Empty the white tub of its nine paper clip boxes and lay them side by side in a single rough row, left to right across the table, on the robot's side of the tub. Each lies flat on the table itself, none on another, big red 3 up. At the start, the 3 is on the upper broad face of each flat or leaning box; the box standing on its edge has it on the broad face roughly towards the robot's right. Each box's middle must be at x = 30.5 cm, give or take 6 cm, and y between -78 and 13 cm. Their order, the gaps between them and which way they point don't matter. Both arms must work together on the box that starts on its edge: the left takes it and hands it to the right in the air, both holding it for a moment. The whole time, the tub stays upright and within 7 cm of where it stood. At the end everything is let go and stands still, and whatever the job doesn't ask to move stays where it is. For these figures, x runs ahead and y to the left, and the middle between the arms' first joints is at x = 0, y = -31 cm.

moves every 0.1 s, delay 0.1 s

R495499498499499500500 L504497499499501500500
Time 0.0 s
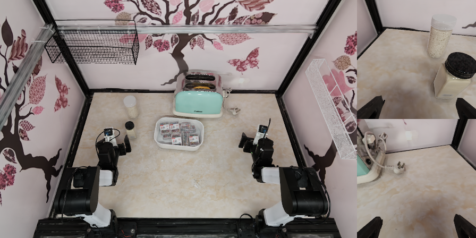C555 R590726385510539592599508486093 L425728382491537592599498511092

R490499496498498499500 L508495498498501501500
R481496492496495499500 L518488496495503502500
R472492490496493498500 L525480495494504503500
R464489486493489497500 L533475495490505504500
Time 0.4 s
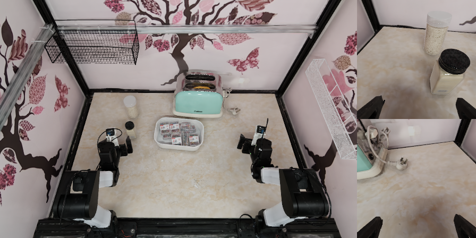C555 R586727383507542590599507489093 L429727380493540591600499508092

R460491483489487495500 L536476495485506505500
R456492480486483493500 L541484493478508507500
R453490480484479493500 L543493489473509509500
R450492478483476493500 L549501487468512510500
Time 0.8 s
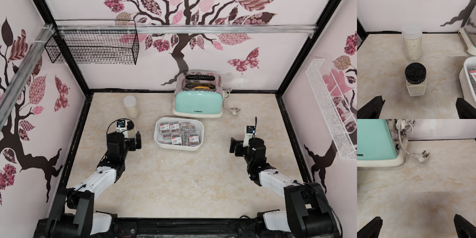C555 R573723378495550586600503504093 L443715381501547588600503497092

R448494475481474493500 L553505485465515511500
R449496474483475494500 L559511488462519512500
R454496474485477495500 L563518487460522512500
R463496478489482496500 L565520486462523510500
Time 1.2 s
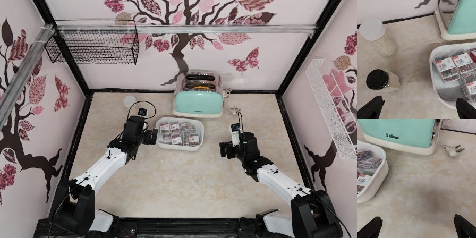C555 R555721372477565572595500530093 L467711384511572568596509475092

R470494482492486498500 L564519483464523509500
R476492487495490499500 L555515482470520506500
R480491491497493500500 L547511483475517505500
R484490495499495500500 L532510482481512504500
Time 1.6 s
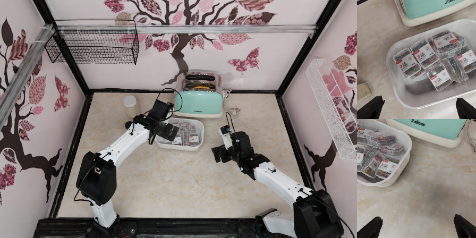C555 R548721367472571565592500540093 L486714384518587545589505455092

R486490497500496501500 L523507485486508503500
R490490500 L511506486490505502500
R493490502 L504504489493503502500
R494489503 L501503492496502501500
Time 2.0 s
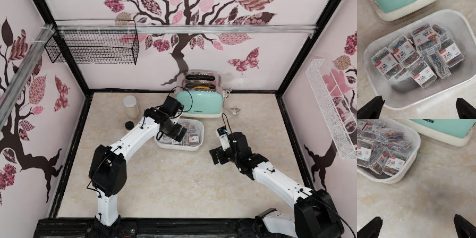C555 R546722365470572562590500543093 L493715382519592534586501448092

R494489503 L502502494497502501500
R494489503 L502501496497502501500
R494489504 L502501496497502501500
R494491503 L503501497
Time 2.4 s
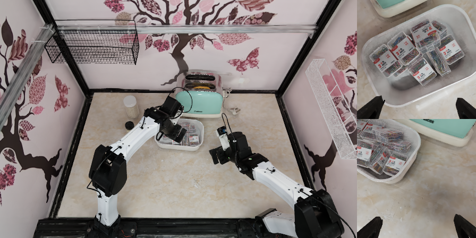C555 R546721366470572562590500543093 L493715381519593532585501448092

R496495501 L502501497
R498498499 L501501498
hold
hold
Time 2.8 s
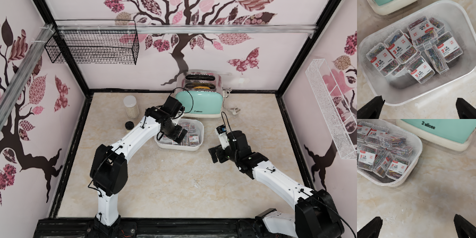C555 R544719366469571563590500544093 L493716380518594530584500446092

hold
hold
R495496505499501500485 L495500500501499500500
R490493509498502500485 L489501500501498500500
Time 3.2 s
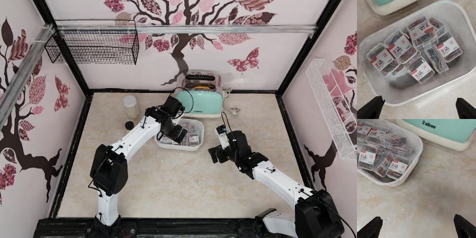C555 R544719366469571563590501544090 L493716380518594530584500446092

R479490518495505500492 L480501497501496499500
R474494524491509499500 L473501492502495499500
R470499529487514497500 L461496489504491498500
R470504530484518496500 L456489489507489497500
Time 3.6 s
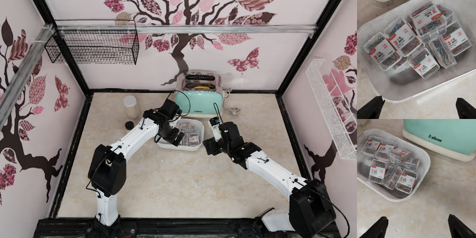C555 R533712375468573560591505542079 L487720376516595527586500449092

R472509529482520495500 L451488489509486497500
R476514526481522495500 L448491489509484497500
R481519523481522494500 L446495489509482497500
R483523520481522493500 L445496489509481497500
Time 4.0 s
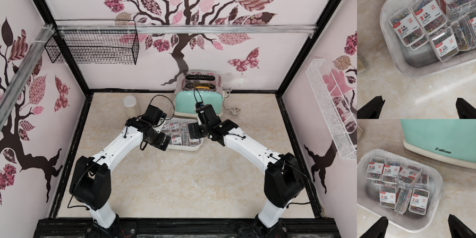C555 R520710386476580555596510528079 L473719371515594532591500458092

R485526517482520492500 L446496490510482498500
R486528516484518491500 L448495490510483498500
R491530511486515491500 L455496492509487498500
R495530508488513491500 L461497493508489499500
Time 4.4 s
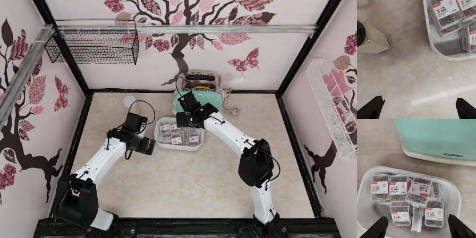C555 R508713397485587547599512509079 L455719365510591539597500476092

R501528502490510491500 L472497496506493499500
R505525500492507491500 L480498497505496499500
R509522496493505492500 L488497499505498500500
R510518496495503492500 L493498499504499500500
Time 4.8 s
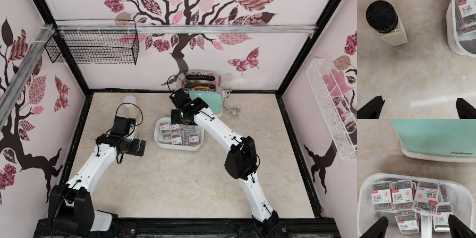C555 R505716399490590542599510502079 L447719364508590542598500482092

R510517497496503493500 L497497500504499500500
R509516498497502494500 L497497500504499499500
R508517499498502494500 L497497500503499499500
R508517499498502494500 L497497499503499499500
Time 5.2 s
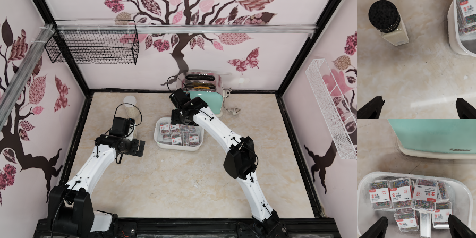C555 R506716398491591541600510500079 L447719364508590542598500482092

R507517499498501494500 L497497500
R506516498497501495500 L498499500
R504511498498500497500
R502504498
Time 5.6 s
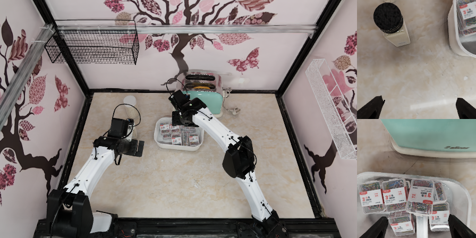C555 R507720398496592540600505499079 L447719364508589545598500483092

hold
R499495501
R498494501
R498494501
R498494501
R499495501
R498495501
R499495501
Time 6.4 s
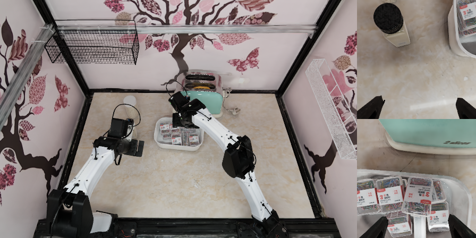C555 R508722398497592538600503499079 L447719364508589545598500483092

R499493501
R499494501
R499494501
R499494501
R500499505501501501490
R502504510502502501490
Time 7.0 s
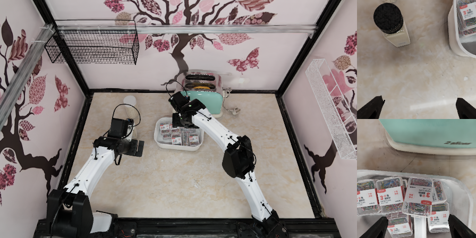C555 R508722398497592538600504499074 L447719364508589545598500483092

R501510512502502500495
R501516512
R502522510
R503528508
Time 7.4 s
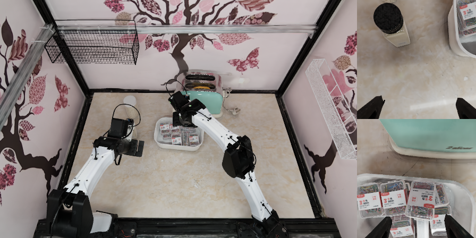C555 R507721400495591541600506499069 L447719364508589545598500483092

R504532506497501498500
R504532506497501498500
R504527506498501498500
R505526504497501497500
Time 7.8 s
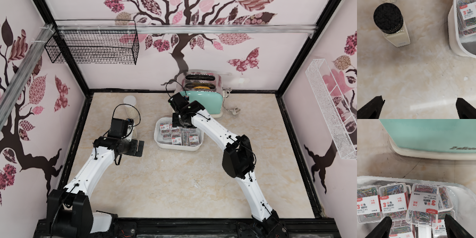C555 R506725401495591542600506499069 L447719364508589545598500483092

R506524503497501497500
R506522504497501497500
R506522503497501497500
R506522503497501497500
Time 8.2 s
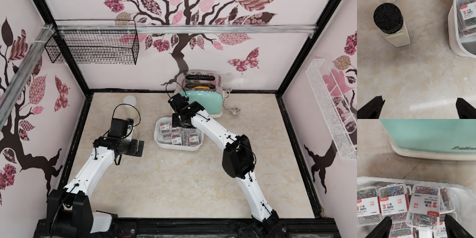C555 R506725401495590542600507499069 L447719364508589545598500483092

R506521502497501497500
R505519501497500497500
R503511500
R500502500
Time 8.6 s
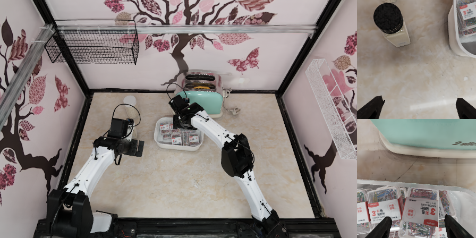C555 R508731401497592539600504498069 L447719364508589545598500483092

R499497500
R499496500
R499496500
R499497500
R499497500
R499497500
R499497500
R500497500
R500497500
R500497500500500501469
R500497500500500501469
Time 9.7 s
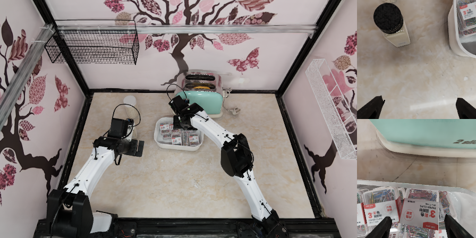C555 R508731401497592539600503498061 L447719364508589545598500483092

R499497500500500501485
R499497500500500500488
R499497500500500500488
R500497500500500501488
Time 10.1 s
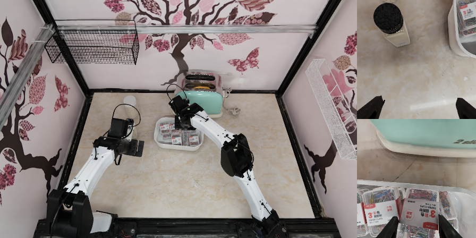C555 R508731401497592539600503498051 L447719364508589545598500483092

R500490500 L504500502500502501500
R499483500501500501490 L508500505500504502500
R498466498503500502490 L515500512499508504500
R497454496505500503490 L520500518498511506500
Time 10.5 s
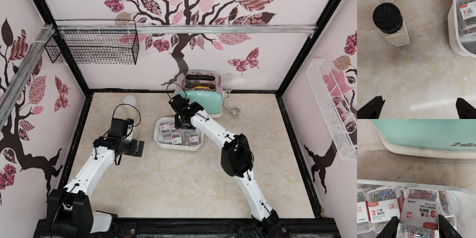C555 R508729401497592540600504498051 L447719364508589544598500481092

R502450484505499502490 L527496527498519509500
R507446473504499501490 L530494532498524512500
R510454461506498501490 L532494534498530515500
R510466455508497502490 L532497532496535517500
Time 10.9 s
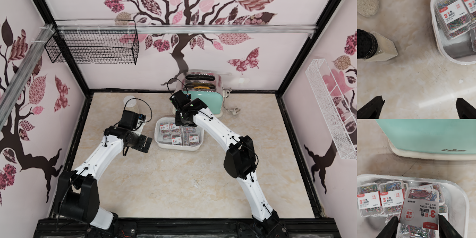C555 R509717398495590542600505499051 L456720372510592539593506463092

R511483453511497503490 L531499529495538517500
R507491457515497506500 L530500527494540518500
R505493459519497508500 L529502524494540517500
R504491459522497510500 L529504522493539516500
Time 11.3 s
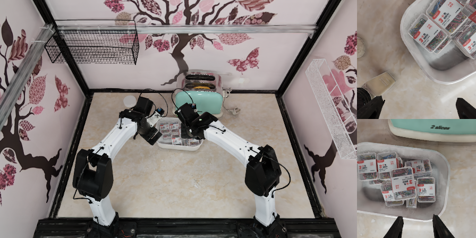C555 R515714379494588547600504505039 L466719384509594532571516432092

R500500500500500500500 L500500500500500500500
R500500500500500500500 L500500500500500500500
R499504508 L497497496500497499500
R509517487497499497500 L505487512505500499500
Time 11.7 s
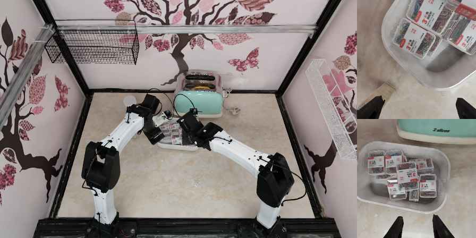C555 R515712375491584553600506508039 L469721385508596526559517421092

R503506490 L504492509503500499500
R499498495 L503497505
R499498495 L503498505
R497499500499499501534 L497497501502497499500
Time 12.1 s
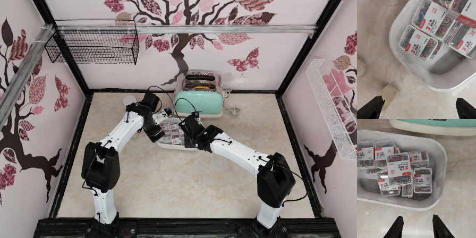C555 R517715373493586551600504508039 L470719387509595529559518422092

R496500506498499500534 L491498497502494498500
R490503516495497499518 L480498486503485495500
R485506524491496498500 L471496475505475492500
R481516530486494496500 L464489467508463486500
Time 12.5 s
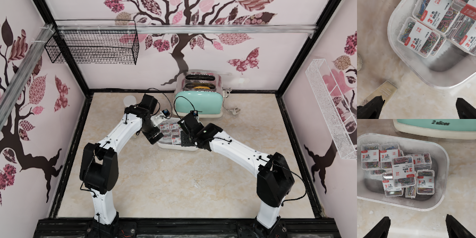C555 R515713375491585551599505510072 L466722383508596528564516425092

R484525529482493494500 L461485467512454482500
R487527522482492494500 L462487471512453481500
R490526515484493494500 L465490475511456481500
R496522506486494495500 L475493484509467485500
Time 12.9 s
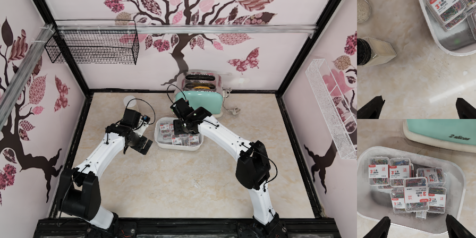C555 R507715387490590542599504515073 L453720369508593537590510458092

R498519502489496496500 L481495489507476489500
R503517498491498496500 L491496497505486493500
R504516498493499497500 L497497500504492495500
R504515498494500498500 L500498502503495497500
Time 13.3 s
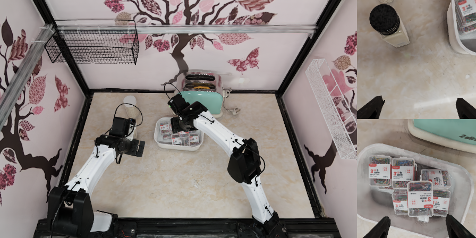C555 R505717389491593535598503519073 L447719365507590544598503480092

R503515500495500498500 L500498501503497497500
R503514501496500498500 L500498501502497498500
R502514502496500499500 L500498501502498498500
R502513501496500499500 L500498501502498498500
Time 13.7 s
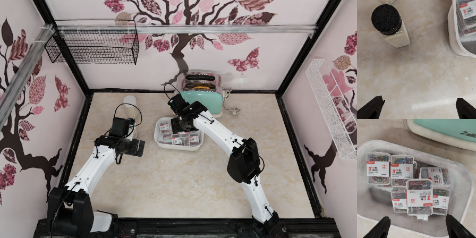C555 R506718388491594534598502519073 L447719365507589544598502481092

R501508500
hold
R499498500
R499497500
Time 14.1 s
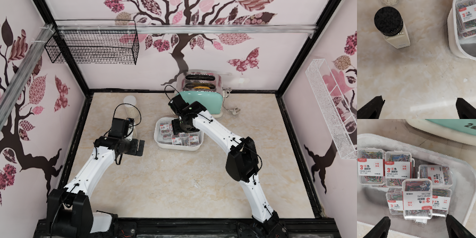C555 R506721389492595530598502519073 L447718365508588546599500483092

hold
hold
hold
R500506504501501499491
R499513509501502499491
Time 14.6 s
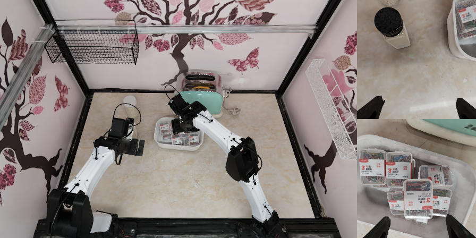C555 R506721389492595531598502519069 L447718365508588546599500483092

R499520511501502499495
R499524512
R500523511
R501522508
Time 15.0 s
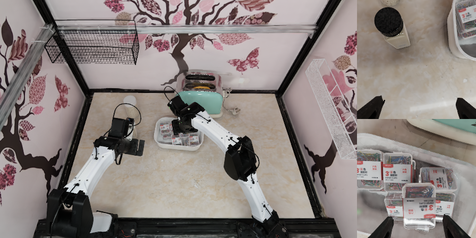C555 R506725390493595530598502518064 L447718365508588546599500483092

R501523506
R501522505
R501517504
R501513504
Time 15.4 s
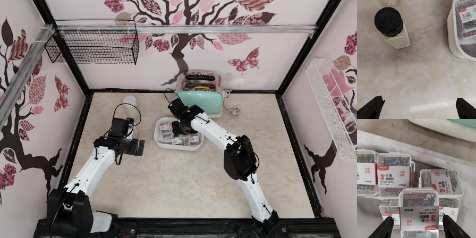C555 R506730391492595530598502518064 L447718365508588546599500483092

R501510504
R502508503
R503509503
R503509502
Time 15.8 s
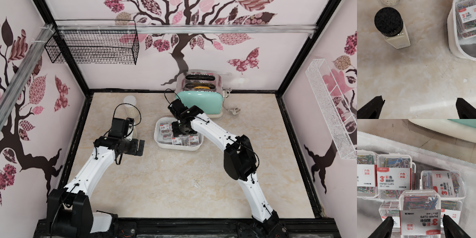C555 R505730391492595531598503518064 L447718365508588546599500483092

R503508502
R503505502
R502502502
hold
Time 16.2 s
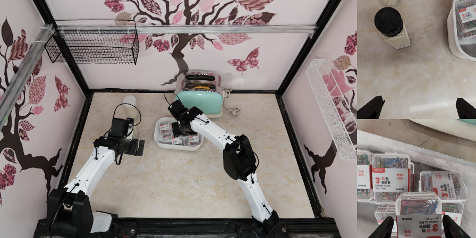C555 R506732392493595531598501518064 L447718365508588546599500483092

hold
hold
hold
R500500499500500500474
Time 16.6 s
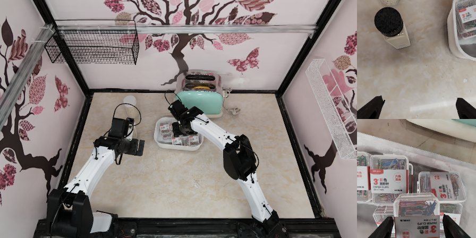C555 R506732392493595532598501517064 L447718365508588546599500483092

R500500499500500500474
R500500499500500500487
R500500499499500500491
R500500499500500500491
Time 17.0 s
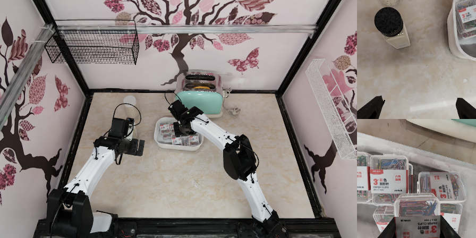C555 R506732392493595532598501517048 L447718365508588546599500483092

R500500499500500500491
R500493499
R500487499
R499474497 L506500505499503502500
R497461495 L513500509499507503500
R500457486500501501490 L525500521497517509500
R506461475500503500490 L536496532497526513500
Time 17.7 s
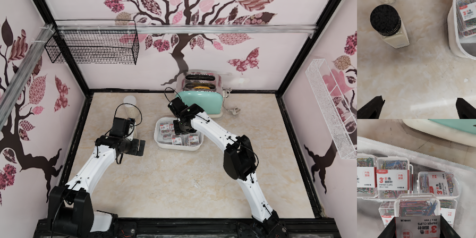C555 R506727392493594532599501517048 L448720366508590544598501480092

R514473456498504498490 L543493541496538518500
R516471444500505499490 L544495541494546521500
R517469436503507502490 L542499538493552523500
R516470437506509504490 L540503533491555523500
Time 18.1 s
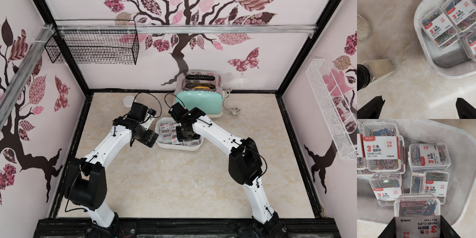C555 R511726378500597525599496513048 L463719381510592537584512447092

R515480441507510505490 L537508527490554522500
R513490447508510505490 L536511524490552520500
R509505460507509505490 L531514517490544516500
R506515471507508505490 L527517512490538513500
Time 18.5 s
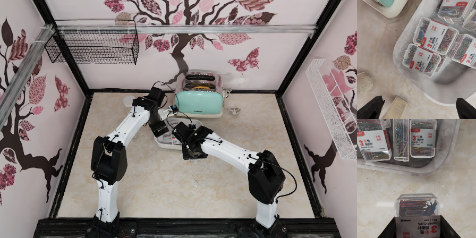C555 R518725356504596526600494507048 L476720395508596527544521413092

R500514488507507505490 L518515503491527510500
R496510498507505506490 L513513498493519507500
R491496506507504507490 L507509492494512505500
R491490506506502506490 L505504493496508503500
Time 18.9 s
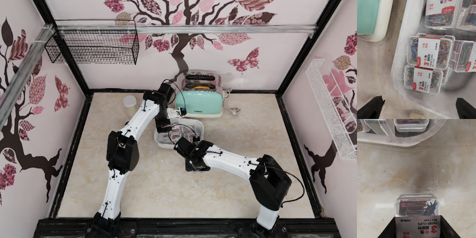C555 R521734349505596527600494500048 L482724400506598520518519403092

R492487505505501505490 L505503494497505502500
R494487503505500503490 L505503495497504501500
R496487502504500503490 L505504496498503501500
R497488501504500502490 L505504496498503501500
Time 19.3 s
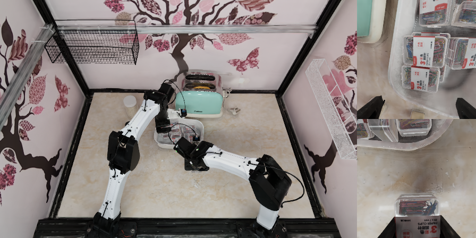C555 R520734350504596529600496499048 L481724399505598519516518403092

R497488501503500502490 L505504496498502501500
R497490501503500502490 L504503498
R498493501 L502501499
R499496501
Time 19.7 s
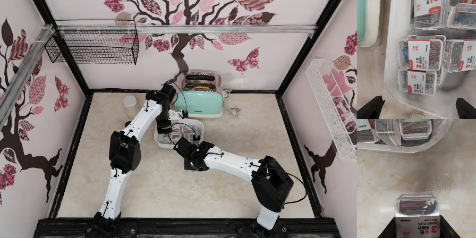C555 R520732350502595532600498499048 L483725398505598517513516402092

R499498501
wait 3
R500505501 L498507504500499499491
R501511502 L497515506500498499491
R502523502499500501490 L497523507499498499495
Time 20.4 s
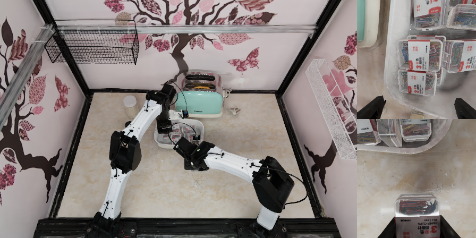C555 R519731351501594533600499499048 L483725399505598518513517402085

R503536501 L498531506
R504538499497499499490 L498532506
R502536500497499499490 L497529507
R501531500497499499490 L498524508
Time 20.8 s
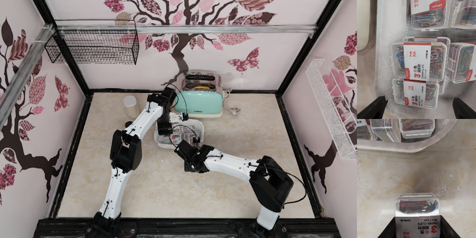C555 R519738350501594534600500499048 L483733399504599516513515402085

R502528500497499499490 L497521508
R503524499497499499490 L497517505
R504521498496499498490 L497513503
R505518497496499498490 L497509502
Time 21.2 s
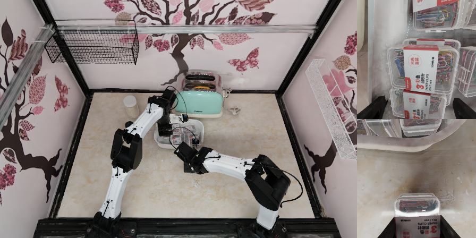C555 R518741351499594535600501499048 L483736401505598517514516402085

R506517497496499497490 L497508501
R506517497496499497490 L497508501
R506517496496499497490 L497508501
R506515496496499497490 L497507500
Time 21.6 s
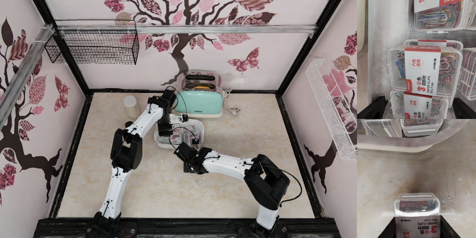C555 R519742351500594534600501499048 L483737401505598517514516402085

R504510497497499499490 L498505500
R501503499 L498504500
L498502501
L498501501
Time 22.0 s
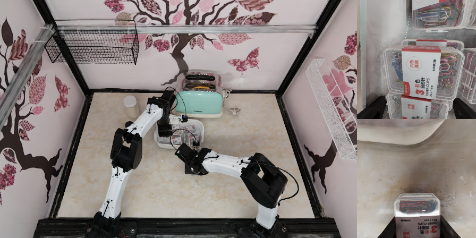C555 R520745350501595531600499499048 L483738401506599516514515402084

L498500501
L498500501
L498500501
L498500501
L498500501
L498500501
L498500501
L498500501
R500499500500501500526 L498500501501500500473
R500499500500500500526 L499500500500500500473
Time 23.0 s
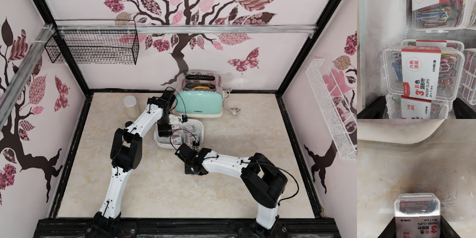C555 R520745350501595531600499500056 L482738401506598517515516402071

R500499500500500500516 L501500499500500500487
L503500497500501500489
L503500497500501500489
L502499497500501500489
L502493497
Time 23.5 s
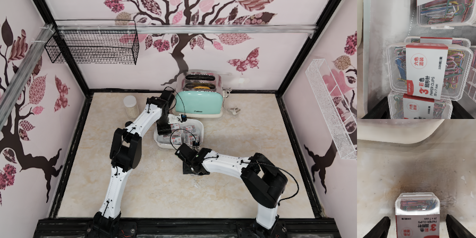C555 R520745350501595531600499500073 L482739402506598517515516402070

L502486497
L502472498
L502458499502500500490
L500444498504501498490
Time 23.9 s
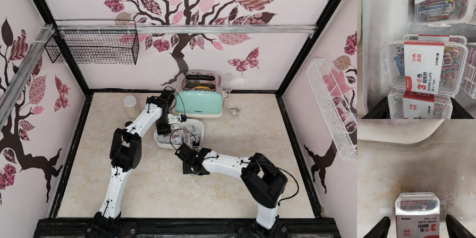C555 R520745350501595531600499500073 L482736401505599516515515402070

L497440492504501498490
L488443477500502499490
L482441468499503499490
R500490500 L474448460501503498490
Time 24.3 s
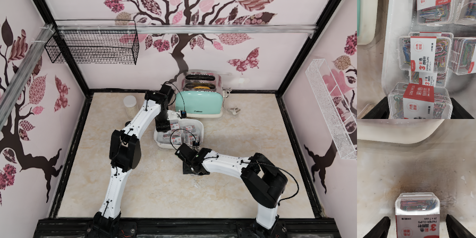C555 R520745350501595531600499500073 L480727399505599516514515402070

R500481500 L469461455501503498490
R496459507502499500500 L468474452501504497490
R491439514505499502500 L471479457504505495490
R484432528509497502500 L471481457506506494490
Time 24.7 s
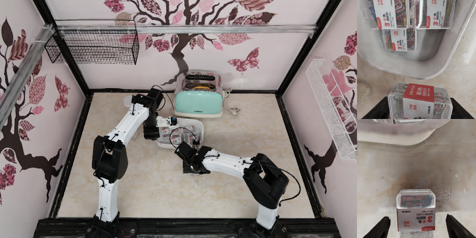C555 R519739351501595531600499500073 L468720382502600509513509401070

R485436536511495500500 L470481455507507494490
R482456551513494498500 L469482454507507494490
R478475562514493496500 L468485453507508494490
R472499571514493494500 L470496456506507494490
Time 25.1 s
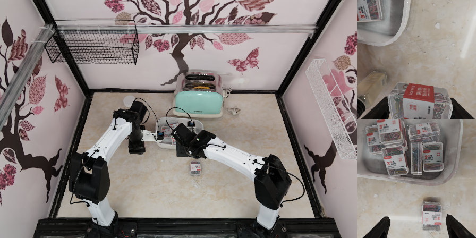C555 R511717364493590543600506504073 L454720364503600509509508401070

R467511576514492494500 L474506460505507494490
R465515574514493496500 L483519471505507495490
R465513571515493498500 L490527481505507495490
R473510555512495499500 L497523494506506495490
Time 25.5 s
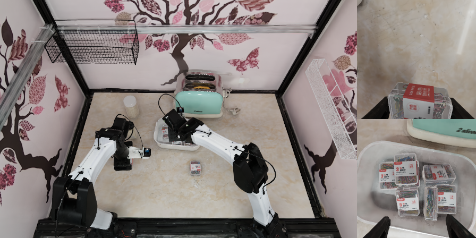C555 R501721386494585552599501511073 L443726348505600507506507400070

R480509541509496499500 L501516503507505495490
R488505525507498500500 L505501511509504495490
R492502516505499500500 L507494512508503495490
R495502511504500500500 L507489510507502495490
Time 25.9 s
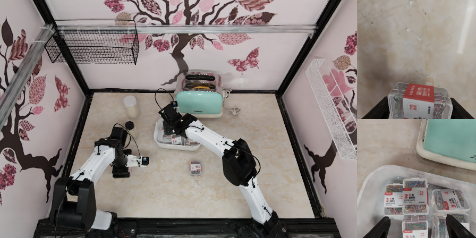C555 R496723396492582557599499515073 L441735345506600508503508400070

R495503510504500500500 L506489507506501496490
R496504510503500500500 L506490505505501496490
R496505509503500500500 L506490504504501496490
R496504508 L505491503503501497490
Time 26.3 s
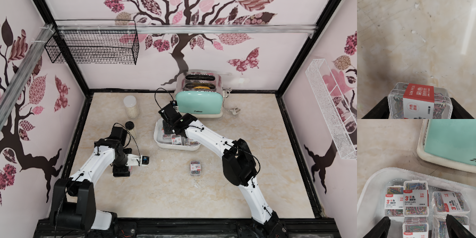C555 R496723397492581558599499515073 L442734347507599511502511401070

R498502506 L503494502
R499499504 L502496502
R500498502 L501497503
L500497503
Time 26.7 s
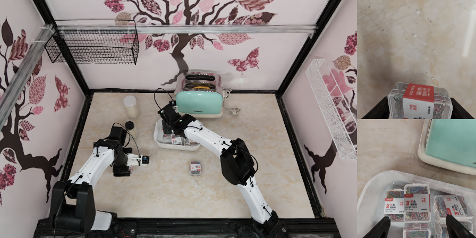C555 R495724398492580560599499515073 L443733347509599512502512401070

L500497503
L500497503
L500498501
hold
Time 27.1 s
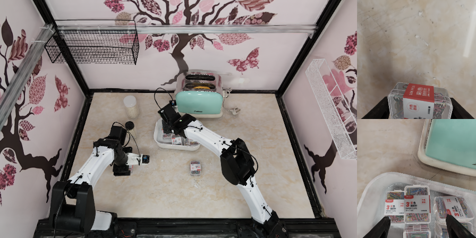C555 R495724399492580560599499515073 L443732348510599513502513401070

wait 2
R500503503498501501491 L499506500
R499507508497501502491 L499512501
R498515513494501504495 L498524503
R498525514491501505500 L498537502500500499490
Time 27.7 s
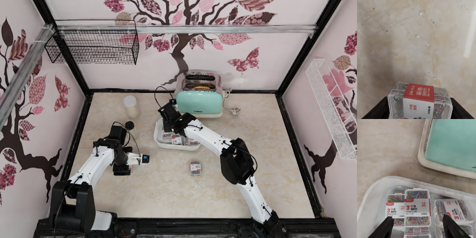C555 R495723401491579561599500514065 L443732348510599514502514401070

R498530509491500503500 L498540501
R497529503493500502500 L499534502
R495524498494499501500 L500524506
R494520499496499502500 L500521506
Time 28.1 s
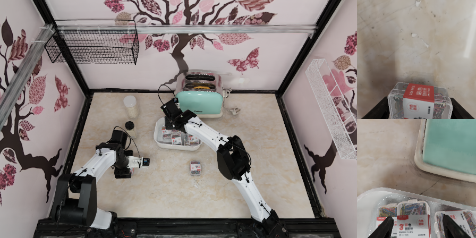C555 R496730406491582557599503513064 L442741348510599513502513401070

R493518500497499502500 L500517502
R492518500498499503500 L500514498
R493514500498499503500 L500511496
R494510499 L500511495
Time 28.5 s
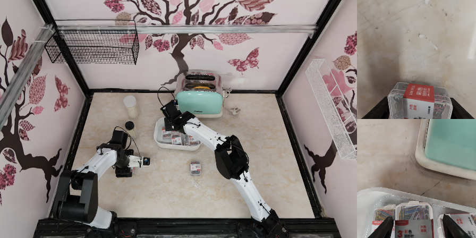C555 R495734407490582556599503513064 L442743350510598516502516401070

R496509498 L500511494497501500490
R497510497 L500511494497501500490
R497510497 L500509494497500500490
R497510497 L500506496
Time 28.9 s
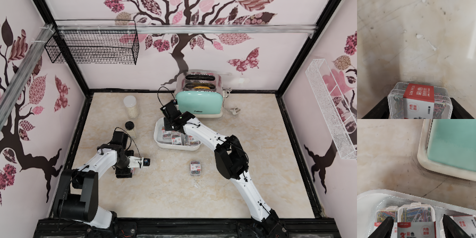C555 R494734407489582556599504513064 L442745349510598514501514401070

R498510497 L500502499
R499507497
R500503498
hold
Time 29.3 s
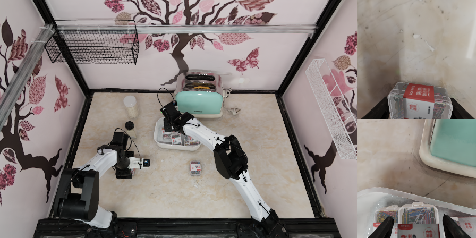C555 R494736406488583555599505514064 L442746349510599514501514401070

hold
hold
hold
hold
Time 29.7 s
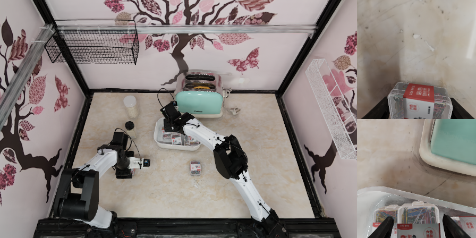C555 R494737406488583554599506514064 L442746349510599514501514401070

hold
R500498500
R500498500501500500474 L500501499499500500515
R500498500501500500474 L500501499499500500515
R500497501501500500487 L500500500500500500511
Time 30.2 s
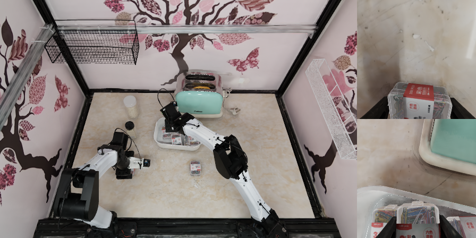C555 R494737406488583554599505514050 L442746349510599513501513401077

R500497501501500500491 L500498501
R500497500501500500491 L500497502
R500497500501500500491 L500497502
R500490500 L500497502
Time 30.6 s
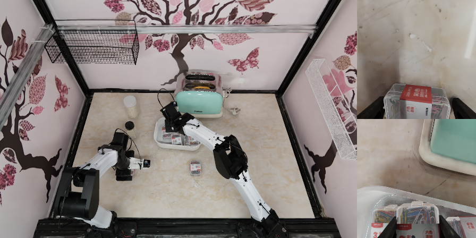C555 R494737406488583554599505514049 L442747348510599512501512401083

R500484500 L500497502
R500471500 L500497502
R500457500 L500497501
R505445496 L501490500
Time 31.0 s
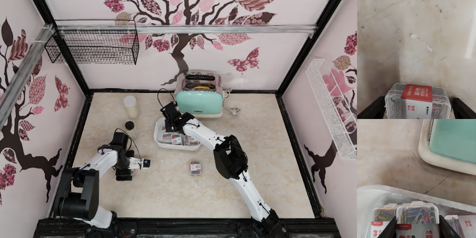C555 R494735406488584554599505514049 L442746349510599513501513401083

R512443490501501500490 L501482498
R526454479 L508466500500495501500
R534456473500502498490 L516452503500489501500
R543465468501503499490 L531448512501477501500
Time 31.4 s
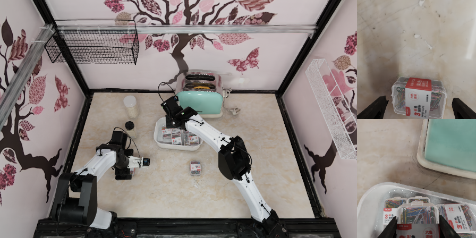C555 R497725402489584553599505513049 L443740349511598515503515401083

R544471470503503500490 L541453515500466502500
R546479469504504501490 L547469517499456501500
R546482471506504502490 L547481520500448501500
R547482469507504502490 L545494523501443501500
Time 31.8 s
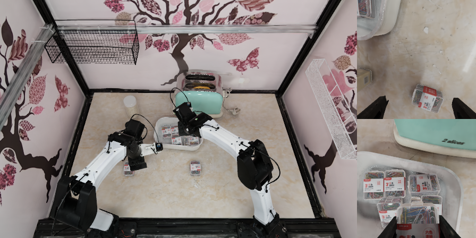C555 R515721387494586550599501511049 L462724356508597522532518407083

R548481469507504502490 L545497526504440500500
R549480469507504502490 L547498531509438499500
R550482469507504502490 L549498533512437498500
R551486467506504501490 L552499534514437497500
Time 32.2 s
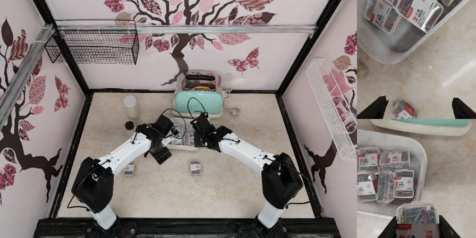C555 R530720375496586552600501507049 L479724362499597525570519431083

R551489466506503500490 L552500535516438496500
R548497468505502499490 L549500533516444496500
R545504470505502499490 L545501530515450497500
R536516477504501499490 L534501524513460499500
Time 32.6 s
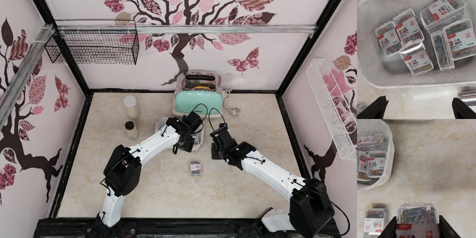C555 R548720361498584554600501502049 L501723373491594534596517479083

R528525482503501499490 L525502519510468502500
R515523492503500499490 L511503510507477504500
R506516499504499500490 L503504505505484506500
R499502507505498501490 L494505499502490508500
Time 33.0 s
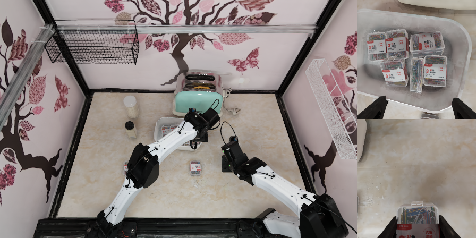C555 R558730352501585553600499500049 L513723380486591539599511508083

R497494509506499502490 L494505500502494507500
R497491509505499502490 L494506500502497507500
R497493506504499501490 L495506501502498507500
R499494504 L495506501503498507500
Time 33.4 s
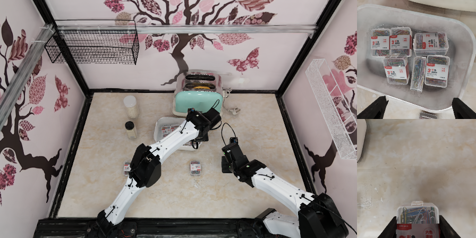C555 R558731353500583555600500500049 L513722379484591537598512514083

R499494503 L496506502503498507500
R499495503 L497505502502499506500
R500496502 L498503501502500504500
R500498502 L498500501
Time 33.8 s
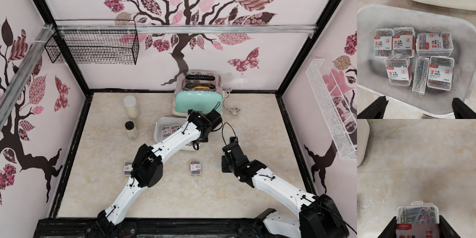C555 R558730354499582557600500501049 L512724380479590538597517515083

R500498502 L499498501
R500498501
R500498501
R500498501
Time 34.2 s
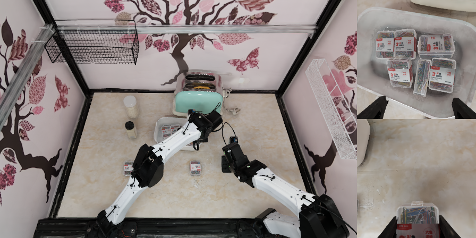C555 R558730354499582557600500501049 L511724380477589540597518515083

hold
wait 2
L501498500
L501498500
L501498500
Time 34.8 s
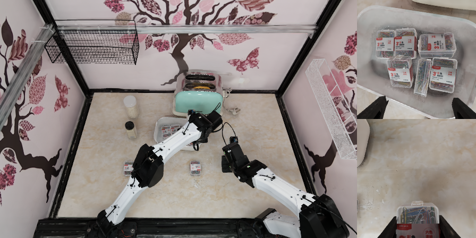C555 R558730354500582557600500501049 L511725380477589539597519515083

L501496500
L501496500
L501496500
L501496500500500499460
L501496500500500499460
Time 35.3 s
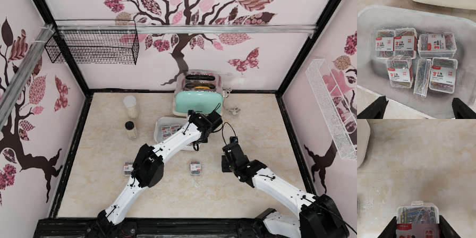C555 R558730354499582557600500501049 L511725380477589539597519515073

L501496500500500499468
L501496500500500499488
L501497500500500499494
L501497500
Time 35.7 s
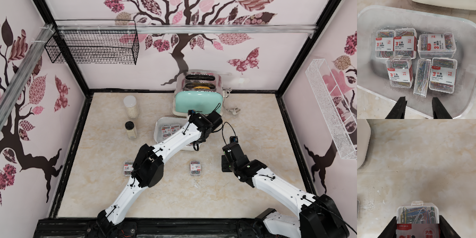C555 R558729354499582557600500501049 L511725380477589540597518515033

L500498499
hold
R500504500 L497503505498500497500
R500507500 L495506510496501494500
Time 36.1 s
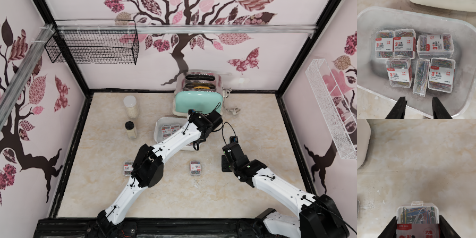C555 R558729354499582557600500501049 L512724380478589540597517515033

R500515500 L494511514494502491500
R500522500 L493515518493504488500
R501531499 L495519518492504488500
R502536497 L500520516493506487500
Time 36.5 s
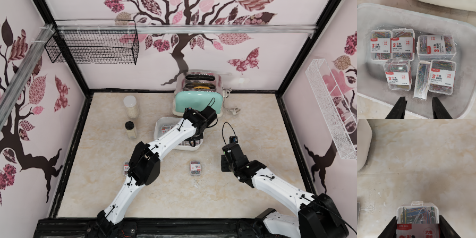C555 R557731355499581558600501501049 L510726383486593534598510514033

R501531498 L504522513495505490500
R500524500 L504526509497505494500
R500518501 L504525508499504496500
R500517500 L502526507499503498500
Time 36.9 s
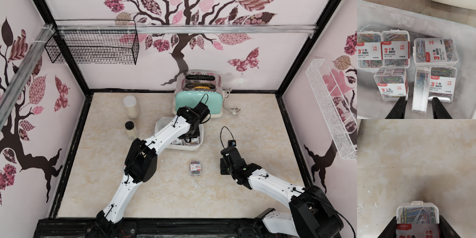C555 R558738355499582557600500501049 L509730386495595529599502511033

R501517497 L500524507
R502518496 L499523507
R503516495 L498521505
R503514495 L498517505
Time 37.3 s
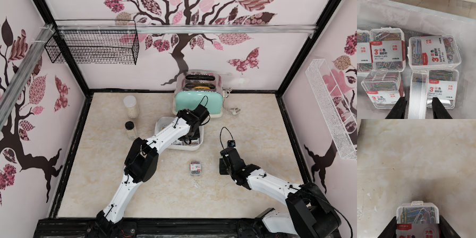C555 R557740356499581559600501501049 L510735386497596529600501509033

R503513495 L498512505
R503512495 L497512505
R504513494497500499490 L497513504
R504513493497500499490 L496513504
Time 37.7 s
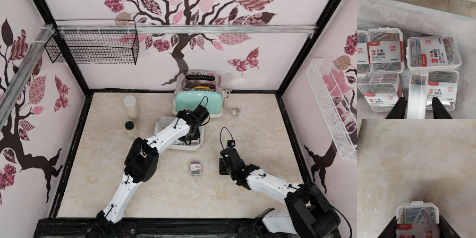C555 R557740356499581559600501501049 L511735386498595530600500509033

R503511494497500499490 L496513503
R502506497 L497511501
L499509500
L500508499
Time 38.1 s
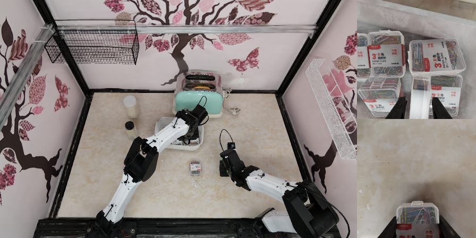C555 R558743354500582557600500501049 L510736387498595530600500509033

L500508498
R499501499 L500507498
R499501499 L500506498
L500503499
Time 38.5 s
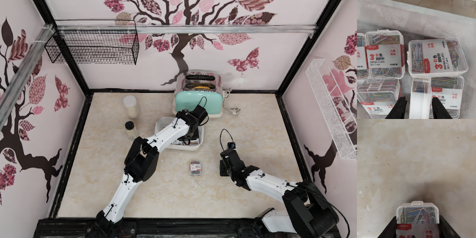C555 R558743354500582557600500501049 L510738387497596529600500509033

hold
hold
hold
R500500499500500500540 L500499499500500500481
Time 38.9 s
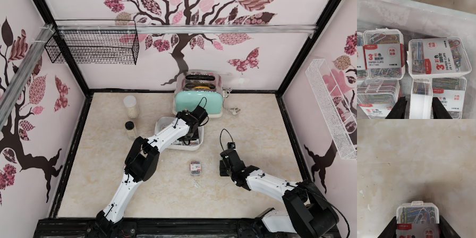C555 R558743354499582557600500501049 L510738387497596529600500509033

R500501499500500500540 L500499499500500500481
R500500499500500500530 L500499499500500500490
R500500499500500499506 L499499499500499500490
L499499500500499500490
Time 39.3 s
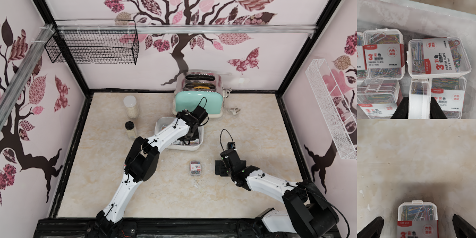C555 R558743354499582557600501501091 L510738387497596529600500509024

hold
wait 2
R501492500 L499492499
R501484500 L500485499
R492467500503495502500 L500469500
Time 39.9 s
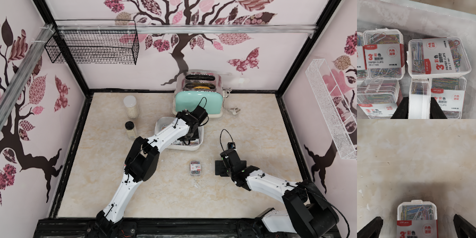C555 R558743354500583556600500501092 L509738387497596529600501509024

R480451503508490505500 L502454502502500499490
R458447504517479509500 L502441501502508493490
R441452501523470512500 L499438496499516490490
R434460500528465513500 L496447481491530486490
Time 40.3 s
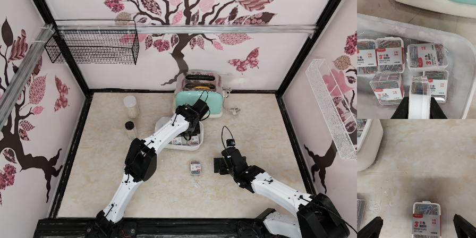C555 R552731355489576564599505512092 L511727388500596529600498506024

R433462502533465514500 L496443474488541481490
R434458505535467515500 L498449465488548475490
R432450508538470516500 L502459457488553471490
R437449508535475515500 L505471451491552469490
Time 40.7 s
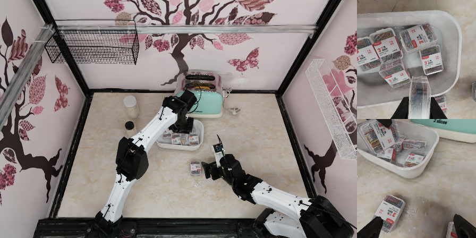C555 R532725354457553573588507547092 L506717380524597507593479470024

R443449506532479514500 L507477451495549466490
R456453504525485513500 L509478459499538470490
R466458503520489511500 L512473471504529473490
R477466502514493508500 L514471487507518478490
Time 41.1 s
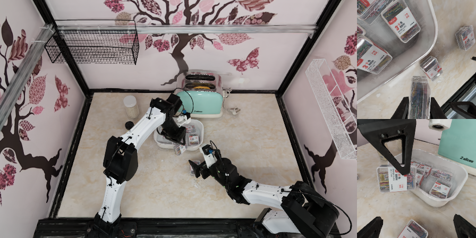C555 R519718355441533574579502562092 L504718366543588481569455444024

R484472502510495506500 L512473494507511484490
R488477502507496505500 L509476500507506488490
R490480502506497505500 L507478501506504490490
R490481501506497505500 L505479501505503492490
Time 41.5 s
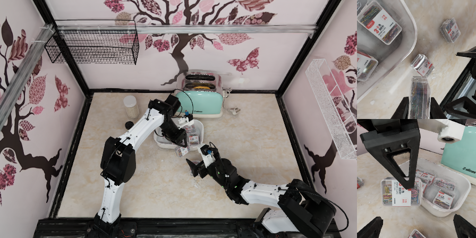C555 R518715355440529574578500563092 L505716364548585480561451438024

R490482501505497504500 L505479501505502492490
R491485501504497503500 L504481501504501493490
R494490500503498502500 L503487501503501495490
R498496499 L502495500
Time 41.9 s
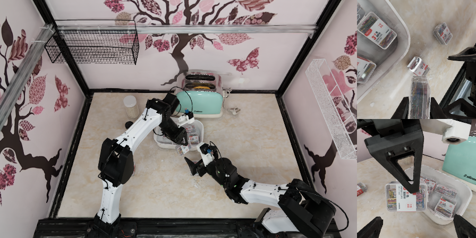C555 R516711356438524574577500564092 L506711364553583482557450435024

L501502500
R501502499 L500504500
R501503500 L500504500
R501503500 L500504500
R501503500 L500504500
R501503500 L500504500
R501503500 L500504500
R501502500 L500504500
R501502500 L500503500
L500503500
L500503500
R496501501500500501500 L500503500
R491501502500501502500 L500503500
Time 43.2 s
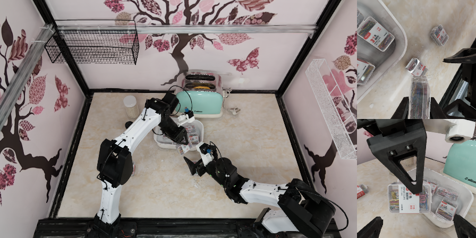C555 R515711356437523574576500565092 L507710364554582482556449434024

R485501504501501503500 L500503500
R482496507502502505500 L500502500
R484489512503503506500 L500502500
R487485514503503506500
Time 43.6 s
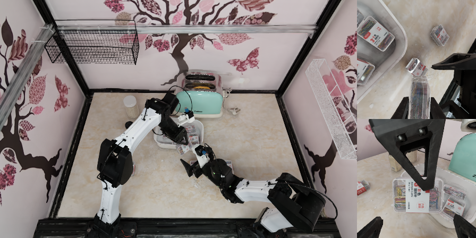C555 R510715356436524572575500566092 L507711364554582482556449434024

R490486516502503505500
R492490516501503504500
R493494516501503503500
R493496515500503503500
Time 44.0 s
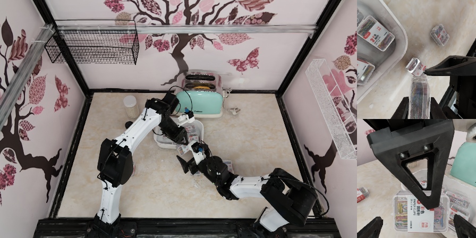C555 R507713359435522573575500566092 L507711364554582482556449435024

R496494512500503503500
R499492510501503503500
R501492508501503503500
R501492507501503503500
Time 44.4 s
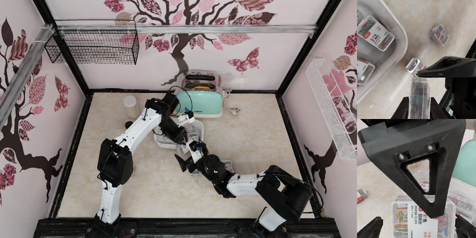C555 R505714360435522573575500566092 L507711364554582482556449435024

R502493507500503503500
R502494507500503503500
R501494506500502502500
R501496504
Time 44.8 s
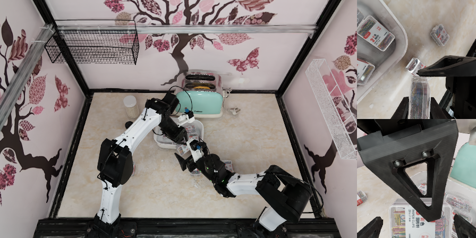C555 R505713361436521574576501565092 L507711364554582482556449435024

R500499502
hold
hold
R500501500500500500465
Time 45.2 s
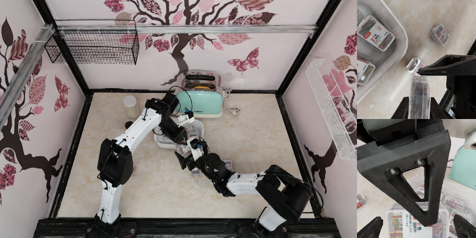C555 R505712362436520575576502565092 L507711364554582482556449434024

R500501500500500500465
R500501500500500500483
R501501500500500500490
R501501500500500500490
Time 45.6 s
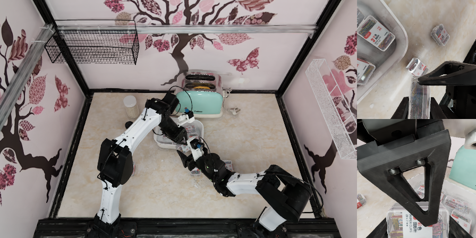C555 R505712362436520575576502565068 L507711364554582482556449434024

R501501500500500499491
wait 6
L500500500500500500516
L500500500500500500516
L500500500500500500512
R499499499
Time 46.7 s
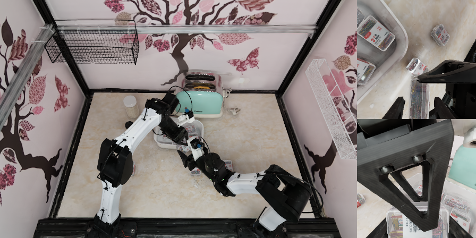C555 R506712362437521575577502564068 L507711365554582482556449434038

R499498499
R499498498
R498498499 L497496501
R499498499 L495493502
R499498500 L491486504
R500498500 L486480507501499501500
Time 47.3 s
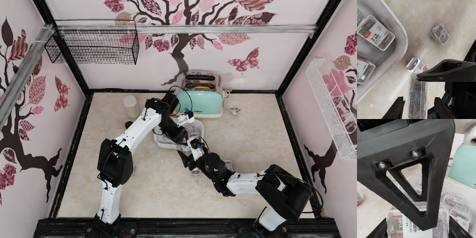C555 R506713362437521575577502564068 L506710365554583482556449435038

R504500498499499498490 L484486510501495504500
R509503497498498495490 L484495511501492508500
R516508494495495488490 L488509511501485513500
R522513491493492483490 L491515514502479517500
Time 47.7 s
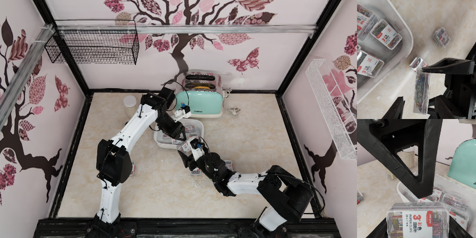C555 R507713362437523575577500564068 L503706368552584486561452437038

R524520487489488476490 L492520517504472520500
R524528484486484470490 L494521518507468521500
R523532482483480466490 L494519520511465520500
R522530481482477465490 L492513523515463519500
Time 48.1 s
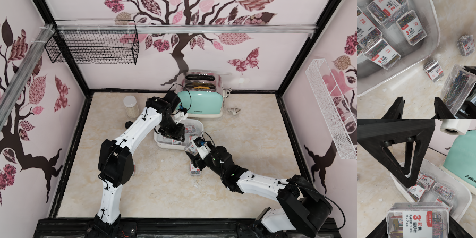C555 R516715362440544566569488571068 L501716370533595498585470457038

R524530477480473465490 L491507526518463517500
R526531473479471465490 L492503528520463515500
R530533469476468465490 L492501527521465512500
R532538466473465464490 L491503526520467511500
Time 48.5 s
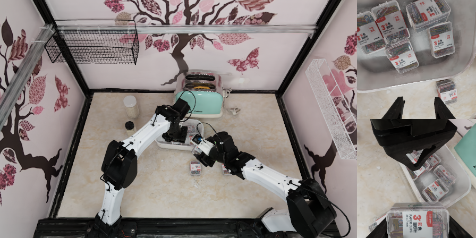C555 R523718361446568550550479584068 L500722374515598514597488481038

R537540463471464466490 L491504524519471509500
R540539460470464469490 L491504524518475508500
R536531459474470477490 L492507520515480506500
R530523462477476484490 L493508517512485505500
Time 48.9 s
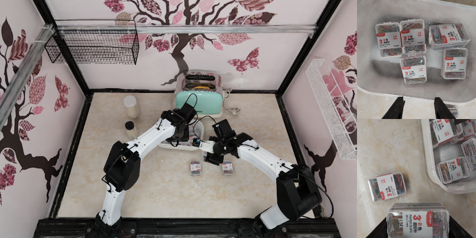C555 R533727359462591519518487597068 L499723378502595530600497505038

R519514467483484491490 L494507513508490504500
R510507475487490496490 L496505510506493504500
R504503481490494499490 L497503507505496503500
R501502485492497500490 L497501506504497503500
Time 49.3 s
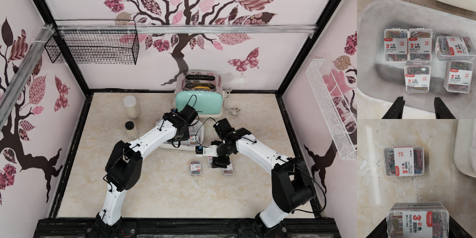C555 R539731353471596504502496600068 L498725381497594535599498514038

R500501487492498501490 L498500505504498503500
R500502487492499501490 L498501504504498503500
R500502489493499501490 L499501503503499502500
R500502491495500500490 L499501502
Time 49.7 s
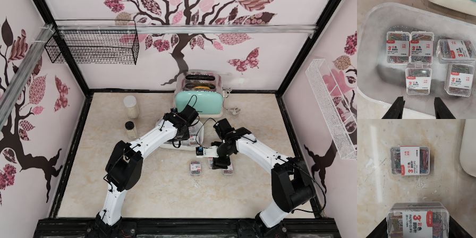C555 R539731351471596501500499600068 L498725382495593537599499515038

R500500495497500500490 L498502501
R500499498 L498502500
L499502499
hold
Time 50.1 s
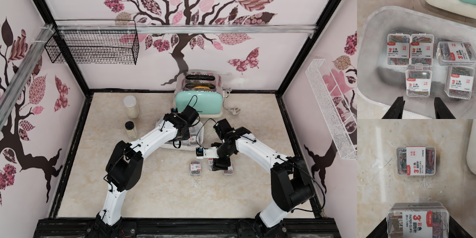C555 R539731350470595497500503600068 L498725382494592539599500516038

hold
hold
R499507500 L498505505497500500526
R498512501500500501490 L496510510495500500526
R498524500500500502490 L497516513492500499513
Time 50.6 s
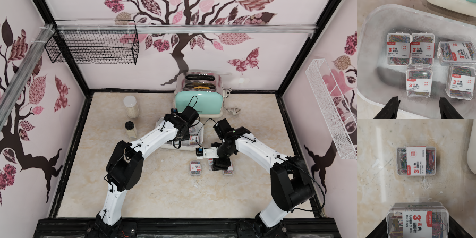C555 R538731350470595497500503600068 L498727383493592538599501516057

R498535499500500503490 L496517515490501497500
R499535498 L497516512491502497500
R498529501 L499516508493502497500
R497519504503500503490 L502514503495503498500
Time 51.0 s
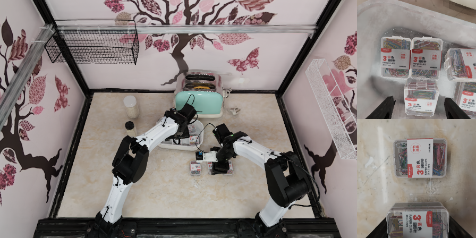C555 R539740349470595494500506600068 L496735387492595531598502518063

R497515503503500502490 L504512501497503497500
R499511501 L504510502499503497500
R500508499 L503510502500502497500
R500506498 L502508501499502498500
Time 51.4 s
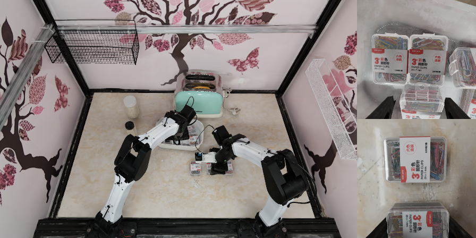C555 R538744350468595497500503600068 L496739387493596528598502517063

R501506497 L502504502499502498500
R501506496 L502501502499502498500
R501506496 L502500501499502498500
R501505496 L502500501499502498500
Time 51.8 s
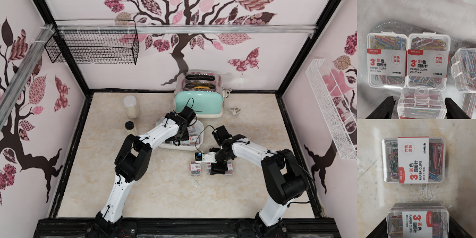C555 R538745350468595497500503600068 L496741388493596529598502517063

R500502499 L501500500499502498500
L501500500
hold
hold
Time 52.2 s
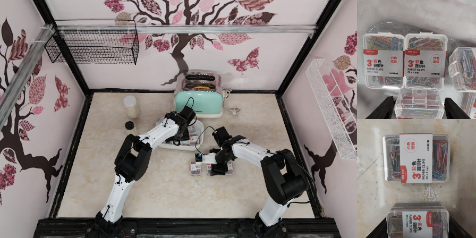C555 R538745350468595497500503600068 L497741388495596528599501516063

hold
hold
hold
R500500499500500500524 L499499500500500500475
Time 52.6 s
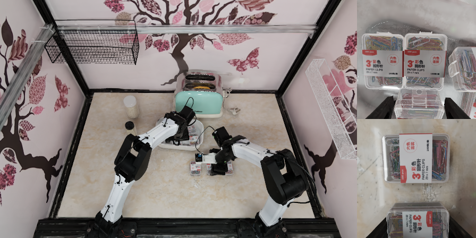C555 R538745350468595497500503600068 L497741388495596528599501515063

R500500499500500500524 L499499500500500500475
R500500499500500500516 L499499500500500500486
L499499500500500500491
L499499500500500500491
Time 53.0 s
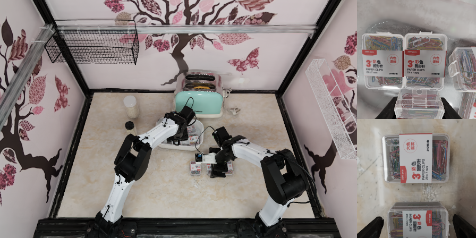C555 R538745349468595497500503600090 L497741388495596528599501515048

L499499500500500500491
L499491500
L499484500
L499467500
L501450502
R500491501 L502433502
R501483501 L501424499499501499490
R497464505500507499500 L492433488496502500490
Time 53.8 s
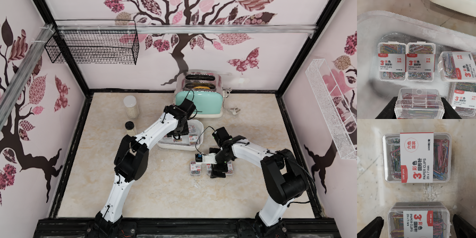C555 R538745349468595496500504600090 L498724391498595530599498515048

R493445510501513498500 L483448478493502501490
R487432524502526497500 L465477458485503504490
R486432529501536494500 L455483447481504504490
R484448537498547493500 L447481439483506502490
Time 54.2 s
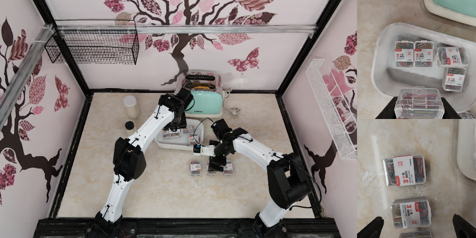C555 R534731355467594503514502599090 L493715386496597522599501514048

R484465544497555493500 L445479437485507499490
R482487550496559494500 L451487440487507497490
R482499554497562495500 L459495448489507496490
R480504559501561497500 L468513458490507496490
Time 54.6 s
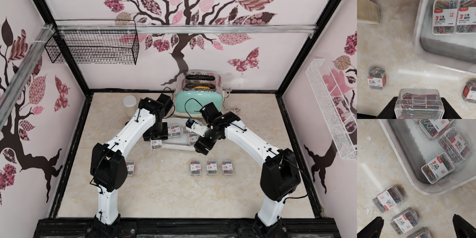C555 R525719370475595516558502581090 L473713367495600504599505510048

R478504563505561500500 L473526464491507496490
R480506559506552501500 L482538475493507495490
R484509553506544501500 L488544484495506495490
R491508538505531500500 L497535495499505495490
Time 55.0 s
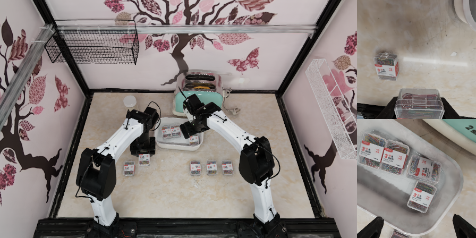C555 R516722389486595528591502541090 L461724353495599489600506505048

R496506527505522499500 L502526502502504495490
R500501514504513498500 L506511506503503496490
R501497509504508498500 L505504505503502497490
R501496507504505497500 L504499503
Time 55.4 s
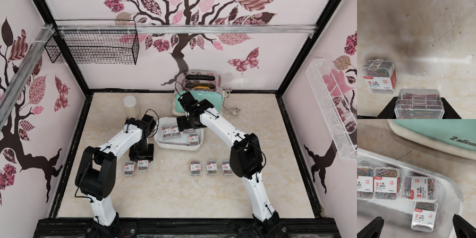C555 R514725396491595531598503521090 L460733352497599488600503502048

R501496506504503497500 L503499501
R500496506504502497500 L502498499
R500497506504501497500 L502498499
R500498505503501498500 L502498499
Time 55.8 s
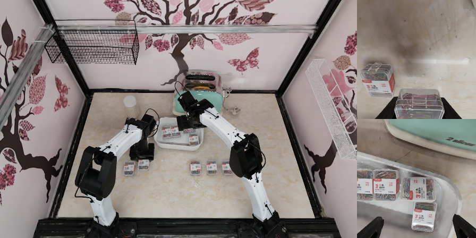C555 R514724397492594533598502519090 L461734353498599490600502501048

R501500504 L501498499
R501501503 L501498499
L501498499
L500498499
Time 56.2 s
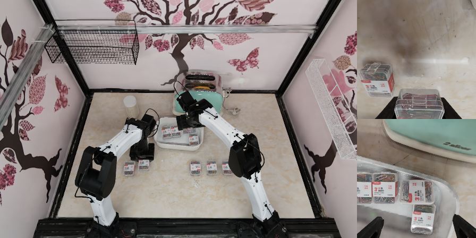C555 R514724398494594534598500518090 L461734353499599490600501501048

L500498499
L500498499
L501498500
hold
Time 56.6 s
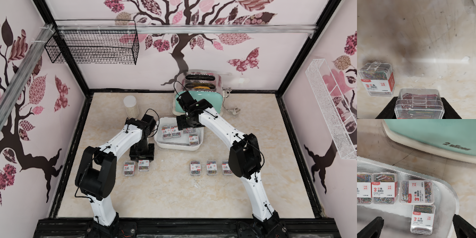C555 R514724398494594534598500518090 L461734353499599489600501501048

L500498501
L500498502
L500498502
R501508505500501500489 L501504502
R502516510500502500489 L501510501
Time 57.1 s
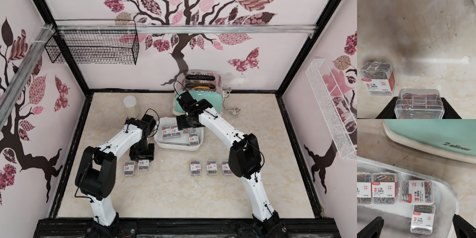C555 R514724398494594534598500518088 L461733353499599489600501501048

R502525512500503500494 L500522501
R500531512 L500534501
R501528511 L499537499
R503526508 L500534500
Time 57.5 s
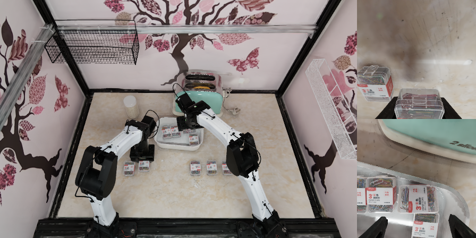C555 R513730400495594534599499517080 L461737353499599489600501501048

R503525505 L500527502
R504524504 L501522502
R504519504 L500518501
R504514503 L499515499
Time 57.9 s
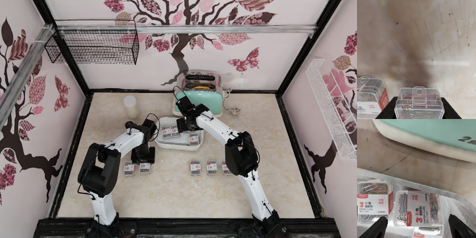C555 R513736401494594534599500517080 L461743353499600490600501501048

R504509503 L499512498
R504508501 L499511497
R505508501 L498511496
R505509501 L498511496
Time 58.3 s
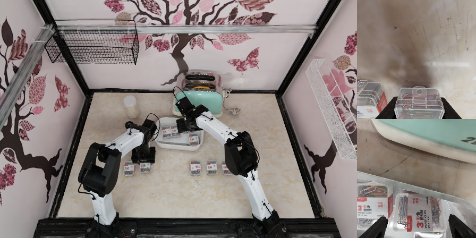C555 R513737401494593535599500517080 L461744354499600491600501501048

R505508500 L498510496
R504506500 L499506498
R502503500 L500502500
hold
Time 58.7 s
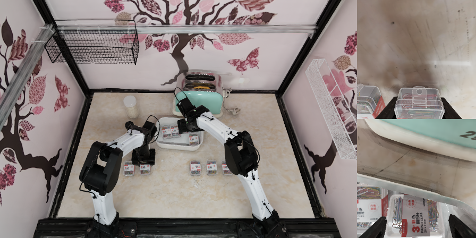C555 R514739401495594534599500516080 L461746353499599489600501501048

hold
hold
hold
R500500499500500500478 L500500499500500500515
R500500499500500500478 L500500499500500500515
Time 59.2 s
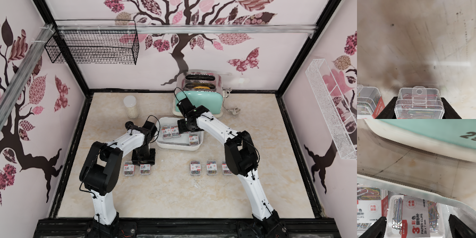C555 R514739401495594535599500516075 L461746353499599490600501501050

R500500499500500500489 L500500499500500500511
R500500499500500500491
R500500499500500500491
R500500499500500500491
R500492499
R500484499
R500465499
R500447499
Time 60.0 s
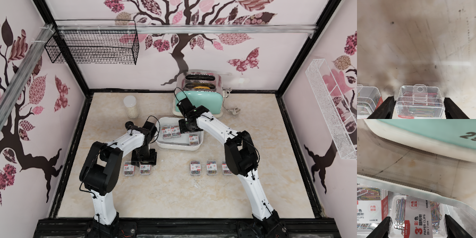C555 R514738401495594534599500515068 L461746353499599489600501501062

R495434492501493502490 L500491501
R493435480499486503490 L500483501
R493452457496474503490 L503464504501507499500
R489452443496464507490 L507446509503514497500
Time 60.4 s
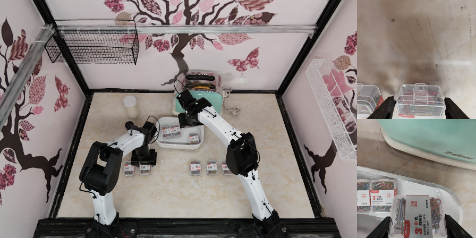C555 R514726400493594533598500520068 L460746352498599488600502501062

R483455432501452512490 L513434521506529495500
R473460430505444518490 L516432526507541494500
R467469432510439523490 L521447532507551495500
R463475435513437527490 L524463536507557497500
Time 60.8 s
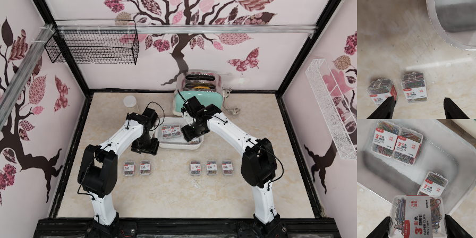C555 R514721375474595517578510562068 L466724364503600501595497470062

R462483440517439529490 L526485540506561499500
R462487443520441531490 L528497543506562501500
R465498457522449531490 L530503548508562501500
R469506470522456531490 L533505552511561501500
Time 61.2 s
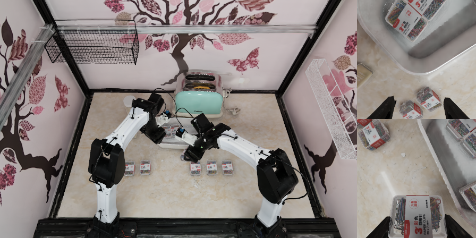C555 R510727354450586503534517593067 L474721380506600506564501424062

R472504487520467527490 L531509549510553501500
R475498497517475524490 L528512543509545502500
R475484505514483520490 L522511530505533502500
R480483506510488515490 L516509518503523501500
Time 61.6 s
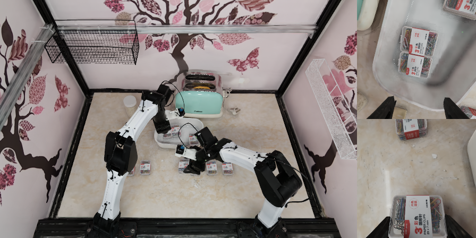C555 R507734349437578498510510599067 L481724395509599513529510405062

R486484504506492511490 L510504507501514501500
R489486501504493508490 L506501501500509500500
R491488500502495507490 L506499500500506500500
R492489499501495506490 L506500500500504499500
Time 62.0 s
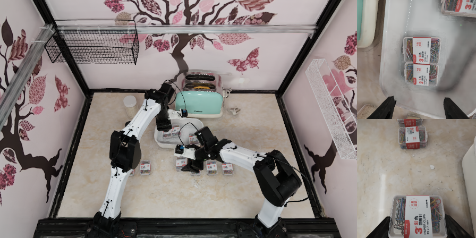C555 R504733350433574499504504600067 L483725398509599513516511402062

R493490499501496505490 L506500501500503499500
R495492500501497504490 L506501501
R496493501 L506501501
R497494502 L504502499
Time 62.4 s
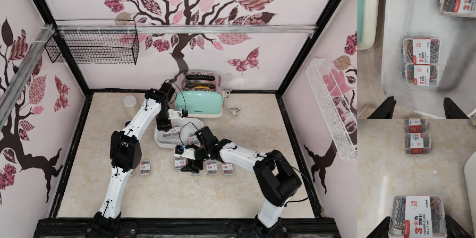C555 R503731349430571497500504600067 L484725398509599513513512402062

R498496503 L502501499
R499496503
R499497502
hold
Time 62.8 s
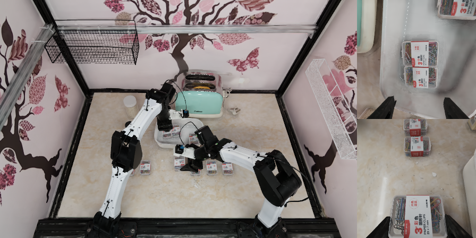C555 R502730350429570497499504600067 L485725398510599513512511401062

hold
hold
R500503500 L500507501500499500524
R500506500500500502490 L500515501499498501524
R500512499500500505490 L500528501498497501512
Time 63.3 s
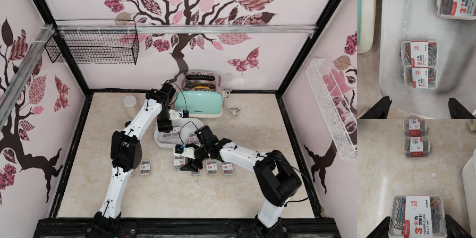C555 R502730350429570497499503600067 L485726398510599512512511401079

R500520497500499507490 L501537504498495501500
R502529495499499508490 L501537506499495501500
R501530495499498508490 L501531507500496500500
R500525497500499507490 L500523508501497500500
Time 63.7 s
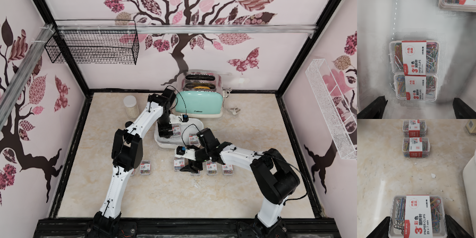C555 R502735350424565498498502600067 L484736397508599508514507401085

R499520498500499505490 L500518508502497500500
R499516497500500503490 L499517507502497500500
R500516496 L497519505501497500500
R502514495 L497515504501497500500
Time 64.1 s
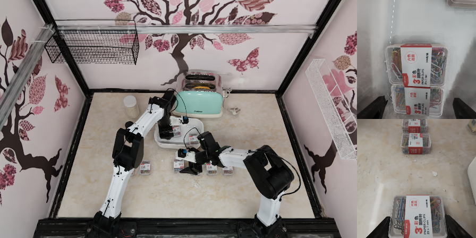C555 R502740351421562498497500600067 L485741398508599509514508401085

R503512494 L497510505501497500500
R503510493497500500490 L498506504501497500500
R504510492496500499490 L498504503500497500500
R504510492496500499490 L498505502
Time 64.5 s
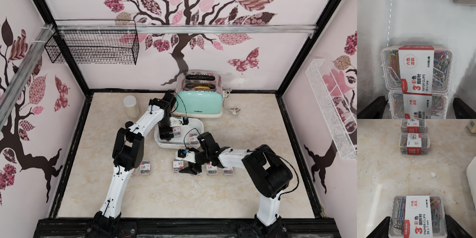C555 R501740351420561499497498600067 L485743399509599510514508401085

R504509493496500498490 L497504502
R503506496 L498503502
R501502498 L499501502
R501502498 L499501502
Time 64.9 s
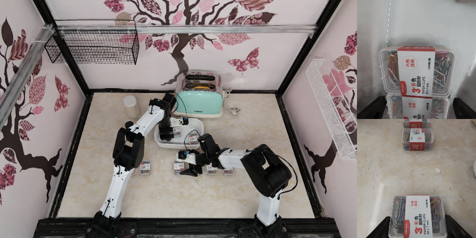C555 R502742350421561497497501600067 L485744398508599509516508402085

R501502498 L499501502
R501502499 L499500502
L499500502
L499498502
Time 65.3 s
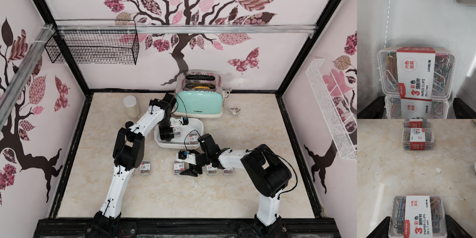C555 R502743350421561497497501600067 L485745398508599509516507402085

L499498502
L499498502
L499498502
L499498501
L499498501
hold
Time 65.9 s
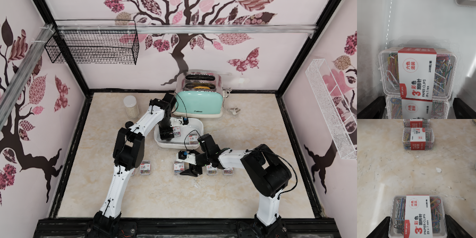C555 R502743350421561497497501600067 L485744399508599509517508402085

hold
R501500500500500500515 L499499500501500501472
R501500500500500500515 L499499500501500501472
R500500500500500500511 L499499500500500500485
L500500499500500500490
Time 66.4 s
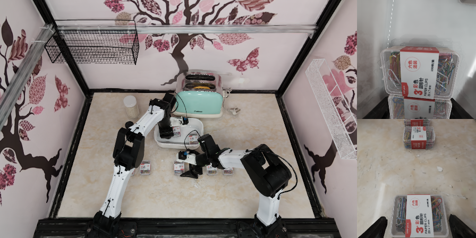C555 R502743349421562496497502600081 L485744399508599510517508402068

R499499501 L500499499500500500490
R499498501 L500500499500500500490
R499498501 L500492499
R499498501 L500484499
R499498501 L500468499501500499490
R499498501 L501453500503500499490
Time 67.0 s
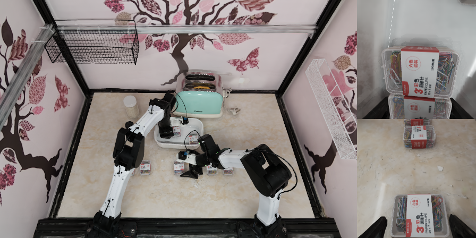C555 R502743349422562496497503600081 L485742400508599510517509402068

R499499501 L499441497505501498490
L497432493506501497490
R500491500 L484436481502502498490
R500483500 L473441473499503500490
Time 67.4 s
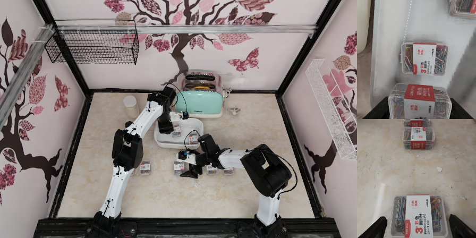C555 R502743349421561497497502600081 L484731400509599513517511402068

R499463502498506497500 L460458462496504500490
R497444505496512493500 L453477452494505501490
R495427518493525487500 L449490445495507500490
R496426525489536482500 L451491449500508498490
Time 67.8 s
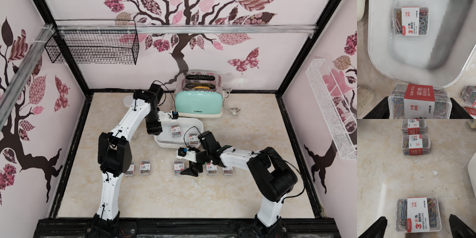C555 R501733351423563500503504600081 L470721388506600508517506402068

R501444534484547477500 L452489453504510495490
R508464540480555475500 L451487456506511494490
R512487550481561475500 L450489456506511494490
R513507556483564476500 L450492454505512495490
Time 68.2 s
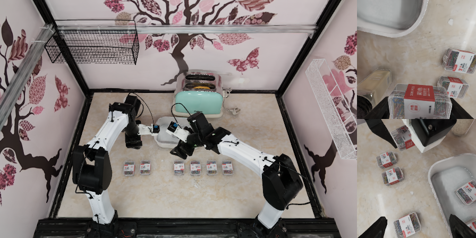C555 R495709364435573522541509591081 L449720370507600505514504401068

R515526557487563479500 L453499454504512496490
R516530557492562482500 L456505454503513496490
R516531550497554486500 L464518461502513496490
R514528545502547489500 L472528468502512496490
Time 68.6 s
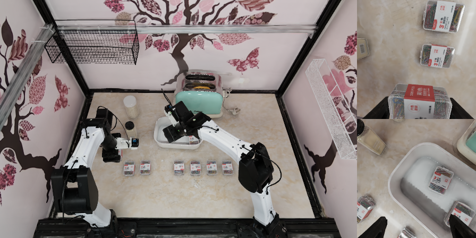C555 R493715384466586539585509553081 L430722355508600505511505401068

R515523532503535491500 L486528482503511496490
R513517524504526493500 L495524492504510497490
R511506513504517495500 L502510502506508497490
R509498507504510496500 L505502505506506497490
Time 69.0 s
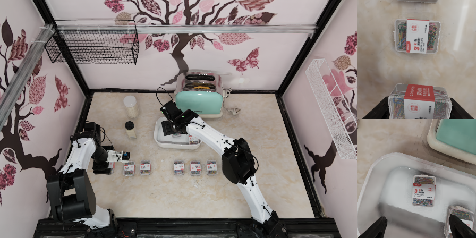C555 R495725394486588546597503523081 L422732347509600503505502400068

R507494504504506497500 L506498504505504497490
R505493504504505497500 L506497501503503497490
R505494503504504497500 L507497498502503497490
R505494503504503496500 L507497497501503497490
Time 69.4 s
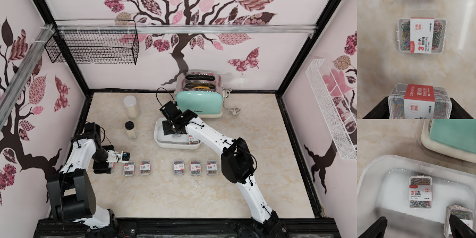C555 R496725395489587548598502518081 L422732348510599506502506400068

R503494502503502497500 L506497497501502497490
R501495501502501498500 L505498498
R500497500 L503500498
L502500498
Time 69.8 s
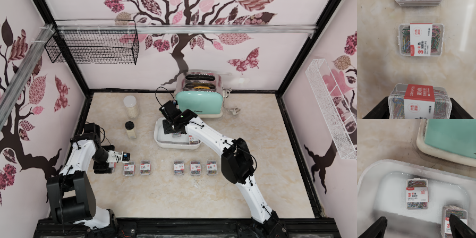C555 R497724396492586550599500516081 L423732348512599508501508400068

L501501498
L500500498
L500501498
hold
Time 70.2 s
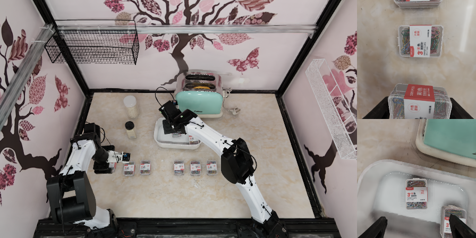C555 R497723395493586550599499516081 L424732348512599507501507400068

hold
hold
hold
R500508505499500501483 L500506501
R501515510499501501483 L500512501
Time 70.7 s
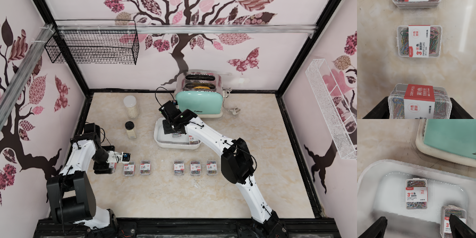C555 R497724395493586550599499516074 L424732348513599507501507400068

R499530517498501503490 L500523504
R496541524498501505500 L499532508501500499490
R497538524499501505500 L498532510
R497530521500501505500 L498527512
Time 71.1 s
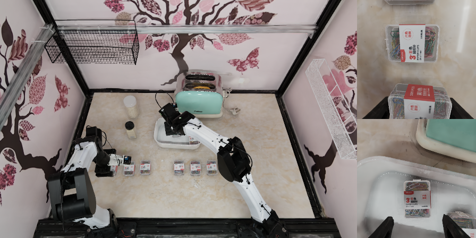C555 R497733398494588548599499515064 L424738346513599504501504400068

R495518516502500505500 L499518513504500501490
R493512513503499505500 L499515513504500501490
R495512511502499504500 L499511510
R497518508 L499508508
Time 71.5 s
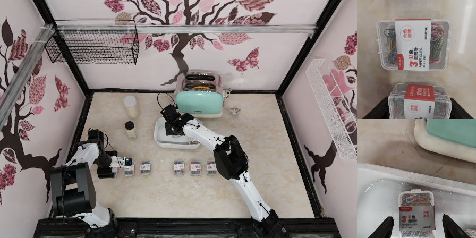C555 R496739402492587549599502514064 L424744347513599505501505400068

R500518505 L499505506
R502514504 L499504505
R503510503 L500504503
R503507504 L500502502
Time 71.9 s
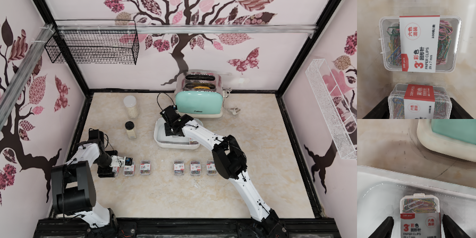C555 R495742403491587549599502514064 L424745349513599507501507400068

R503507503
R503508503
R503507502
R502505501
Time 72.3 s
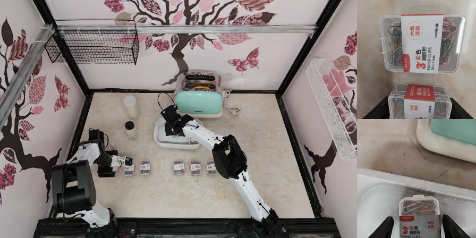C555 R495743403490587549599503514064 L424745349513599507501507400068

R500503500
hold
hold
hold
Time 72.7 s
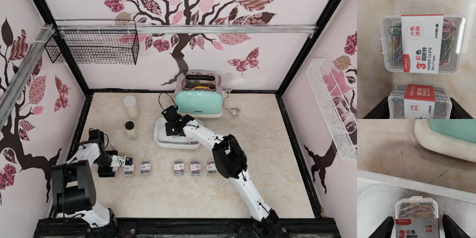C555 R496744403490587548599503515064 L424745349513599507501507400068

hold
hold
R500500500500500500475 L500500500500500500523
R500499500500500500475 L500500500500500500523
R500499500500500500487 L500500500500500500516
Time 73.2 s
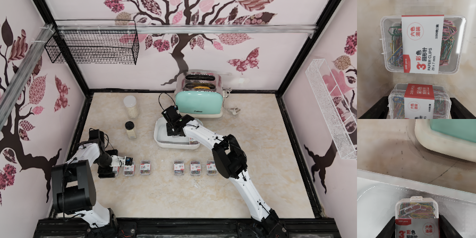C555 R496744403490587548599503515050 L424745349513599507501507400082

R500500500500500500491
R500499500500500500491
R500499500500500500491
R500492500 L500494499
R500484500 L499488499
R500465500 L502476499
R499448501 L505464501501501499500
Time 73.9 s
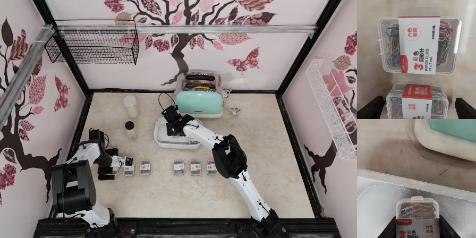C555 R496743403490587548599503515049 L424745348513599505501505400090

R505436498502500501490 L518457508501501498500
R513435493 L530456511501500497500
R532449481498501498490 L545463515499499495500
R543446477 L552468516498498493500
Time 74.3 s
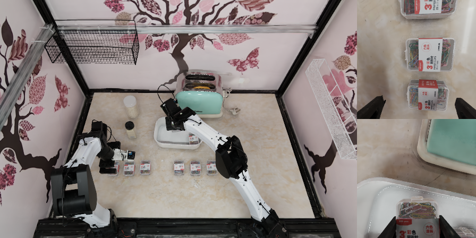C555 R497731402491588546599502515048 L432733354515599507497508400090

R556448474502503501490 L556475519497496492500
R560454474504503503490 L558483521496495492500
R562464474506503505490 L559491522496495491500
R564474473506502505490 L559493524497495491500
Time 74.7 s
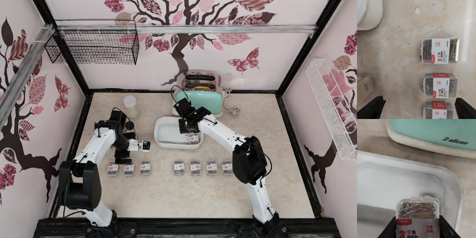C555 R518723391496590543599499511048 L452727361521598505496506400090

R565476473506502505490 L559494527498494490500
R566475474507502506490 L560494529498495490500
R566475474508502506490 L561495531499495490500
R566478471508502505490 L562495532499495490500
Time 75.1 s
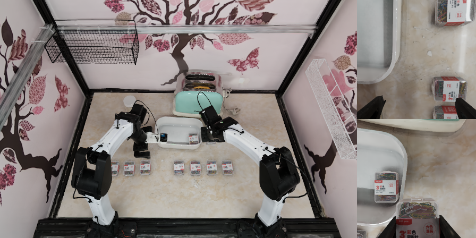C555 R540723380497591542600500507048 L469727368528596502498503400090

R566480471507501504490 L562495532500496489500
R566483470506500503490 L562494532500496489500
R567485469505500503490 L562494532500496490500
R567488467505499502490 L562494531500497490500
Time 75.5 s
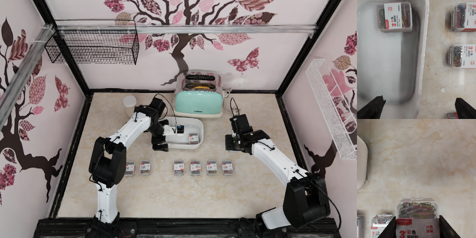C555 R565720369498590544600502500048 L489727377536593501500501400090

R562495466504497501490 L558495528499497492500
R558503465503496501490 L554496525498497493500
R544518469502494501490 L543497520498498495500
R534529475501493501490 L534498515498498496500
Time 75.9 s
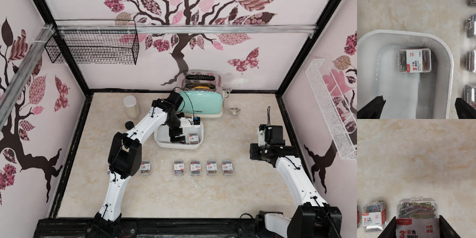C555 R589721358500589546600503493048 L508727387543590503501502400090

R517529487503492501490 L521498508498498497500
R507521498506493501490 L513498505498498498500
R501506507508494500490 L506498502
R499498510507495500490 L504498502
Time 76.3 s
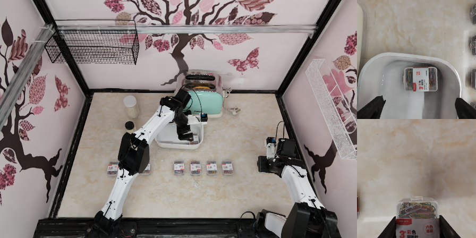C555 R596733350498591542600504496048 L515727389544590502503500400090

R499492509507497500490 L503498502
R499493507505498500490 L503498503
R498493505505499501490 L504498503
R498494504504499501490 L503498503
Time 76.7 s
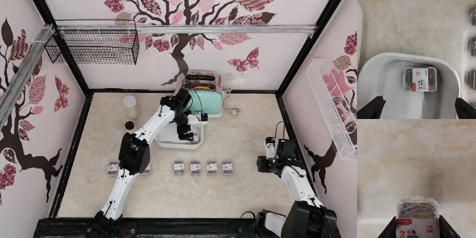C555 R596733352497590544600504499048 L515727389544590501504499400090

R499494503504499501490 L503499503
R499495501 L502499502
R499497500 L502499502
R499499500 L501499502
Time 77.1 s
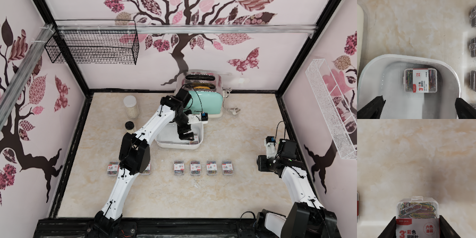C555 R596732352496588547600505500048 L516726389545589501503499400090

L501499502
hold
hold
R499507500 L503506502500501498494
R498513500 L505513502499502497494
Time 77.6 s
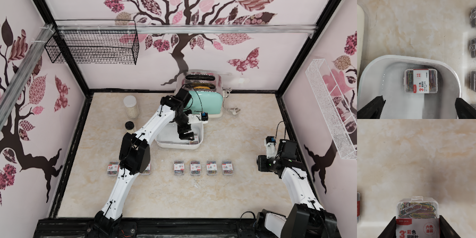C555 R596731353496588548600505500048 L516726390545589501503500400089

R497524500 L509527502496503494500
R498532501 L510539501493504492500
R499529503 L510540498493504495500
R500521505 L510534496494504497500
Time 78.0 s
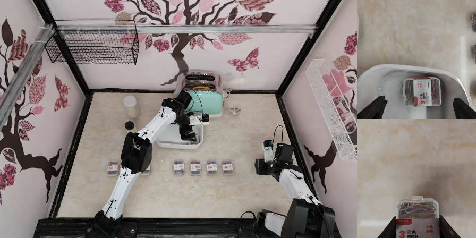C555 R595741350495589545600506500048 L520735390551586496501494400085

R501511508 L507523496497503499500
R500508508 L505515498
R500506506 L505511499500502500500
R499504504 L504513498
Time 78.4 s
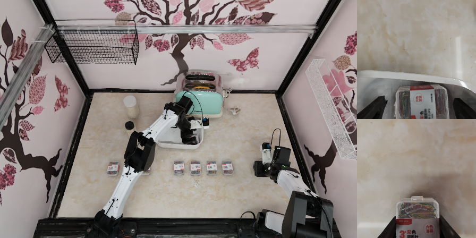C555 R596744351496588547600505500048 L521741390551586493500492400085

R499502502 L502513497
R499502501 L501509498
R499503500 L500504498
R499503499 L500503498
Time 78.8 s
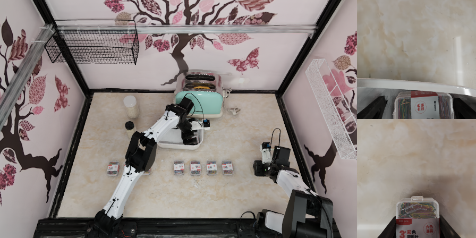C555 R596744352496587549600505500048 L522744390551586492500491400085

R499503499 L499503497
R500502499 L499503497
R501502499 L499503497
L499503497
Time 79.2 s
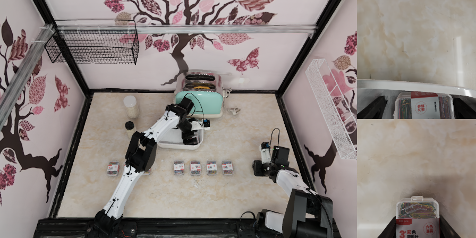C555 R595745352495588548600505500048 L522744390551586492500491400085

L499502497
L499502498
L499501498
hold
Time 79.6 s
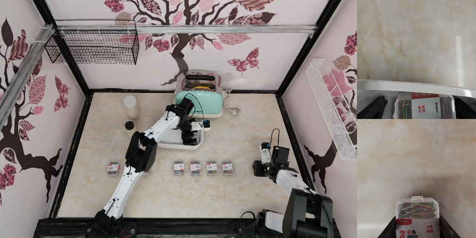C555 R595745352496588548600505499048 L522744390551586492499491400085

hold
hold
hold
R500500500499499500515 L500499499499500500472
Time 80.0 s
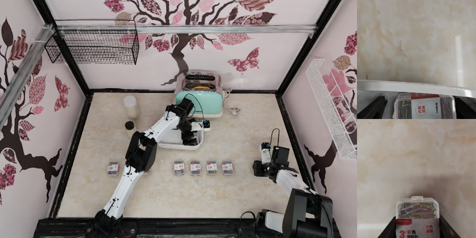C555 R595745352496588548600505499048 L522745389551586492499491400085

R500500500499499500515 L500499499499500500472
R500499500499499500510 L500499500500500500487
L500498501500500500489
R500498501 L500498501500500500489
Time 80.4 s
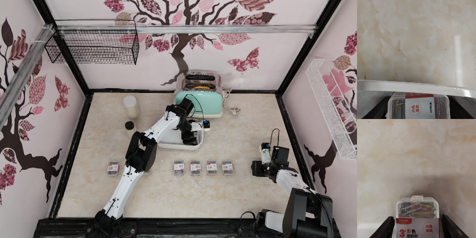C555 R595745352496588547600505499062 L522745389550586491499490400069

R500498501 L500498501500500500489
R501493501 L500492503501500499490
R502488501500500500500 L500485504502500498490
R503475501 L499471505504499497490
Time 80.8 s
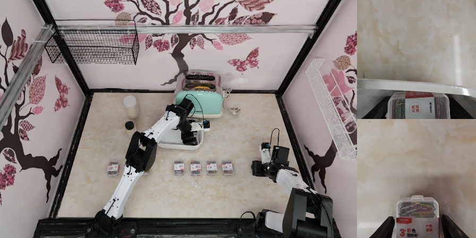C555 R595744352496588546600505500062 L522744389550586490498490401069

R503464500 L498458505506499495490
R502454499 L498438505509499493490
R502454496 L499417504512499491490
R500466492 L491414495509500493490
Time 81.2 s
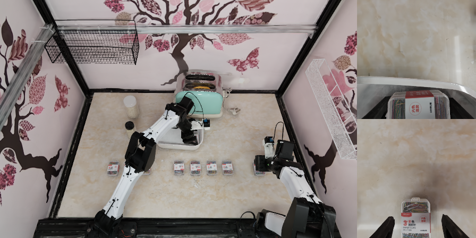C555 R597730355497586550600503500062 L522736389552585493498493400069

R499478489496501501500 L482423485504500496490
R498491489496500502500 L466447471496500502490
R498496491497500501500 L454466461491500506490
R499497495 L447480453492501506490
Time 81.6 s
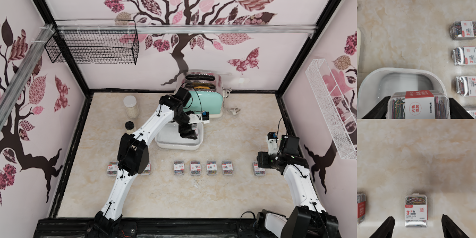C555 R596726354497588547600504500062 L518720384553584494497495400069

R500496498 L447486452496501504490
R501495500 L448486451500502501490
R501494500 L451483455504502498490
R501494501 L455489462507502496490
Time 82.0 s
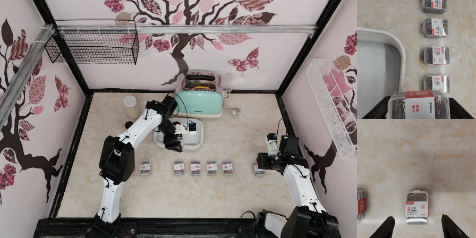C555 R596726352496589546600504500062 L498719363546587482497482402069

R501495501 L459496466507502496490
L469513474506502496490
L475528479505502497490
L485545487505502497490
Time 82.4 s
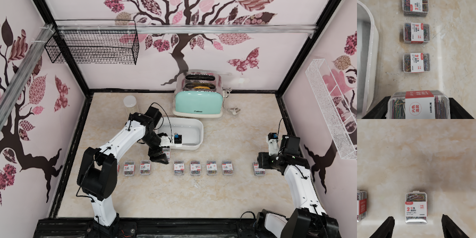C555 R597725353497588547600504500062 L487722353546587483496483402069

L491555495506501497490
L498547503508501496490
L502539509508500496490
L504526511507500496490
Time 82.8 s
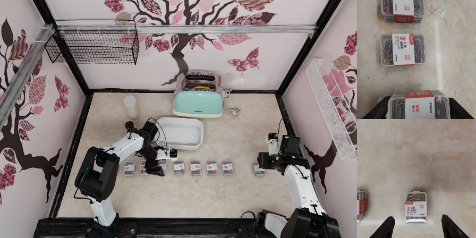C555 R597725353497588547600504500062 L483739347546587481494482402069

L503518509506500497490
L502508507505500497490
L501504504503500498490
L500502502
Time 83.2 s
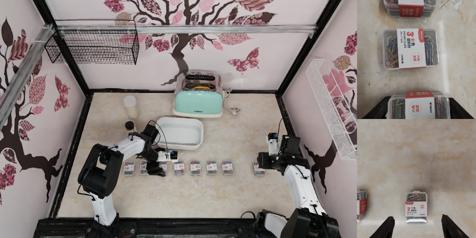C555 R596725353496588547600504500062 L484745349548587486493488401069

L499502499
L498501499
L498501499
L499501498
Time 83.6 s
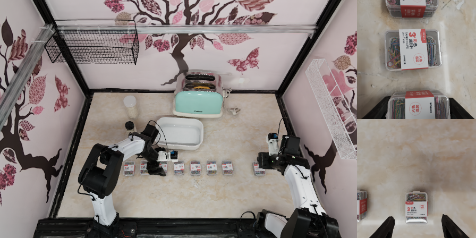C555 R596725353496588547600504500062 L484745350548587486493488401069

hold
hold
L499498501
L499498501
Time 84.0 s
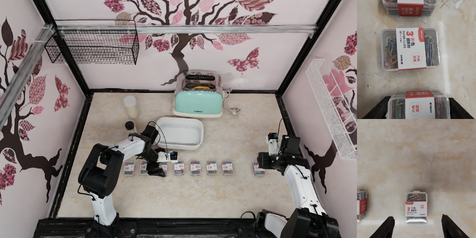C555 R596725353496588547600504500062 L484746349548586485493487401069

L499498501
hold
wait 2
L500498500500500500515
L500498500500500500515
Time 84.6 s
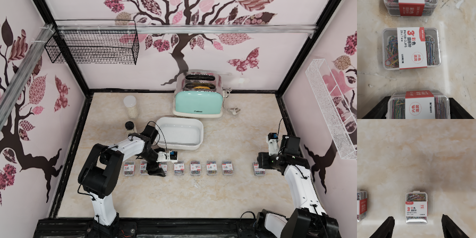C555 R596725353496588547600504500062 L484746349548586486493487401072

L500498500500500500511
hold
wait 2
L499489502
L499480503500499500500
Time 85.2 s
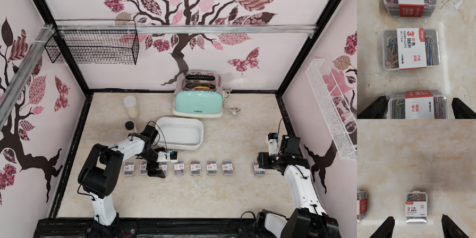C555 R596725353496588547600504500062 L484745349549586485493487401082

L499460506
L500445507
L500448506
L499460501
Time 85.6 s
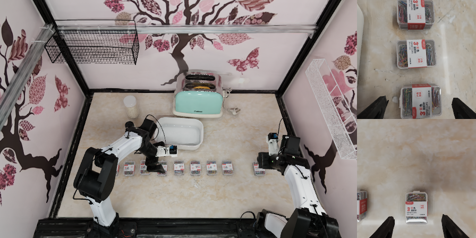C555 R596725353496588547600504500062 L484733352550586488493490401082

L498482495496500502500
L497495493495500502500
L498499496497500502500
hold
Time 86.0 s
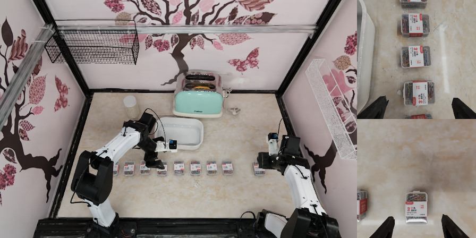C555 R596725353496588547600504500062 L484726352549586487494488401082

hold
L501499503
L501499503
hold
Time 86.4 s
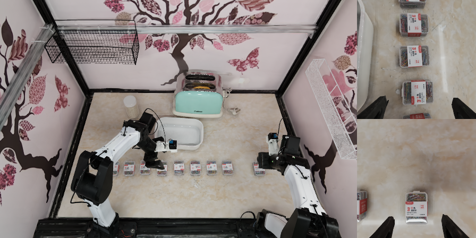C555 R596725353496588547600504500062 L484725352549586486494488401082

hold
L500503500
L500503500
L499503500
L499503500
L499503500
L499503500
L499502500
L499502500
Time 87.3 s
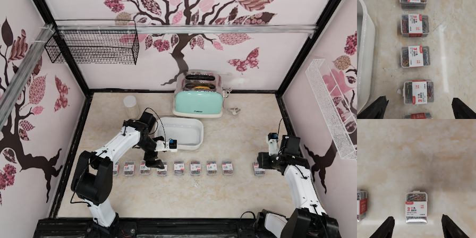C555 R596725353496588547600504500062 L484725352549586487494489401082

L500502500
hold
hold
hold
hold
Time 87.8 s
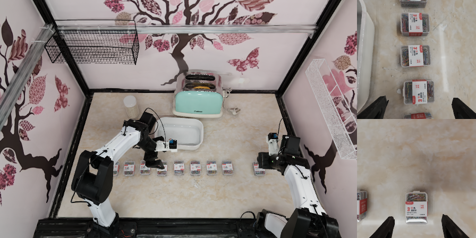C555 R596725353496588547600504500062 L483725352549586487494488401082

hold
hold
hold
hold
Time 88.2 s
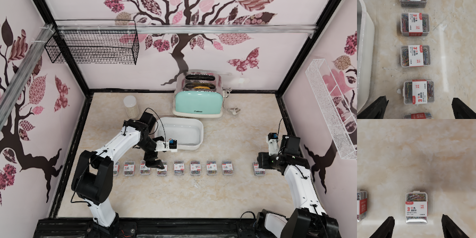C555 R596725353496588547600504500062 L483725352549586487494488401082

done
